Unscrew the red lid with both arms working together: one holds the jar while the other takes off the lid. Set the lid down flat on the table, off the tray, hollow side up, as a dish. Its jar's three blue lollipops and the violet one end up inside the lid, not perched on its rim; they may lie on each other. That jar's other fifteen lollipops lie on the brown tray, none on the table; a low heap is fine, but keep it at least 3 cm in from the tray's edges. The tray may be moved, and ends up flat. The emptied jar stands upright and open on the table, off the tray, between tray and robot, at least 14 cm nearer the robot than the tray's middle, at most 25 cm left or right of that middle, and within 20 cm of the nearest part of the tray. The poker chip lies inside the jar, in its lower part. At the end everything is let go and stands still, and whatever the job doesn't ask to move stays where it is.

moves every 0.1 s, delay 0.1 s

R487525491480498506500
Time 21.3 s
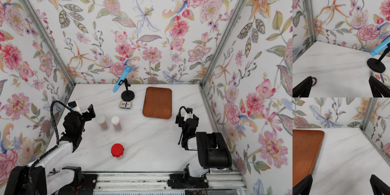C550 R570698378517525595598493484094 L408673376489519597597483515093

R475549482459495511500
R466540486456494513500
R463524491459494513500
R462518490462496511500
R463515488462497510500
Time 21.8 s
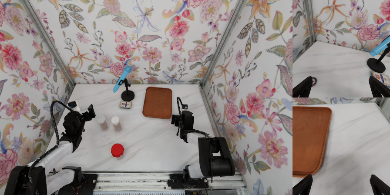C550 R561705378507558581600499492094 L408673376489519597597483515093

R464514488462499508500
R466515488461500507500
R467515486461501505500
R467512484461502504500
R468510483461503502500
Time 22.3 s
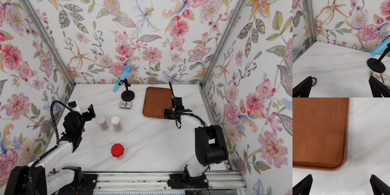C550 R546705381498585553600506494094 L408673376489519597597483515093

R468507482460503500500
R469506483461504498500
R469504483461504496500
R472503486466504495500
R475502489471504495500
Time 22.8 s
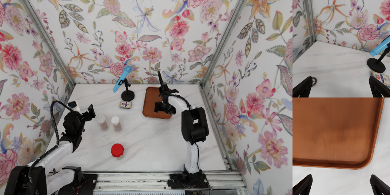C550 R531706387498598518599504491094 L408673376489519597597483515093

R480502494480503496500
R483502501488501498500
R491501496492501499500
R496501492493500499500
R500501488494500498500
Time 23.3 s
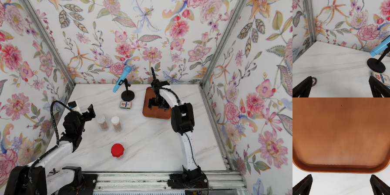C550 R523706392499600505599502489094 L408673376489519597597483515093

R500501490495500498500
R499501492495500499500
R499501492495500499500
R499501493496500499500
R499502494
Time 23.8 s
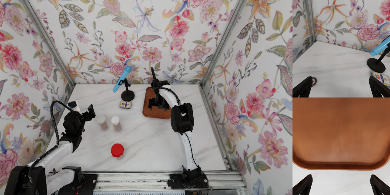C550 R523706391500600501599501489094 L408673376489519597597483515093

R499501496
hold
hold
hold
R500500502
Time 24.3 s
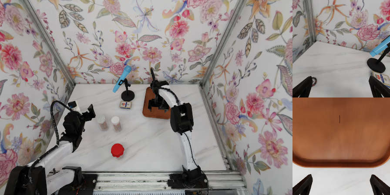C550 R523706389500600499599499489094 L408673376489519597597483515093

R500499502
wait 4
R498513507503500501500
R496525513505500502500
R497534509503500501500
R499536504
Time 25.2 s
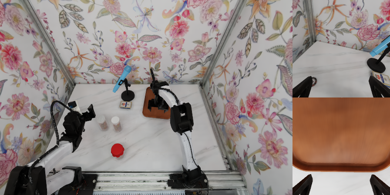C550 R522709391500600501599501489094 L408673376489519597597483515093

R500529501500500500500
R501521499500500500500
R500512498
R500508494
R500504488501501500500
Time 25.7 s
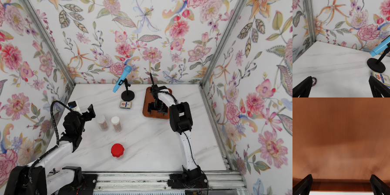C550 R522719391500600500599500489094 L408673376489519597597483515093

R499499485
R498497477
R498497469502501501500
R499497461
R499497455
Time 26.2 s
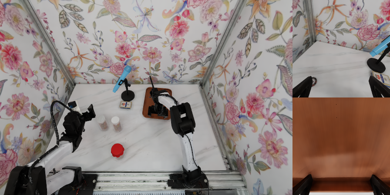C550 R523720384501600502599500488094 L408673376489519597597483515093

R499497453500501501500
R499497453
R500500500500500500500
R500500500500500500500
R496503520
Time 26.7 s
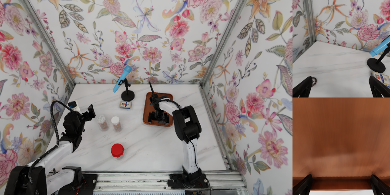C550 R522719373501600501599500488094 L408673376489519597597483515093

R501505506
R504501497
R504501497
R504501497
R504501497
R504501497
R504501497
R504501497
R504501497
R504501497
R506490491496500499500
R508479486494499498500
R501463491497497502500
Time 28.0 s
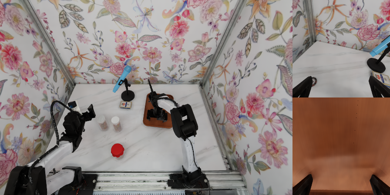C550 R521720377500600501599500488094 L408673376489519597597483515093

R489446503504495507500
R470442509515488519500
R458444507523482528500
R453456493526476534500
R451467485527472537500
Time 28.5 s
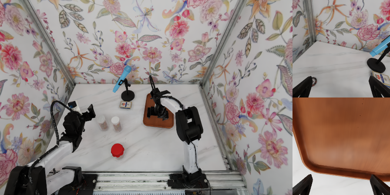C550 R518708374486599505599514497094 L408673376489519597597483515093

R449474480529468537500
R447473480532466537500
R446469479535464537500
R446464479538463537500
R447463477541462537500
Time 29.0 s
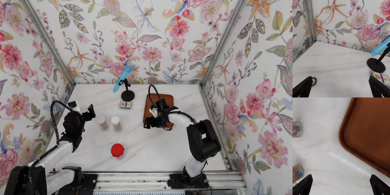C550 R507707358447584514582546535094 L408673376489519597597483515093

R449462475542462537500
R451461472544461537500
R452459470546460537500
R454459466547459537500
R457460463548458537500
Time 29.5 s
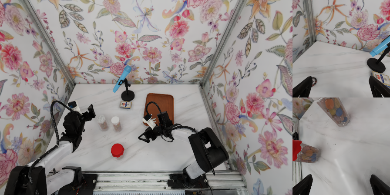C550 R495706344416553509539549578094 L408673376489519597597483515093

R460467460546458536500
R464476457543458535500
R469482460536463531500
R474484464531467527500
R480487474523476520500
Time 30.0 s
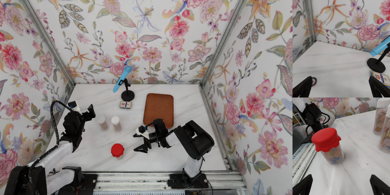C550 R483705329404523482486520597094 L408673376489519597597483515093

R484490482515483514500
R488489491511489510500
R490488496509493508500
R492487498508495507500
R493488498507495506500
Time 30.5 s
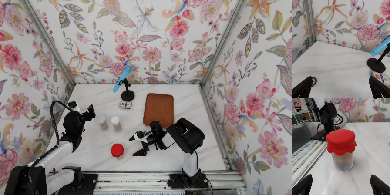C550 R479706324406516470471508595094 L408673376489519597597483515093

R493489498506496506500
R494490498505496505500
R495492498504497504500
R497495499502498503500
R498497500
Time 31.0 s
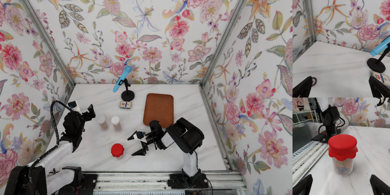C550 R478703324406514468467501595094 L408673376489519597597483515093

hold
hold
hold
hold
hold
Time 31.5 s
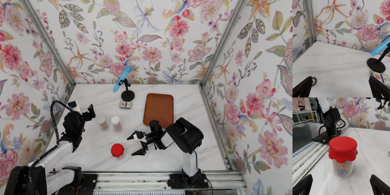C550 R477703324406512467467500594094 L408673376489519597597483515093

R480504500500503500500
R460506500502506502500
R452512495501505501500
R456513493501505500500
R469509496501505500500
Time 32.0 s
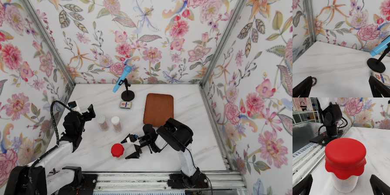C550 R467707319407513464464502593094 L408673376489519597597483515093

R478507498501503500500
R488504502501503500500
R494502505501504500500
R498501506501504500500
R499501505501504500500
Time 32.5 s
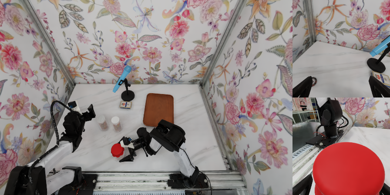C550 R460709317408513464464502593094 L408673376489519597597483515093

R499501505501503500500
R500501504501503500500
R500502503501502500460
R500502502501502500460
R501502501500501500460
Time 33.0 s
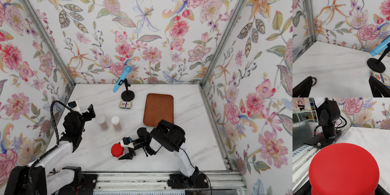C550 R459709318407513466466501594069 L408673376489519597597483515093

R501502500500501499460
R501502500500500499460
R501502500500500499460
R501502500
R501502500
R501502500
hold
R501502500
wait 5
R505493498499499495490 L519510486483510488500
R509485495498497491490 L539519472467520477500
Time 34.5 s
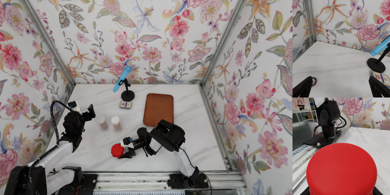C550 R459709318407513466466500594062 L408674375489521597597482514093

R515469503508495493490 L553506461460524466500
R519453512518493499490 L558495456457525461500
R520438525527491507490 L557493455455522460500
R519430531531489511490 L555490454455519460500
R519429530532488512490 L551485456454515461500
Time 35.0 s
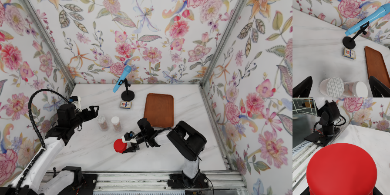C550 R465696324408525468464487593062 L425666366528552581587451501093

R521429527531487513490 L549479457455513461500
R521427526530487514490 L548473458454512461500
R521424527529487516490 L548470459453511461500
R518426525527489516490 L548467460451510462500
R515432522524490516490 L547464461450510462500
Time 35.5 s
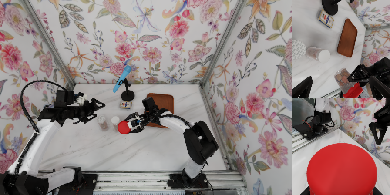C550 R472671342408527472461447576062 L441655357564563545560423523093

R508449517516493513490 L546463462449509464500
R504461516511495511490 L546462464449510466500
R501474508505496508490 L541466469454509471500
R499478503503496508490 L535469474460509476500
R498481499502496507490 L525477481471507483500
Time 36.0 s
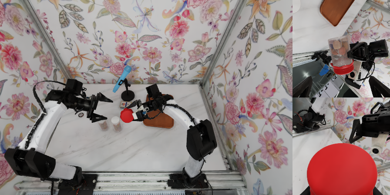C550 R475658351407525474464431563062 L456645350588547506535428559093

R498481499502496507490 L518482488480505489500
R498481499501496507490 L510487491488503493500
R498481499501496507490 L506489493492502495500
R498483500501497507490 L504490493494501496500
R499488500501498505490 L503491494494501496500
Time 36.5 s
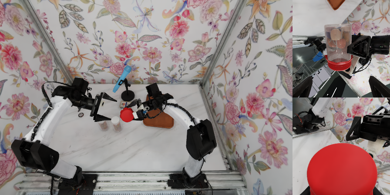C550 R475655350407523472465429561062 L461642349592539495532435569093

R499493501501499503490 L503491494495501496500
R500496501 L503491494495501496500
L503493495496501497500
L502496497497501498500
L501498498
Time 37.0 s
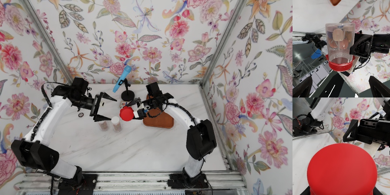C550 R475653350406519471466427560062 L461640347593537493530437571093

hold
hold
hold
hold
hold
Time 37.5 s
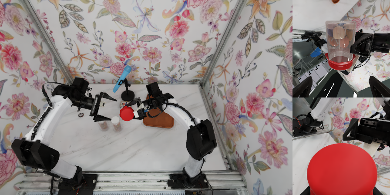C550 R475653350406519471466427560062 L462639347593536492530438572093

L520501509503496499500
L541501516505493498500
L549508509504494499500
L543509505505495500500
L528509503504496501500
L518511501502497502500
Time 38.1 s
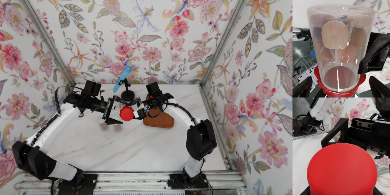C550 R475653350406519471466427560062 L477644344593535488532439572093

L508507502503497502500
L501506505503496502500
L499505505503495502500
L498505505503495502500
L498505505503495502500
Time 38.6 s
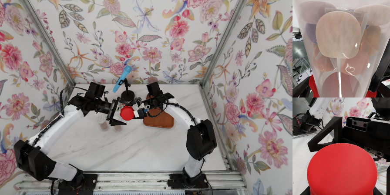C550 R475653351406520472467428560062 L480645344593534487532439573093

L498504505503496502500
L498504505503496502460
L499503505502497502460
L499502502501499501460
L499501501501499501460
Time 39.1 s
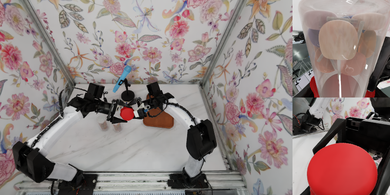C550 R475653351406520472467428560062 L480646345593536491531438572070

L499501501501499501460
L499501501501500501460
hold
hold
hold
hold
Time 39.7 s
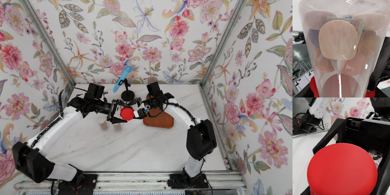C550 R475653351406520472467427560062 L480646344593536491531438572070

R496481508498509510490 L499499498497502498490
R493463517497518519490 L499497496495504496490
R497462516491528524490 L498496495491506494490
R501459518487535528490 L499494496490507492490
R505465520482544531490 L499494496487508491490
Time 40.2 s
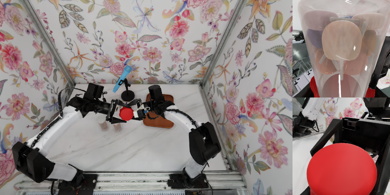C550 R474653351403511478477429566062 L479646345593536490530440574070

R510468522479552534490 L500494496486507491490
R513471523477557537490 L499492496484506491490
R516473526476560539490 L499491498484505492490
R519474532477561538490 L499489504485502493490
R522476537478564537490 L500488509487501494490
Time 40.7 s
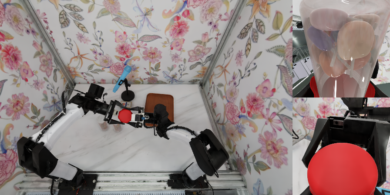C550 R473656348401493511513446583062 L477647343594529480532454583070

R525479536478567536490 L501488511488500496490
R528484530477568536490 L502490509486499497490
R528486525478568535490 L502489508487499497490
R528487523478570534490 L503487510488498497490
R526488521479570533490 L504487513489498497490
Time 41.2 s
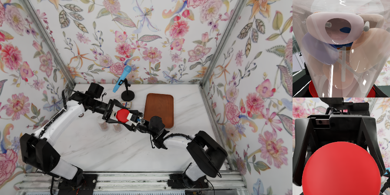C550 R469656349409484539542467585063 L475647343593528478531466589071

R524493519479569531490 L505490514489498498490
R519496515480563527490 L506494514490498499490
R514498510482557524490 L506496514491498499490
R514498507486548520490 L506494511492498498490
R516496505491538515490 L506489509492498496490
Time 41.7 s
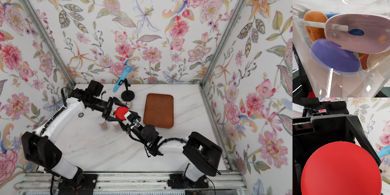C550 R468655350429478567571488570063 L475646345593530478530472591070

R519493509496531509490 L509480510494498494490
R518493508500521503460 L510475508494498493490
R516495506501514501460 L509473505493500492490
R513498504501511500460 L507470502491500491490
R510499503501509499490 L505470501494501492490
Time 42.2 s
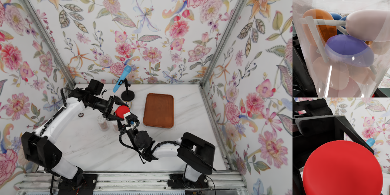C550 R469653351450476583585501552062 L476644346594528479528478593070

R509503503501508498490 L504471502496501492490
R506506503500506497490 L502474501496501492490
R505510503499504496490 L501479501495501493490
R503512503498503496490 L500481502495501493490
R502512504498502496490 L500481502495501493490
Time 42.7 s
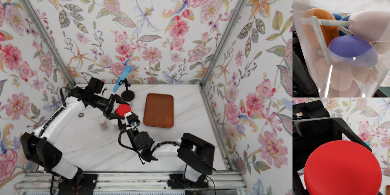C550 R471650351455473585588502548062 L478640345594527479528477593070

R502512504498502496490 L499481502495501493490
R502512503498502496490 L499481502495501493490
R501512503498501495490 L499482502495501493490
R500513502498501495490 L498483501495500493490
R500514502498500495490 L498484500496500494490
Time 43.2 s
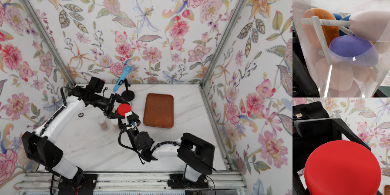C550 R472650351456472586589503546062 L478640346594527478528478593070

R500514502498500495490 L498484500496500494490
R499515502498500494490 L497485500497500494490
R499515502498500494490 L497485500497500494490
R501515504497503495490 L495494502501500495490
R502515506496507496490 L493503503506500496490
R500515508495512497490 L488506505506499496490
R497514510494515499490 L483509507505497495490
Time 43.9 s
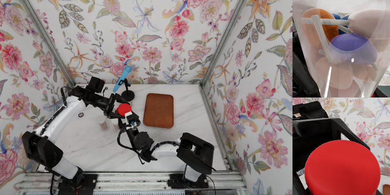C550 R472650351459473587590502543062 L478641346594526478528477593070

R494509510494518501490 L479504508504496494490
R492503509494519504490 L478499508504495494490
R490497507495519506490 L476496507504494495490
R488491505497517509490 L475497508504493496490
R488491503497515510490 L477497506505493496490
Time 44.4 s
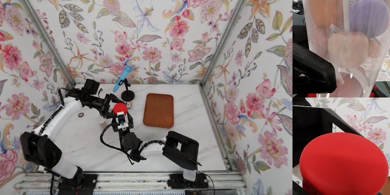C550 R466655355478480596597501522062 L471642349596522483522477595069

R488492502498513510490 L479497505505494497490
R491493501498510509490 L484496503504495497490
R492492501499507509490 L487494503503495497490
R493490499500504509490 L491491501500496498490
R493488499501502510490 L492489500498496497490
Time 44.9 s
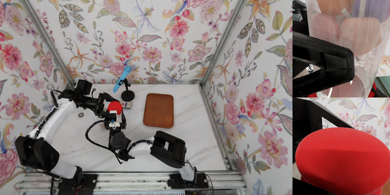C550 R460655357494482598600504507062 L465641351598520491514477596069

R495490499501500509490 L495486499498497497490
R495491499502499509490 L496483499498498497490
R496493499501499508490 L498482499500499498490
R496495499501499507490 L499481500502500498490
R497498499501498505490 L499485500502500498490
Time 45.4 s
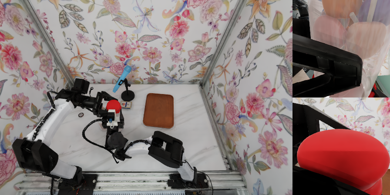C550 R459652357498481598600509504061 L464638351598519493511481598069

R497502499500498504490 L499489500503500497490
R498504500500499503490 L499492501503500497490
R498504500500499503490 L499492501504500497490
R498504500500499503490 L499492501505501497490
R498504500499499503490 L499492501505501497490
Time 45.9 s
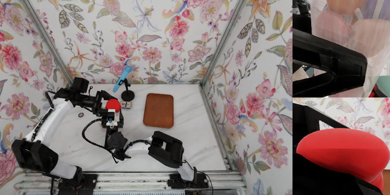C550 R458651356497480598599511505061 L464637351598520493510483598069

R498504500499499503490 L499492501505501497490
R498504500499499503490 L499492501505501497490
R498503497502490501490 L504494499505503498490
R497502494504482500490 L510496497505504498490
R504502490505474497490 L518497494505507499490
R510498487505471496490 L524497493505509499490
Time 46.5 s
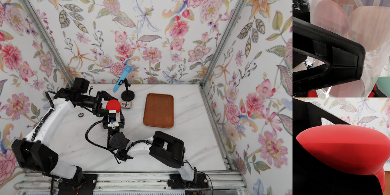C550 R459654356490479597599508512062 L465636351598520492511482598069

R515489487506471499490 L527500490501511500490
R518471488507470505490 L530508486496512502490
R520463492507475509490 L527513488493510503490
R518466493506479509490 L522513487492508503490
R512470495505485510490 L516511489493506503490
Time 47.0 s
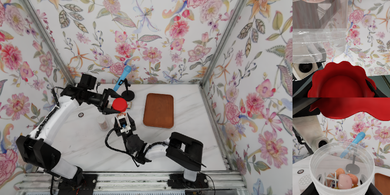C550 R468661352463483591593493536062 L473633349597519484521474594069

R510474497504489509490 L512510491494505503490
R506474498504492510490 L509510493494503503490
R505473498503493510490 L507512493493503503490
R503470497504494512490 L506513493493503503490
R504470497504494512490 L506513493493503503490
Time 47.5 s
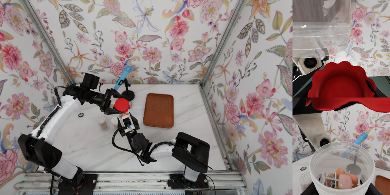C550 R471661352457484589591491542062 L475632348596519481524473593069

R504470497504494512490 L506513493493502503490
R504470497504494512490 L506513493493502503490
R504472497503495511490 L505513494493502503490
R503479498503497509490 L502512497494501503490
R500490498501498505490 L501510499495500502490
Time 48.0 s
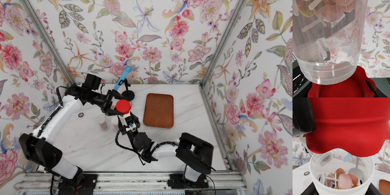C550 R472655351456478587589497545062 L477633347596519478526476594069

R499498500 L500507499
R499501501 L500503499
hold
L499498501
L499498501
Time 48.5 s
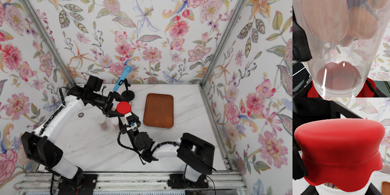C550 R472654351455476586589500546062 L477636346595520477527481594069

L499498501
hold
hold
hold
hold
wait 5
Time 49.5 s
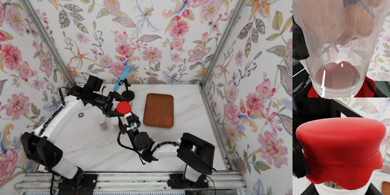C550 R472654351455477586589499546061 L477636346595520477527481594069

hold
R504519507497498500490 L487496504503495501490
R508538514493497500490 L474494508506490503490
R517564523481495496490 L472503515521488508490
R524587528470493491490 L477514518534489513490
R530588528461491490490 L492531518546495519490
R535581524457490491490 L502543521555499523490
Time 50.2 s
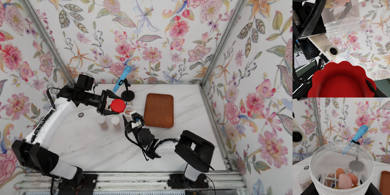C550 R478669360452492588588504548061 L470636350595531494518461590069

R539570520454491495490 L509547522559503525490
R542568516451491497490 L513544521560506525490
R542568515445495502490 L512538523561506524490
R541562515440500507490 L512534524562506524490
R539552516438506514490 L513531524562506523490
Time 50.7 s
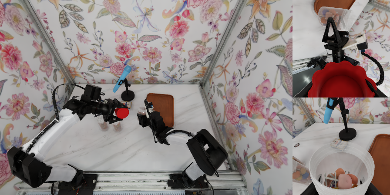C550 R497689374450538578586527543061 L474654351582555515542424549069

R537551518436511518490 L514527525562506522490
R535552518442513518490 L513524526562505522490
R532548516448513518490 L514520526562504521490
R524536513464510513490 L515515525561502520490
R518524514477508509490 L515511525560500518490
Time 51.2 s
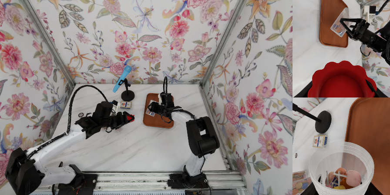C550 R513699391449567555580560501061 L480673351569559542568427490069

R508516505486504505490 L514508524559497516490
R502512497491501503490 L513507523557494515490
R499512492492500501490 L512512520553491515490
R500513492493500500490 L510513517549489515490
R500513493494500500490 L510517513543488513490
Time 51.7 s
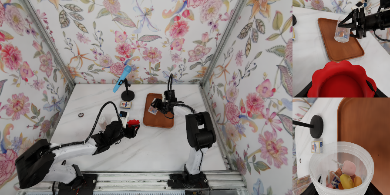C550 R517701395448569550575565490061 L486689352558542569581466453069

R500511494495500500490 L510520509538488511490
R500510495496500500490 L509529505527492508490
R500509496496500500490 L506537502518495505490
R501506497 L501530502510497502490
R500503498 L499525501504499501490
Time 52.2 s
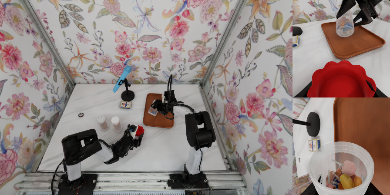C550 R517703394447571547575564487061 L490710352548531582586499450069

L499511500
L499507500502499499490
L499507500
L498506500
L499504500
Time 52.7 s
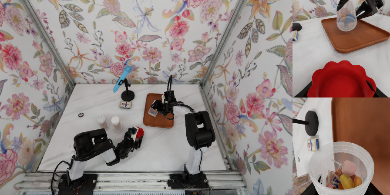C550 R517704394447572546575564486061 L490715352547530583587501450069

L499503500
L499504500501499500525
L499504500501500500525
L499503500501500500522
hold
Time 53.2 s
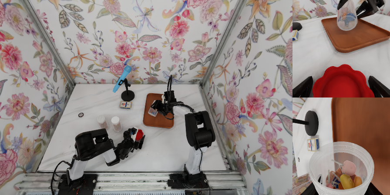C550 R517704394447572546575564486061 L490716352547530583587501451092

hold
hold
L499502499
L499503499
L499502499
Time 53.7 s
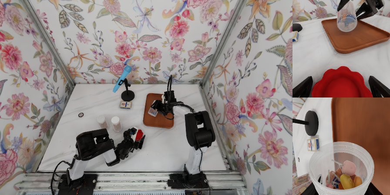C550 R517704394447572546575564486061 L490716352547528583587501451092

L499502499
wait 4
R496505487483498508490 L498499498498499505500
R493511473465496517490 L495498496495499509500
R494513476457496521490 L491485490495500512500
R500518478454498522490 L488469487496500512500
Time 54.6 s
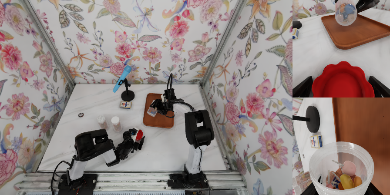C550 R515703393440572535570568479061 L489717351546533583587504450092

R503515486457499520490 L480464488496502518467
R503507492462500519490 L474468491495504525467
R501501492475500513490 L466473496494505531482
R499500487486500508490 L465474500493506534500
R497501476490499505490 L463472505492506533500
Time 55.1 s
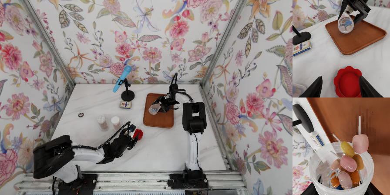C550 R518706397427567511556569453061 L483698348542541581583519447060

R496501475491499505490 L462470505490507531500
R496499472491499505490 L456474506488507531500
R496494472492499505490 L450477507487507530500
R496490473493499505490 L443482508486505530500
R496488473493499505490 L439484509485505529500
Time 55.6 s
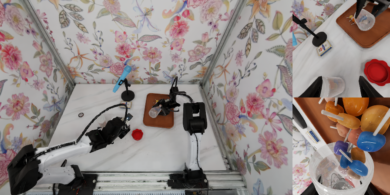C550 R518708391424565506553567448061 L469683355528558577572541443060

R496490473493500504490 L435486511484504529500
R497492471492500504490 L433486513484503528500
R497493471492500504490 L431491513482503527500
R496493472492499504490 L431498513479504526500
R496493473492499505490 L431503512475505520500
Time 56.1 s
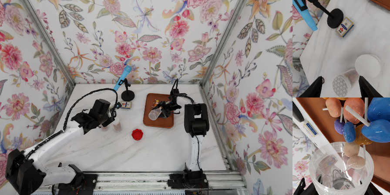C550 R517706385422563503551566445061 L443676366503574567558554438060

R496493472492499505490 L432502512473506513500
R496493471491499504490 L434503512472506508500
R497493471492500504490 L435504511472507505500
R497492469490499504490 L439509510473508503500
R496493465489499505490 L441513509473509501500
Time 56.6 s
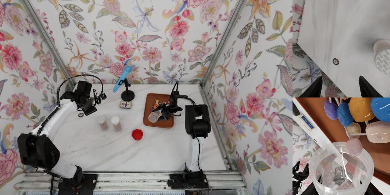C550 R517705379420560500549565442061 L413677378486589543550543425060

R497489471486499507490 L447521509474511499500
R499487474482499508490 L452527510475512498500
R500484481482499509490 L460541508476514495500
R500484487482499509490 L466550507477515492500
R502491490481499508490 L473552502480514489500
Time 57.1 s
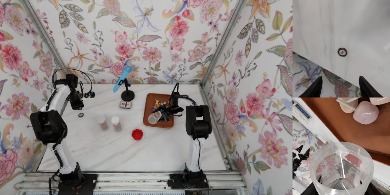C550 R516700375416554494545562436061 L389689388486597517542522412060

R503496489479499507490 L478549500483512487500
R502489488482500505490 L485534498488507489500
R502480487486500503490 L490521499492503491500
R500471489492500503490 L497507496495501493500
R500467493496500502490 L502498494496500493500
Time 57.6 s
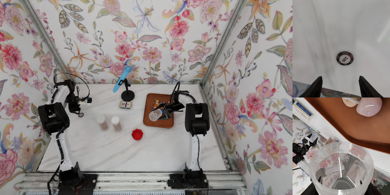C550 R517696376414549488542556429061 L378708392493600502534504406060

R500473492496500502490 L504495492496499494500
R500479490496500502490 L504495491496499494500
R500485489495500502490 L504498489496498494500
R500489489495500502490 L504499489496498494500
R500489489496500502490 L503499491496498495500
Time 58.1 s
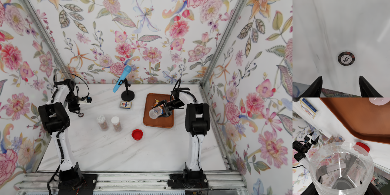C550 R517692377414549488542557429061 L379707393495600501533503406060

R500489490496500502490 L502499493497499496500
R500490491497500502490 L502499496
R500493493497500502490 L502500497
R500498495
R500501497
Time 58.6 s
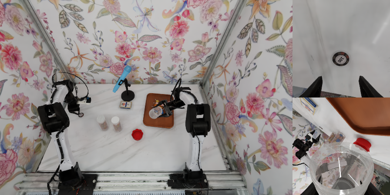C550 R517688375413547487541556428061 L379707390499600498534498406060

R500502498
R500503499
R501503499
R500503499
R500503500
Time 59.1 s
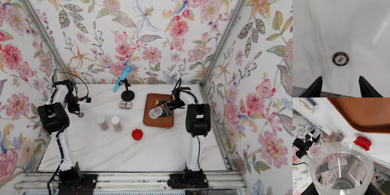C550 R517688374413547486541555427061 L379707390499600498534498406060

R500502500
hold
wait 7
L499513506503500501500
L499527512506500502500
L500533509504500502500
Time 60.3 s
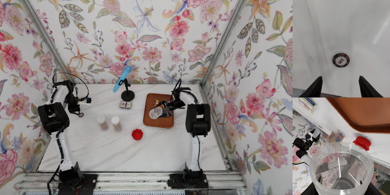C550 R517688374413546486541555427061 L379710390499600498534498406060

L500529509504500502500
L500520507503500501500
L501519501500500501500
L502513500
L502509501
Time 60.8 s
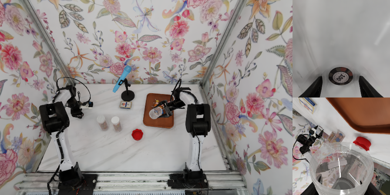C550 R517688374413547486541555427061 L379720390499600499534500406060

L502506502
L501506501
L501506500
L502506500
L501505500498500500460
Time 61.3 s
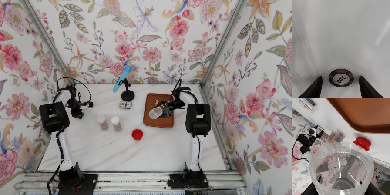C550 R517688374413547486541555427061 L379720390499600500534500406060

L500504499499499500460
L500503498498499500460
L501503498498499500462
L501503498498499500462
L500503498498499500462
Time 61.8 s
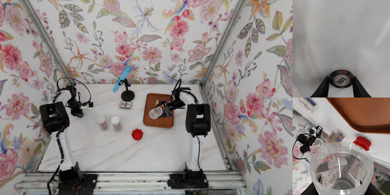C550 R517688374413547486541555427061 L379721391499600500534500406038

L500503498
L500503498
L500503498
L500503498
L500503498
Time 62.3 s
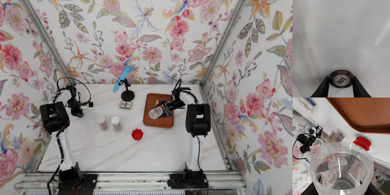C550 R517688374413547486541555427061 L379721391499600499535500406038

L501503498
L501503498
L501503498
R502504497515488488490 L502494493497501499490
R503508494530477477490 L504485487494501498490
R501503494540470472490 L505472488495499498490
R497491496546466472490 L505459491497497497490
R496480500548465475490 L512447497503487495490
R498477504549465476490 L520440500507478492490
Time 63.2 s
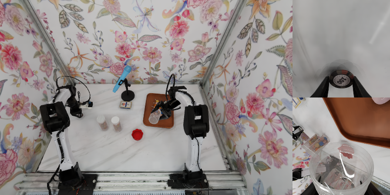C550 R515692370431570482570559459061 L380716388500600493537493407038

R498479506547465476490 L539437489508463484490
R497481507546465476490 L555427483510452479490
R497481508545465476490 L566421472507447476490
R497480508545465476490 L571422466503447473490
R497479508544466476490 L570430464496449472490
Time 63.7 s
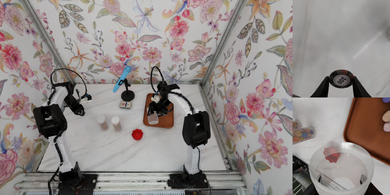C550 R511687368457590497588542522061 L393700381517599498574486434038

R496478509544467476490 L569436462489452470490
R494476511544469476490 L570440468485455470490
R493474512544470477490 L572442472483457470490
R492472511543472478490 L574444478482459470490
R491470510542474479490 L575445482481461470490
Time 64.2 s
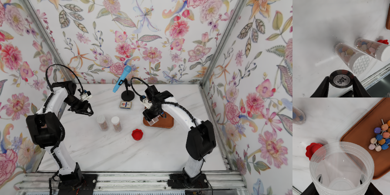C550 R507684364478595524573500568061 L417683369545589498589456488038

R491472508538478482490 L578447488479464469490
R491473507533482486490 L579449493477466469490
R493478506525488491490 L582454498474470469490
R494481504519492495490 L583457501471474469490
R495482506514496499490 L583461502466479471490
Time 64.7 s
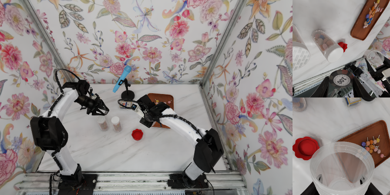C550 R504682360486588546548465581061 L446673366569572494568438540038

R497482508511498501490 L583467504460484474490
R497481510510500502490 L574473508462489479490
R497481510510500502490 L566474510467493483490
R498481509509500502490 L548474507480497486490
R498481509509500502490 L534474505491499488490
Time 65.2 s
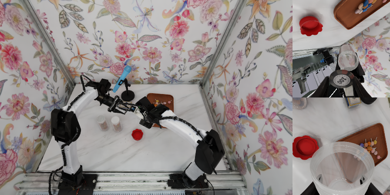C550 R503681360486586549545461581061 L474671368583551477548457576038

R497483507508500502490 L519475501498500490490
R497488505506500502490 L511475501502500492490
R498494503503500501490 L506475501504500492490
R499498502 L505476501505500492490
L504477500505501492490
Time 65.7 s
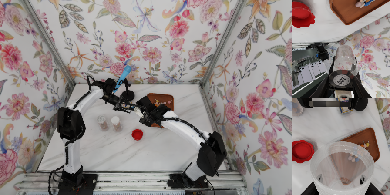C550 R503677362485582555545456578061 L480671369585547474546462581038

L504478500505501493490
L503479499505501494490
L502483499504501495490
L501487498503500497490
L500489498503500498490
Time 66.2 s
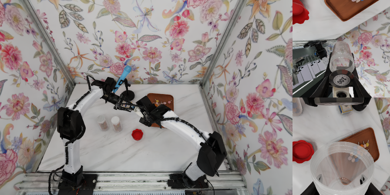C550 R503677362485582555545456578061 L481668370587542474544459580038

L500491498503500499490
L499494498
L499498499
hold
L500503500
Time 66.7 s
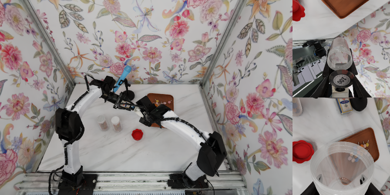C550 R503677362485582555545456577061 L481664369588541475543456579038

L500503500
L500503500
L499503500
R500502499 L500503500
L500503500
L500503500
L499503500
L499503500
L500503500
L500503500
L509503500500499500490
L518503501501498500490
L521503499
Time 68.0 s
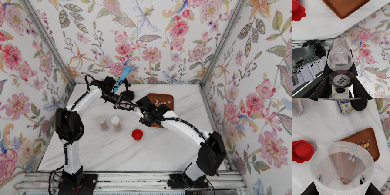C550 R503677362485582555545456578061 L482666369588541475543457580038

L521499498504499499490
L519499499505499499490
L519502500504498500490
L518505499503499500490
L517506498
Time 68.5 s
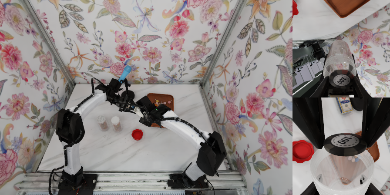C550 R503677362485582555545456578061 L490669367588541475543458580038

L512504498503500501490
L508501498
L504498499503500500490
L502497500
L501497501
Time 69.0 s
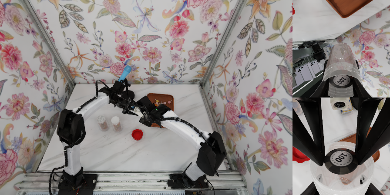C550 R503677362485582555545456578062 L494672365587541474544459580038

L501497501
L501496501
L501497501
L501497501502499501514
L501497500502499500506
L501497500502500500505
R498498501
R499498501 L500502501
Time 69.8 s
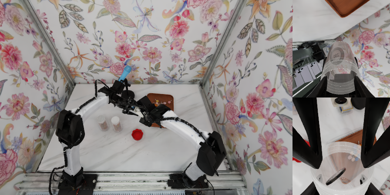C550 R503677362486582555545456578062 L494670365587542475543457579044

R499498501 L500502501
R499498501
hold
hold
L492499498498501501500
L484496495497502501500
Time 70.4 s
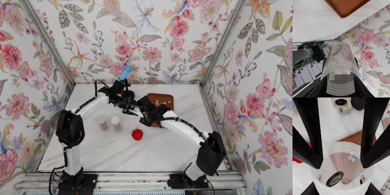C550 R503677362485582555545456578062 L494670365587542475543457579044

L477490498497502501500
L473486502497501500500
L476487507497500499500
L482492509497499499500
L490500505496500499500
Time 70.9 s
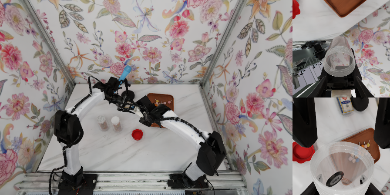C550 R502677362484582554545457578062 L487664366587544476544454577044

L495504502495500499500
L497505500495500499500
L498504501495500499500
L498504502495500499500
L498504502495500498500
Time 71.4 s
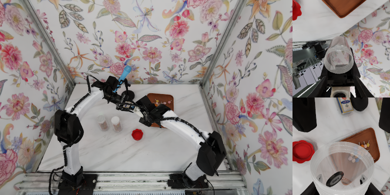C550 R502677362485582555545456578062 L486664367586544476545454577044

L498503502496499498500
L498501501497499499500
hold
hold
hold
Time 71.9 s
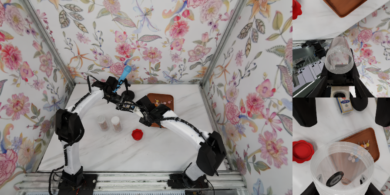C550 R503677362485582555545456578062 L485665367587542475544456578044

hold
hold
hold
hold
hold
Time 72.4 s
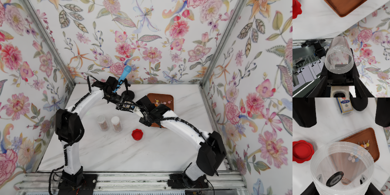C550 R503677362485582555545456578062 L485665367587542475544456579044

hold
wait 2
R492501493496491521490 L481500513501494500500
R485502486492482541490 L461500526501488500500
R496508480492479549490 L444499537501483500500
R502507478496479549490 L437494541502481500500
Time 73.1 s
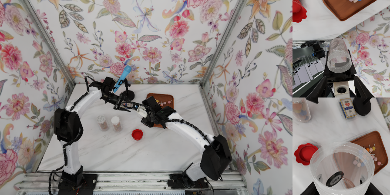C550 R504679361467580551549469581062 L478667372589542480538459583044

R503507477503477547490 L446491534503484500500
R506506476508476545490 L456492527504487500500
R511505476515475542490 L470492519504491500500
R514502475522474539490 L478492516504494500500
R516507475525475533490 L488492510504497500500
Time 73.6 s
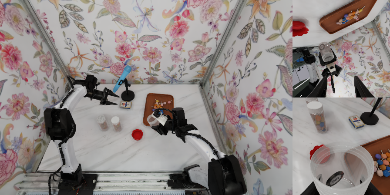C550 R516689354427551545549494587062 L457667385591542499519460590044

R518512474527477528490 L495492507504499500500
R513527479518483520490 L499494504503500500500
R509538481510489513490 L500494504503500500500
R502531485503492508490 L500495503503500500500
R499524486499495504490 L500495503503500500500
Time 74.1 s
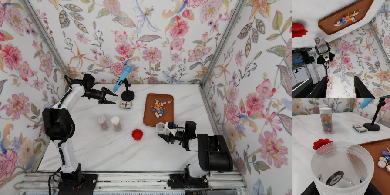C550 R525705350412524541542496591062 L455666386591542502517459589044

R498512488499496503490 L500495503
R497511486497496503490 L501496503
R497510485495496503490 L500498502
R497508484495496503490
R497508484495497503490
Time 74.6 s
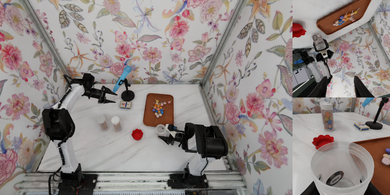C550 R525709350411523540540495591062 L455665386591542503517457589044

R497508484494497503490
R497508484494497503527
R497508484494497503527
R497508486494497503524
R498505491496498502500
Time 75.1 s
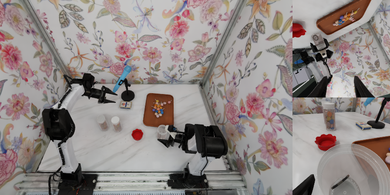C550 R525710348411523539539498592087 L455665387591542503517457589044

R499501496
hold
R504501489496498501500
R508502480492496501500
R512497478493496501500
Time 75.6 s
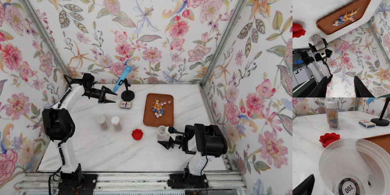C550 R525711345410523536538502593087 L455665387591542503517457589044

R513491480496496501500
R513489480497496501500
R512489478496497502500
R512488479494497500500
R512486479493497498500
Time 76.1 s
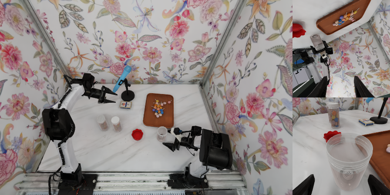C550 R533709341410524536537503593087 L455665387591542503517457589044

R518486486489498490500
R524491490483499482500
R534491506480498467500
R544488521479497456500
R533489537484492452460
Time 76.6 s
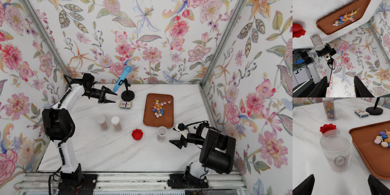C550 R544702345417544535539502592087 L455665387591542503517457589044

R517496542486488453460
R494509539485481457461
R486518538484479458483
R480520542487477459491
R476518544490476459500
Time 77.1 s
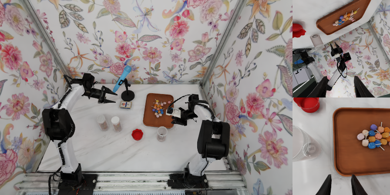C550 R543699368445583514513492599032 L455665387591542503517457589044

R472517547495479460500
R470517549499482461500
R472515542501486466500
R475513537503489470500
R481509528503493479500
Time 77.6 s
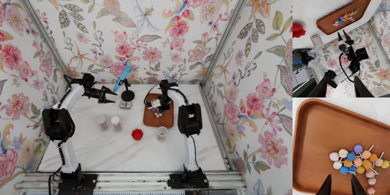C550 R525705393480598506481490598032 L455665387591542503517457589044

R483505523503495486500
R494502510501498491500
R501501501499500493500
R506501493497501493500
R505500494498501494500
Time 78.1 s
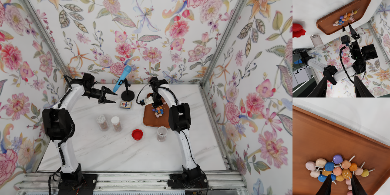C550 R518707402489599510474487596032 L455665387591542503517457589044

R504500496499501495500
R503501496499500495500
R502501496499500496500
R500500497
hold
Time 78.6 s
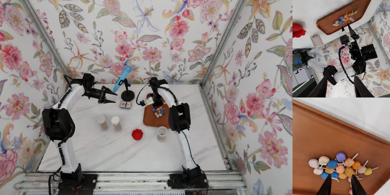C550 R519707401493599509474489596032 L455665387591542503517457589044

hold
hold
hold
hold
hold
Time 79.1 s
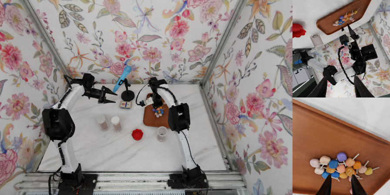C550 R519707400495599509473490596032 L455665387591542503517457589044

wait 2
R495514505500506504500
R490528510501513508500
R492537508500510507500
R495541504499505504500
R498532501498502502500
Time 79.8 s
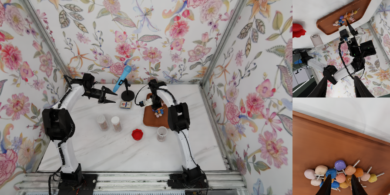C550 R518714401493599509481490598032 L455665387591542503517457589044

R499524499498501501500
R499514499
R499509498
R499509497
R499509496
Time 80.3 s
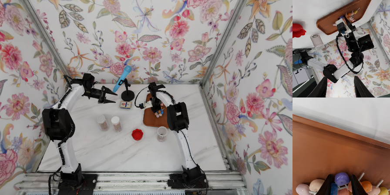C550 R517719401493599508482491598032 L455665387591542503517457589044

R500509496
R500509496
R499509496
R500509496
R499509496
R498509496
R498509496
R498509496
R498509496498500501468
R498509496498500501468
R497509497499500501480
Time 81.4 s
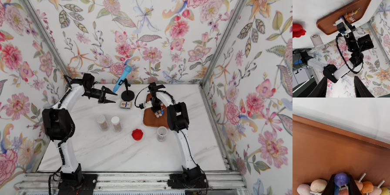C550 R518720401493599507482492598021 L455665387591542503517457589044

R497509497499500501480
R498508498499500501480
R498508498
R497508497
R498508497
R498508498
R498509497
R498508497
R498508497
R497508497
R500495490495500500490
R503481483492500499490
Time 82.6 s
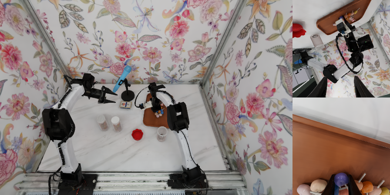C550 R518720401493599508482491598021 L455665387591542503517457589044

R501467488494501499490
R498454495498501500490
R486454484501501501490
R476462467501501500490
R466469444498499498490
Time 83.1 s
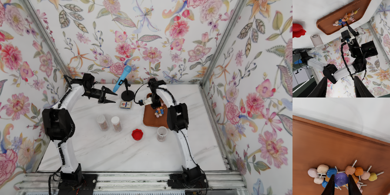C550 R516711399493600505484494598021 L455665387591542503517457589044

R459460438501497499490
R458458441504497500490
R461464443506497500490
R464478444505497500490
R465490442504496499490
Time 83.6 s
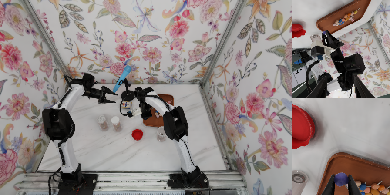C550 R499705372496600499476500597021 L455665387591542503517457589044

R468495448503495499490
R471495454504495499490
R480491469504496500490
R487487478504496501490
R494483492505498502490
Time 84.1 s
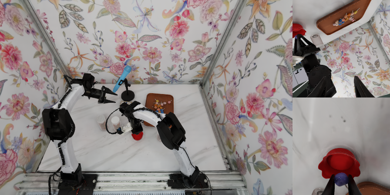C550 R486710350502600495466505594021 L455665387591542503517457589044

R499481499505500503490
R501480503505500503490
R501480503505500503490
R501480503505500503490
R501481503504500503490
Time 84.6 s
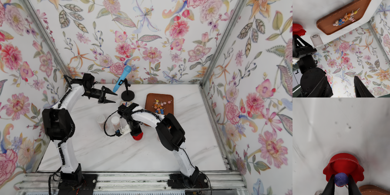C550 R485711348503600496465505594021 L455665387591542503517457589044

R501482503504500503490
R501489502
R501497501
R502502500
R501503500
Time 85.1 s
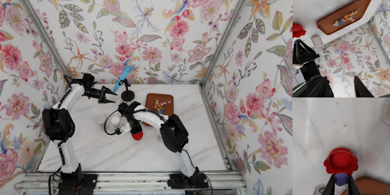C550 R485705349499600500465499594021 L455665387591542503517457589044

R501503499
R501503499
R501503499
R501503499
R501503499
R501503499
R501503499
R501503499
R501503499
R500502499
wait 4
R497511503501500501490
R494520506502500502490
R495527506
R495529505502500502490
R495523504502500501490
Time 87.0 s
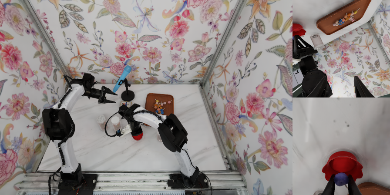C550 R486711348501600499465501594021 L455665387591542503517457589044

R496518503
R497511503502500501490
R498507502
R497502503
R497501503
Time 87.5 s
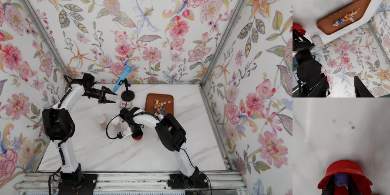C550 R486717348502600498465502594021 L455665387591542503517457589044

R498501502501500501514
R498500502501500501511
R497500502501500501510
R498500502
R498500502
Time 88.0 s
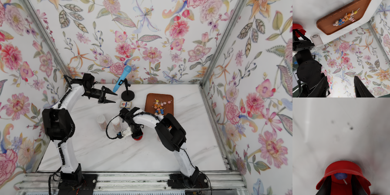C550 R486718348501600499465501594032 L455665387591542503517457589044

hold
R504487497498500498500
R509474493497500496500
R506465495498499497500
R502459499500498499500
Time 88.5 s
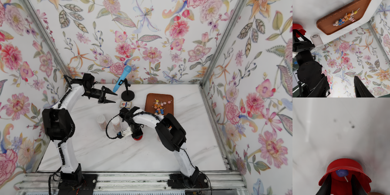C550 R487716348503600498465503594032 L455665387591542503517457589044

R505463508501501501500
R511468515502503502500
R528476530502521502500
R542481544502538502500
R551483553503549502500
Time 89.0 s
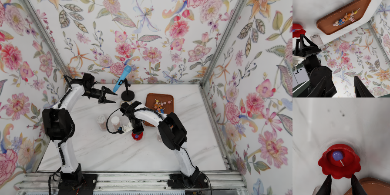C550 R491709353503600497474504597032 L455665387591542503517457589044

R553485554503553502500
R551488551502552501500
R550492548500551500500
R550497548499550499500
R552501546497549499500
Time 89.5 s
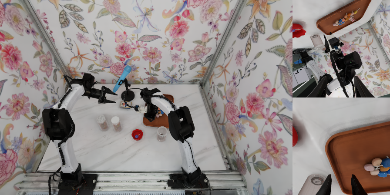C550 R513707375501600499539500592032 L455665387591542503517457589044

R546500541498543499500
R541498537499536499500
R528496529500525500500
R519495523501516501500
R509495511500509500500
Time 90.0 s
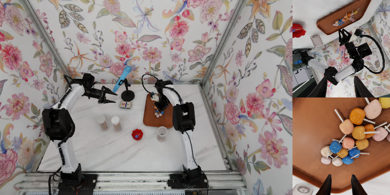C550 R531709393501600499578500563032 L455665387591542503517457589044

R503495503500504500500
R501496500
R500496500
R500496500
R500496500
R500496500
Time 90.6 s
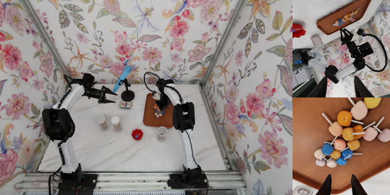C550 R532708395501600499581500559032 L455665387591542503517457589044

R500496501
R500497501
R500497501
hold
hold
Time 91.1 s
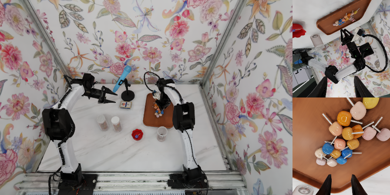C550 R532708395500600499581500558032 L455665387591542503517457589044

hold
R507506500503483501495
R513513500506466501495
R513516496504470501500
R511507499505481502500
R504500506508491502500
R500501505507496502500
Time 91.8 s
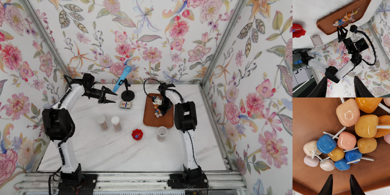C550 R536717391501600496566502575027 L455665387591542503517457589044

R499502504506497502500
R499502504505498502500
R499503501503498501500
R499504499
R497502499501499501500
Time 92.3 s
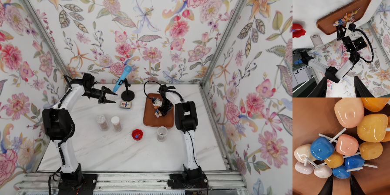C550 R537720391501600498565501576027 L455665387591542503517457589044

R496501499499499500500
R491501504
R488501509
R487504508500499501500
R488506504
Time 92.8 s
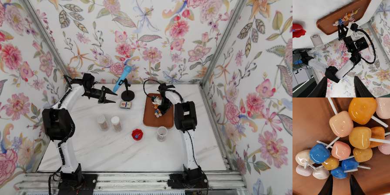C550 R535719395500600501565499576027 L455665387591542503517457589044

R492506499
R494504500
R495504498
R495504497
R495505497
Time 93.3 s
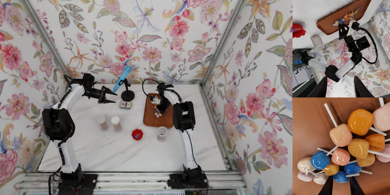C550 R534719396500600501565499576027 L455665387591542503517457589044

R496505497
R496504497
R497503498
R498501499
hold
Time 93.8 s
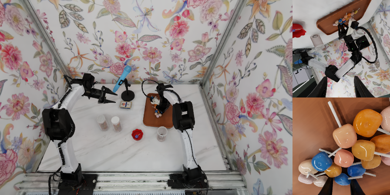C550 R533720395501600499564500577027 L455665387591542503517457589044

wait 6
R499501499500499500473
R499501499500499500473
R500501499500499500479
R502501500500500499479
R503501500500500499479
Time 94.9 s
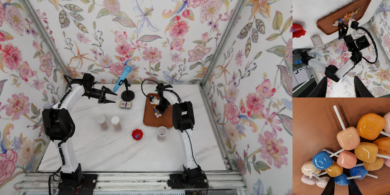C550 R532720395499600499564501577021 L455665387591542503517457589044

R503501500
R503501500
R503501500
R503501500
R503501500
R503501500
R502501500
R502501500
R503487493497500498490
R505473486494500498490
R504460490496498498490
R500449501501496500490
R485456497506483502490
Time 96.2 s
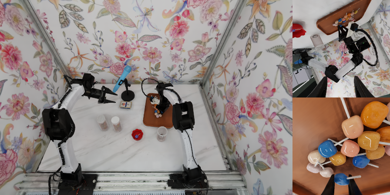C550 R533715393501600496564502577021 L455665387591542503517457589044

R473467487507472502490
R459478465504460501490
R447476459506453503490
R444473456507449504490
R446474457507449505490
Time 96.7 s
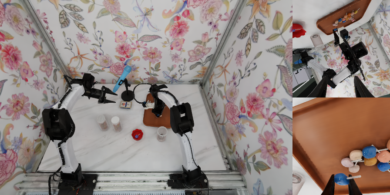C550 R522711382503600494530504595021 L455665387591542503517457589044

R449477457506449505490
R450480456505449505490
R450482454504449505490
R449482454504449505490
R454483460504457505490
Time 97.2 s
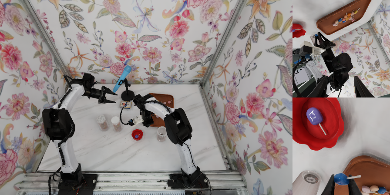C550 R502710362504600496466505594021 L455665387591542503517457589044

R459484467504465505490
R474488483504479506490
R485491495504491506490
R492497502504497506490
R493501505504499506490
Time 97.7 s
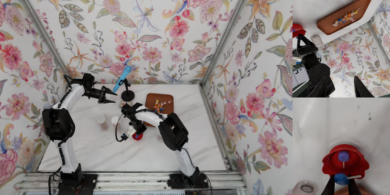C550 R490712350503600498436504576021 L455665387591542503517457589044

R494504503503499505490
R495506502503499504490
R496502501502500503490
R498500500501500502490
R497495502
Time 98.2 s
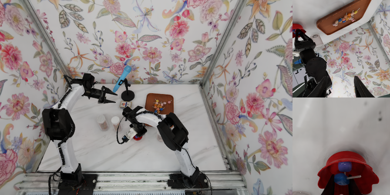C550 R491718350502600499435502576021 L455665387591542503517457589044

R498494502
R498493501
R498493501
R498493501
R498493501
R498493501
R497493500
R498493501
R498493501
R498493501
R497493500
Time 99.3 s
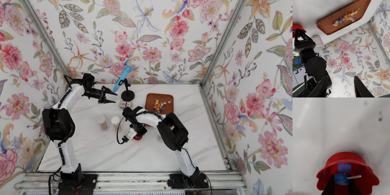C550 R490718350502600499435502576021 L455665387591542503517457589044

R497494500
R498496500
R499497500
hold
hold
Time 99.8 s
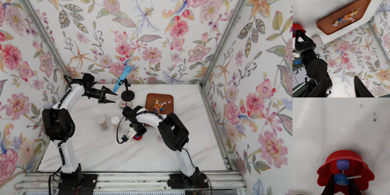C550 R490716350501600500435501576021 L455665387591542503517457589044

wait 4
R500501500500500500514
R500501500500500500510
R500500500500500500509
hold
hold
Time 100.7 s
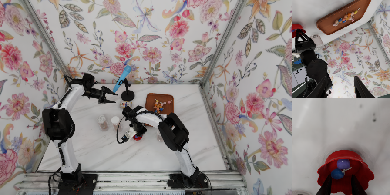C550 R490716350501600500435501576032 L455665387591542503517457589044

hold
R504487497498500498500
R508474493496500497500
R506466494497499498500
R504464496498498499500
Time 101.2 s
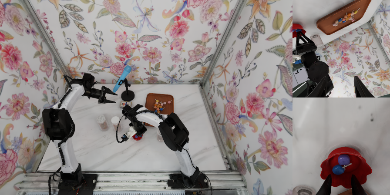C550 R490712350502600499435502576032 L455665387591542503517457589044

R508473505499501499500
R513483513499503499500
R524494525499521499500
R531500533500538500500
R534503538500549500500
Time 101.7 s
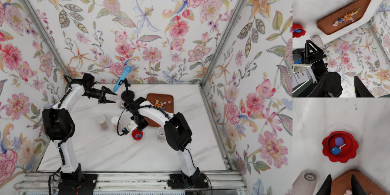C550 R494702356499600500444500583032 L455665387591542503517457589044

R534504539500553501500
R533504540500553501500
R533508540498553501500
R533512539497553500500
R533517538495553500500
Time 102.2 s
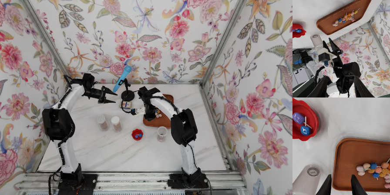C550 R508698372496600505505495600032 L455665387591542503517457589044

R534519536495553500500
R534518537495552500500
R534518538496552501500
R533519540497551501500
R530524536497545501500
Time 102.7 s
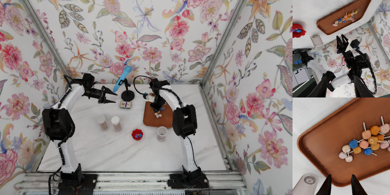C550 R522699388496600507564497576032 L455665387591542503517457589044

R526528532497538501500
R519529524496527501500
R513527518497517500500
R507522510497510500500
R503519505497505499500
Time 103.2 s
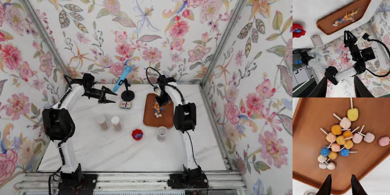C550 R531703399497600509589499546032 L455665387591542503517457589044

R501517503497503499500
R500518503497502499500
R500519502497501499500
R501520502497501499500
R501518502497501499500
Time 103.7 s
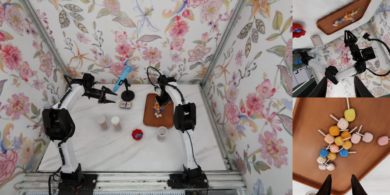C550 R531703400497600508590500544032 L455665387591542503517457589044

R501511501
R501504501
R500498502
R500497502
R501497502
R501497502
R500497502
R501497502
R501497501
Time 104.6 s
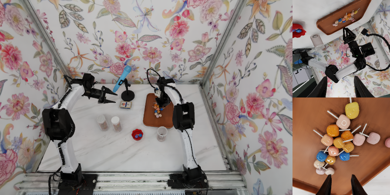C550 R532708399497600504590500543032 L455665387591542503517457589044

hold
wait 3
R503507504503493499500
R506514508505487499500
R507519505504488499500
R506514504503492500500
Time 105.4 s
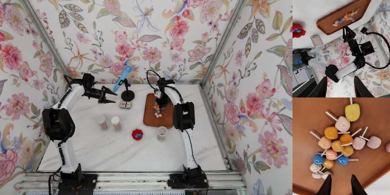C550 R533712400497600505588500547032 L455665387591542503517457589044

R502511505504496500500
R499513504504498501500
R499515499501498500500
R499513496
R498504498500498500500
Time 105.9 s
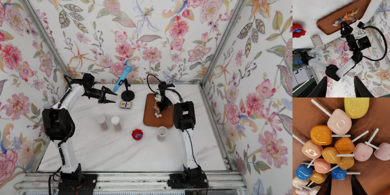C550 R534720401498600506587499550032 L455665387591542503517457589044

R498501497498499499500
R496501500
R494501505
R495505505498499499500
R496512501497499499500
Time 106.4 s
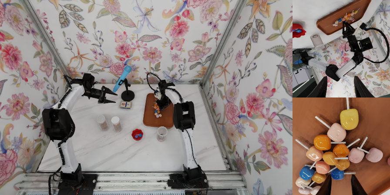C550 R533717404497599510587498550032 L455665387591542503517457589044

R497514495495499499500
R497513494496499499500
R497511495496499499500
R498510494496499499500
R498510494496499499500
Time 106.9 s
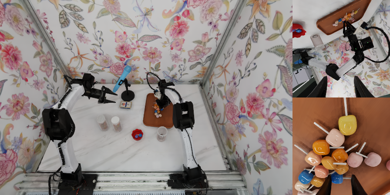C550 R533717405497599510587498550032 L455665387591542503517457589044

R498510494496499499500
R498510495497499499500
R498509495497499499500
R498509495497499499500
R498509495
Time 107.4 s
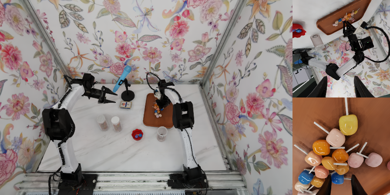C550 R533718405497600508586498550032 L455665387591542503517457589044

R499503497
R500502498
R499502498
R500502498
R500502498
R500502498
R500502498
R500502498
R500502498
R500502498
R500502498
R500502498
R500502499
R500502499
R503501494
R506501489
R506501489
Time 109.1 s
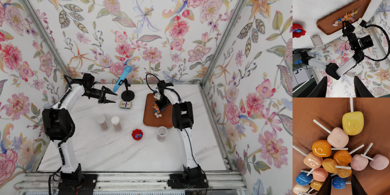C550 R533719404498600508586498551032 L455665387591542503517457589044

R505501490
R505500494
R505500494
R505500494498500499469
R505500494498500499469
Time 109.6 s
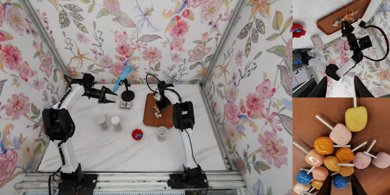C550 R532720403496600508586499551026 L455665387591542503517457589044

R508500496499500498480
R508499497499500498480
R508499497499500498480
R508499497
R508499497
R508499497
R508499497
R508499497
R508499497
R508499497
R508499497
R510486489496501498505
R511472482492501497500
R510458487495503498500
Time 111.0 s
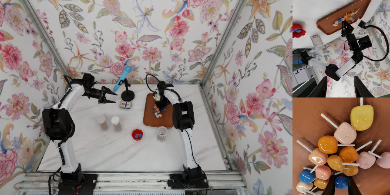C550 R532719401496600505586501551020 L455665387591542503517457589044

R505446501502506499500
R488449502509513502500
R472458493511520503500
R457469471507523503500
R445465464509524504500
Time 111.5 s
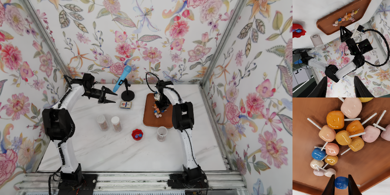C550 R530713393501600496590501543020 L455665387591542503517457589044

R441461463512523504500
R443462463512524504500
R445466463511524504500
R446470462510524504500
R446472461509522504500
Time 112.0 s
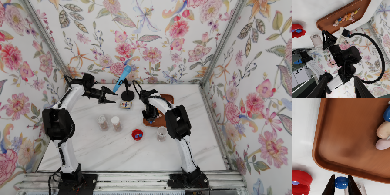C550 R508711369504600493597498525020 L455665387591542503517457589044

R445472460510520505500
R449472468510516506500
R454474474510512507500
R468478493511508509500
R479482506511505510500
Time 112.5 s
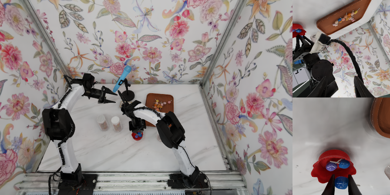C550 R489712349508599493599493514020 L455665387591542503517457589044

R487489514510504510500
R488493518510503510500
R489495517510503510500
R491497516509503509500
R493498513507503507500
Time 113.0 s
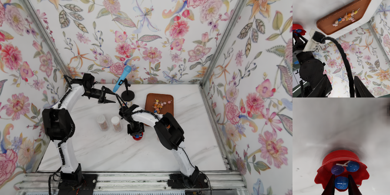C550 R487715347507600494599494513020 L455665387591542503517457589044

R495499511506503505500
R495499511505503505500
R495499512505503505500
R495499512505503505514
R494499511505502505511
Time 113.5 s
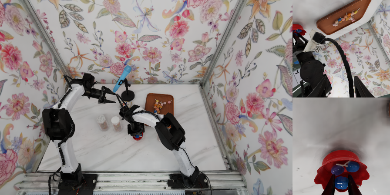C550 R487716347505600496599495513022 L455665387591542503517457589044

R493497512505502505507
R492491514506502505500
R492490513505502505500
R493490512505502505500
R498477507503502502500
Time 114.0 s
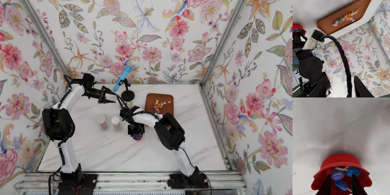C550 R487718348505600496599495512032 L455665387591542503517457589044

R504464499500501499500
R503456498500499499500
R505454495500498499500
R511461503500498499500
R516468512501497500500
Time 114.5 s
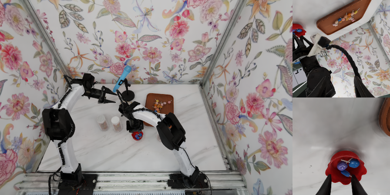C550 R485709351502600499599499510032 L455665387591542503517457589044

R531480532501501500500
R544489548501506499500
R552495556500508498500
R553501557499509497500
R552510551497507496500
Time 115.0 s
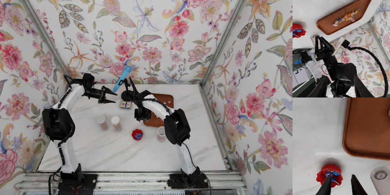C550 R498702370498600504600502498032 L455665387591542503517457589044

R551514547495506495500
R544512541495504496500
R538509538496503497500
R527507527497501497500
R519506519498500498500
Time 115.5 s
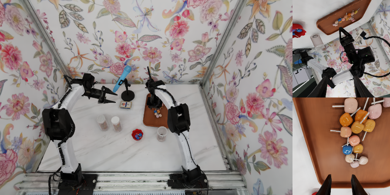C550 R517705394499600506599502483032 L455665387591542503517457589044

R508506505497498498500
R502505496496497498500
R500505492495497498500
R500505492495497498500
R500505493496497498500
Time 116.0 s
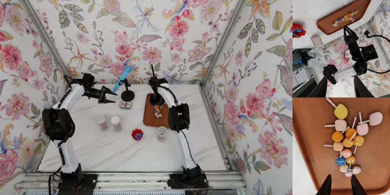C550 R521706399499600507598502481032 L455665387591542503517457589044

R500506492496497498500
R500505493496498498500
R500504494497498498500
R499503496
R498500498
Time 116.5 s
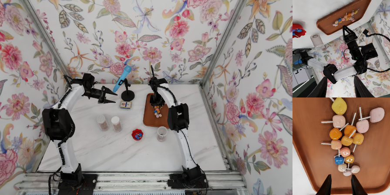C550 R521707398501600503599500483032 L455665387591542503517457589044

R498498500
R498498501
R500498501
hold
hold
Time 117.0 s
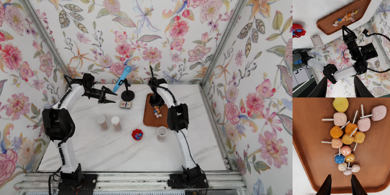C550 R521707397502600503599499484032 L455665387591542503517457589044

hold
R494506506505502502500
R487513511510503504500
R488515506508502503500
R490505506508501503500
R493494509509501504500
R497494509508502504500
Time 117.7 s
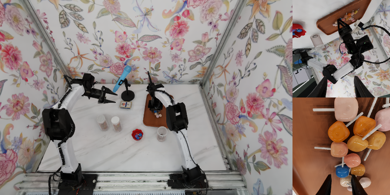C550 R519718395502600502599498485032 L455665387591542503517457589044

R499496507506502503500
R499496505505502502500
R499496504504502502500
R499497504503502502500
R500499504503502502500
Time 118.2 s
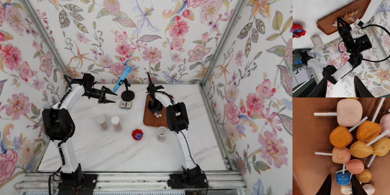C550 R518720396502600505599499485032 L455665387591542503517457589044

R500502504503502502500
R500504503502502502500
R500505502502502502500
R500505502501502502500
R500505502501502502500
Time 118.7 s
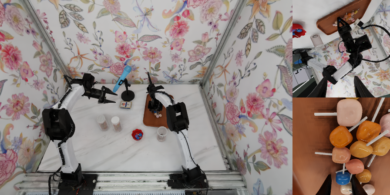C550 R518720396502600505599499485032 L455665387591542503517457589044

R500505502
R500505502
R500505502
R500505502
R500505502
R500505502
R500502500501502502500
R499499499502503502500
R498499495502503502500
R497500492502503502500
R496500487
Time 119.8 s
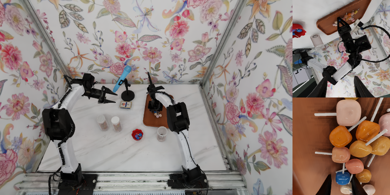C550 R518720396501600507599500484032 L455665387591542503517457589044

R496500484
R496500483498501501500
R497500485497501501500
R498500488496501501500
R499500489496501501500
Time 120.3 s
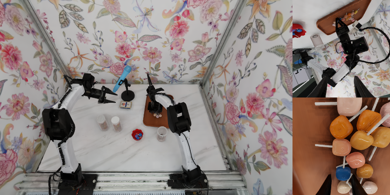C550 R518720394501599510599500484032 L455665387591542503517457589044

R500500492496501501500
R501500496495501501500
R502500501496501501500
R501500509497501502500
R501503510
R501504509499501502500
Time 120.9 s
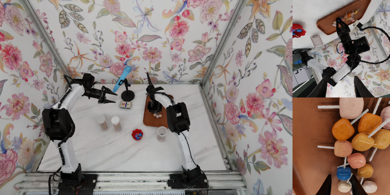C550 R517719395502600508599500484032 L455665387591542503517457589044

R503504504
R503503501
R502502501
R502502501
R502502501
R502502501
R502502501
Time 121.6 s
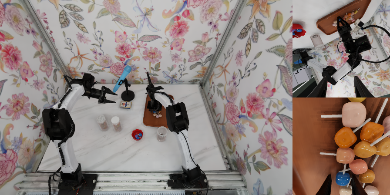C550 R517720397501600508599500484032 L455665387591542503517457589044

R502502501
hold
R500502500
hold
R500502499
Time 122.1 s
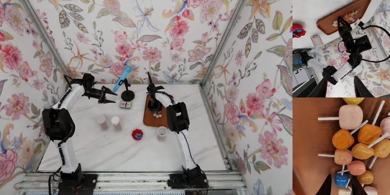C550 R518720397500600508599501483032 L455665387591542503517457589044

R500502499
R500502499
R500502499
R500502499
R500502498
R500502499
R500502499
R500502498
R500502499
R500502499
R500502499
R500502499
hold
R499499497
R499497495501500500500
R499497490
R501498485
R502498484499501500500
R502498481497501499500
R501498483496501499500
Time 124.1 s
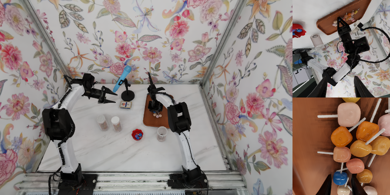C550 R518720396499599511599503483032 L455665387591542503517457589044

R501498484495500499500
R501498484495500498485
R501498484495500498485
R500498486496501499491
R499498487496501499495
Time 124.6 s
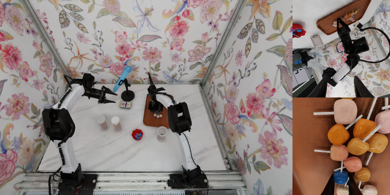C550 R519720396500599511599502483022 L455665387591542503517457589044

R499498487496500499495
R499498487496500500495
R497498483497501500505
R496498480
R496498475496501500500
R496498475496500500500
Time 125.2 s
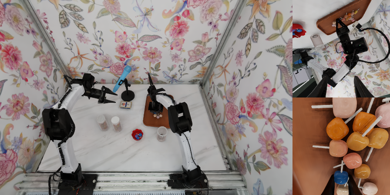C550 R519720394500599511599502483021 L455665387591542503517457589044

R497497480496501500500
R497498484496501500500
R497497489497501500514
R498497489497501500510
R499497489497501500506
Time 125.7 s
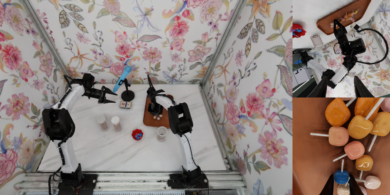C550 R518720390500599510599502484028 L455665387591542503517457589044

R501497490497501500500
R501497490497501500500
R501497490497501500500
R503498493496501499500
R504498496495500499500
R504497503495500499500
R503497513497501499500
R501497518
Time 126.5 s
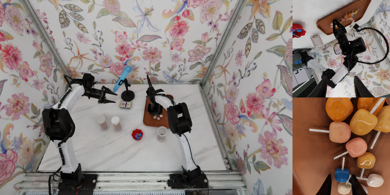C550 R518720390501600506599500484031 L455665387591542503517457589044

R502497521502501501500
R502498520503501501500
R502500519505501501500
R502500517505501501500
R502500515505500501500
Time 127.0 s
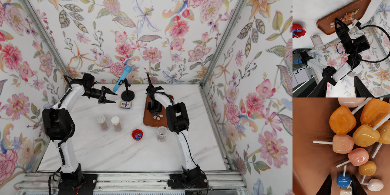C550 R517720392501600502599500484031 L455665387591542503517457589044

R502500515505500501500
R502500515505500501500
R502500515505501501500
R502500515505501500500
R502500515505501501500
R502500514505501500500
R502500511504500500500
R501500508503500500500
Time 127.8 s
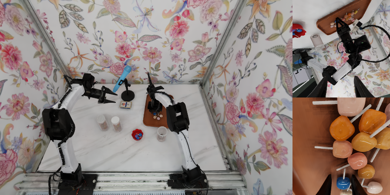C550 R518720394500600504599501483031 L455665387591542503517457589044

R500500506
R500500506
R500500505
R500500504
R500500503
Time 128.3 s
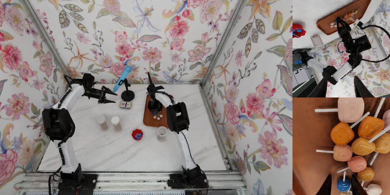C550 R518720395500600505599501483031 L455665387591542503517457589044

R500500503
R500498497499480499500
R500495490497460498500
R500495489496449498500
R501495487494446498500
R500495488494453498500
R500495490494461499500
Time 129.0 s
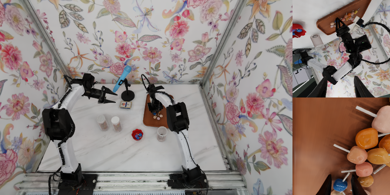C550 R518720395499600504596499527031 L455665387591542503517457589044

R500495489494474499500
R500495489495484499500
R501495488495491499500
R501495488495495499500
R501495488495497499500
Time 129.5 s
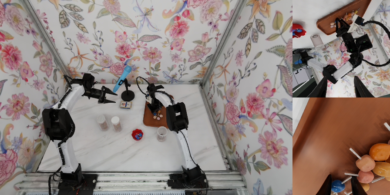C550 R518720396499600504586499552031 L455665387591542503517457589044

R501495488495499499500
R501495488495499499500
R501495489496500500500
R500495492
R499495496
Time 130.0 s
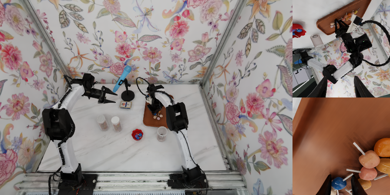C550 R519720394500600500585500553031 L455665387591542503517457589044

R499495497
R499495497
R499495498
R499495498
R499496498
R499496499
R499496502
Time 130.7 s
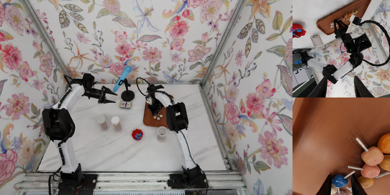C550 R519720393501600498585501553031 L455665387591542503517457589044

R499496503
R498496503
R498496504
R498496504
R499496504
R499496504
R499496504
R499497503
R499499502
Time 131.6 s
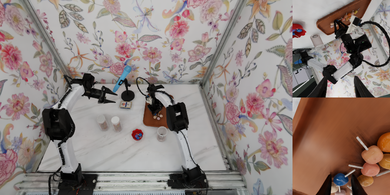C550 R519719393500600499585501553031 L455665387591542503517457589044

hold
hold
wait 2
R501505499
R502509497
R502508497
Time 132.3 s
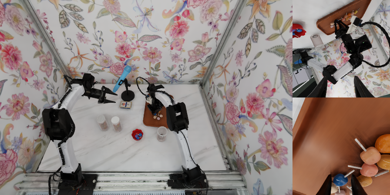C550 R519719393499600499585501553031 L455665387591542503517457589044

R501504499
R500504499
R500504499
R501504499499499499469
R501504499499499499469
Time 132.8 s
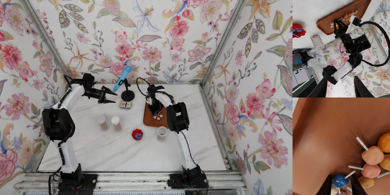C550 R519720393499600500585501553026 L455665387591542503517457589044

R501504499499499499479
R501504499499500499479
R501504499499500499479
R501504499
R501504499
R501504499
R501504499
R501503499
R500503499
R500503499
R500503499
R500503499
R500503499
R501503499
R501503499
R500503499
R500503499
R500503499
R501503499
R501503499
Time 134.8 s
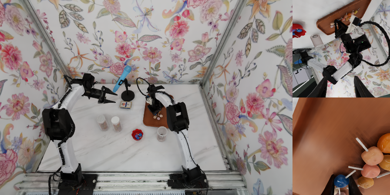C550 R519720393499600500585501553021 L455665387591542503517457589044

R500502499
R500502499
R500502499
R501502499
R501502499
R500502499
R500502499
R503490493497500499490
R505478487494500498490
R504466489495500498490
R502456495498500499490
R499456504504500501490
R498462508506500502490
R499475505505500502490
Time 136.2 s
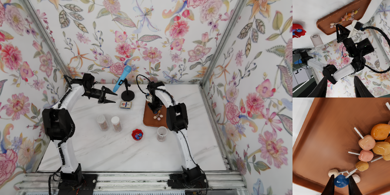C550 R519712392501600495585502553021 L455665387591542503517457589044

R499479504504500501490
R499482503504500501490
R499482504504500501490
R499484504504500502490
R499484505505500502490
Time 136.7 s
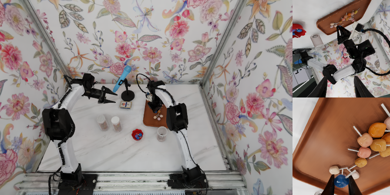C550 R519711392501600495585502553021 L455665387591542503517457589044

R499485504505500501490
R498485504504500501490
R499486504504500501490
R499486504504500502490
R500490501
R500492501
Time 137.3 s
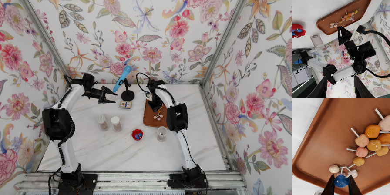C550 R519708393500600498585501553021 L455665387591542503517457589044

R500497500
R500503499
R500505499
R500504499
R500503500
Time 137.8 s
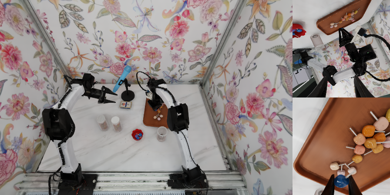C550 R519706393499600500585501553021 L455665387591542503517457589044

R499503500
R500503500
R500503500
R500503500
R500503500
R500503500
R500503500
R500503500
R484502486501521501490
R468501472503542502490
R457497454502551501490
R447483450505550502490
R447477452507548502490
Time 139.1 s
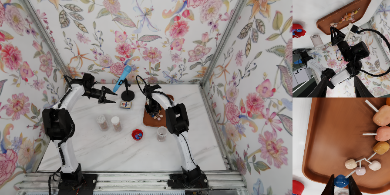C550 R511711381502600495597499526021 L455665387591542503517457589044

R454480451505548502490
R458486450503546502490
R458490448502543501490
R462492454502533502490
R466493462503525502490
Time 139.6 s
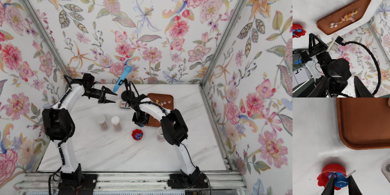C550 R492708359502600497598497480021 L455665387591542503517457589044

R479496479503514503490
R489499494504507504490
R495506501503503504490
R497510503503502503490
R498512503503502503490
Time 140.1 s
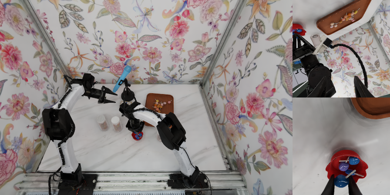C550 R485711351501600498595498469021 L455665387591542503517457589044

R499514501502502502490
R501511499501502501490
R502507499500502500490
R501502500
hold
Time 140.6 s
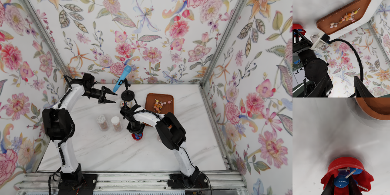C550 R485716351501600499595499469021 L455665387591542503517457589044

R501500499500502500514
R501500499500502500510
R501500499500502500509
hold
hold
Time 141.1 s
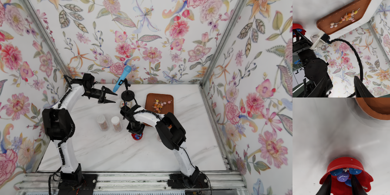C550 R485717351501600499595499468032 L455665387591542503517457589044

hold
R505486496498501498500
R509472492496500496500
R506463494497499497500
R501457499500498500500
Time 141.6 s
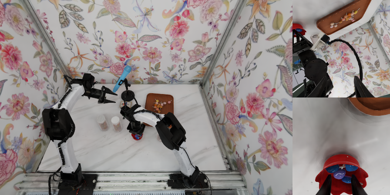C550 R487714349503600497594496467032 L455665387591542503517457589044

R505463509502498502500
R510470517503497502500
R525479535506501502500
R536484549508504501500
R546487557510507500500
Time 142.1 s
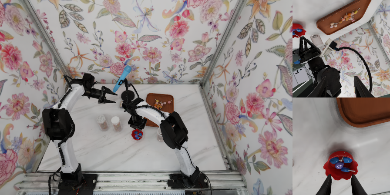C550 R490706356501600498594498465032 L455665387591542503517457589044

R549488561512507500500
R549488561512506499500
R548488560512506498500
R548489561512505497500
R548494561511505496500
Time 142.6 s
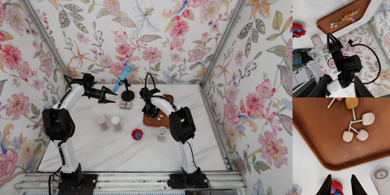C550 R511703377501600507587502450032 L455665387591542503517457589044

R550502559508504494500
R550508558507504493500
R550510558506504493500
R550509558507504493500
R545511552506503493500
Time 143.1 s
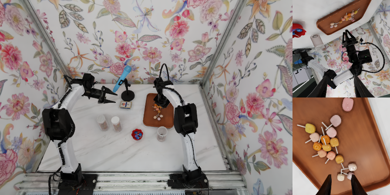C550 R531703400506598517580506441032 L455665387591542503517457589044

R540516544505502493500
R529517531503501494500
R521516523501500495500
R512510515501499496500
R506505511501498497500
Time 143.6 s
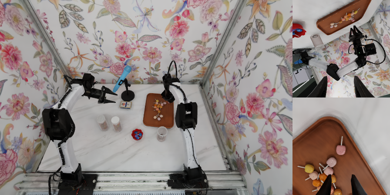C550 R544707414510597522576507436032 L455665387591542503517457589044

R504504505500498497500
R503504505500498497500
R503505504500498497500
R503506504500498497500
R503506503500498497500
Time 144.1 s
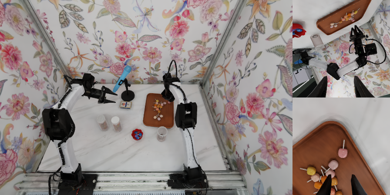C550 R545707415511597523577507436032 L455665387591542503517457589044

R502505503
R501501503
R500499503
R500498503
R500498502
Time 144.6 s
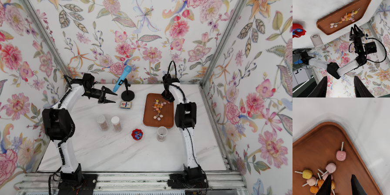C550 R546709415513597523578504437032 L455665387591542503517457589044

hold
hold
hold
hold
R503509510504500500500
R506518521509500499500
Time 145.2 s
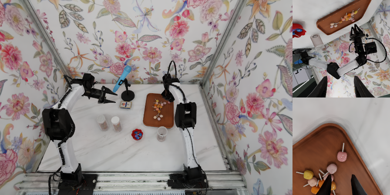C550 R545708416513596524578505438032 L455665387591542503517457589044

R507527517506500499500
R507531509502500499500
R507526505
R506525502498500499500
R505523499497500499500
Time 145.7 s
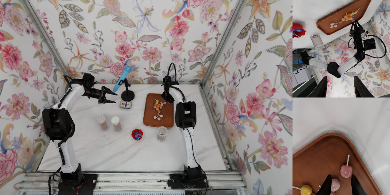C550 R547716420513595530578508438032 L455665387591542503517457589044

R504519498497500499500
R503512499
R503508499
R503507498
R503507498
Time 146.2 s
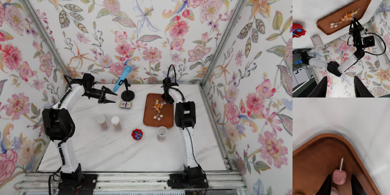C550 R547719421514595528578507438032 L455665387591542503517457589044

R503508498498501500469
R503508497498501500469
R503507497498501500482
R503507497498501500482
R502507497498501500482
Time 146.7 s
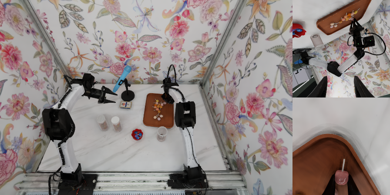C550 R547719421514595529578507438019 L455665387591542503517457589044

R502507497
R502507497
R502507497
R501506497
R501506497
R501506497
R501506497
R501506497
R502496493496500499490
R503487489494501499490
R499475490497501500490
R495464491501502500490
R482461484506502501490
R470457475509502501490
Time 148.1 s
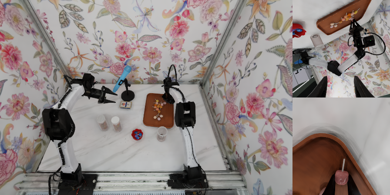C550 R549719419515596524577504436019 L455665387591542503517457589044

R462461463509501502490
R454465462510499503490
R461475477512498503490
R472483489512499503490
R484490500510500502490
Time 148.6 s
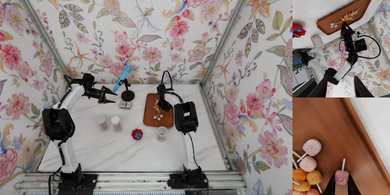C550 R538719401516596522578501437019 L455665387591542503517457589044

R488496501507499502490
R490498499504499502490
R491501497502499502490
R491501497
R491500497
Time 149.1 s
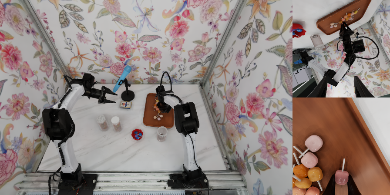C550 R538719401516595526577504437019 L455665387591542503517457589044

R491500497501499502514
R491500497501499502513
R491500497501499502511
R493500494
R493500494
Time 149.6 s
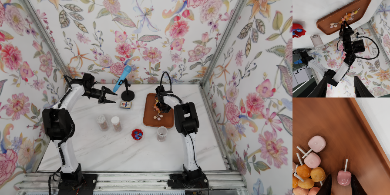C550 R537719401516595528577505437031 L455665387591542503517457589044

R493500494
R495490488496499501500
R496479483494499500500
R497463480494499500500
R497448480496499501500
R496436487502499502500
R495427490506499503500
R494430496510499504500
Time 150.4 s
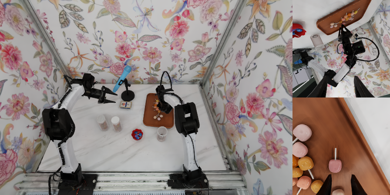C550 R539715395519597517577496437031 L455665387591542503517457589044

R493436500511499505500
R493451501510499504500
R492462502508499504500
R492467502507499503500
R492467502507499503500
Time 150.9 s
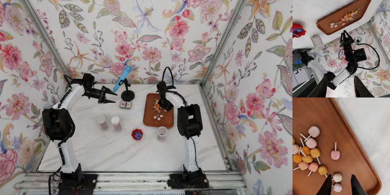C550 R539706394518596520577499437031 L455665387591542503517457589044

R492467502508499503500
R492466503508499504500
R492468503508499504500
R493474503506499503500
R494485501504499502500
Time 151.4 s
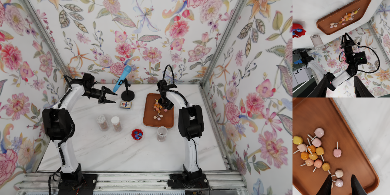C550 R538700395516596525577504437031 L455665387591542503517457589044

R496498499
R498506498
R500507498
R500507498
R501507499
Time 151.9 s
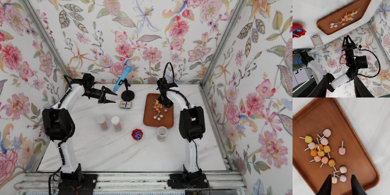C550 R537696395514595528578507438031 L455665387591542503517457589044

R501506499
R501505499
R500504500
R500504500
R500502501
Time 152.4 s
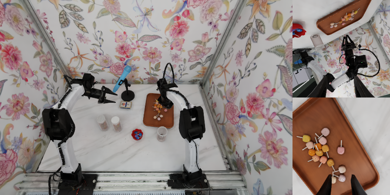C550 R537697394514595527578506437031 L455665387591542503517457589044

R500502501
R500502501
R500502501
R500502501
R500502500
R500502500
R500502500
R500502500
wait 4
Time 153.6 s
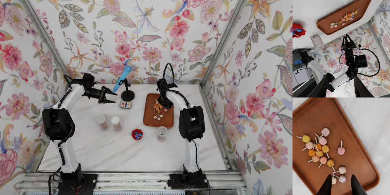C550 R537698395514595527578506437031 L455665387591542503517457589044

hold
hold
hold
hold
hold
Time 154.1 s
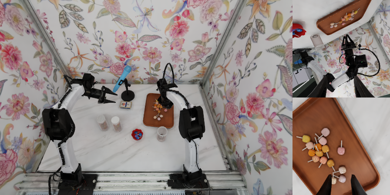C550 R537698395514595527578506437031 L455665387591542503517457589044

done
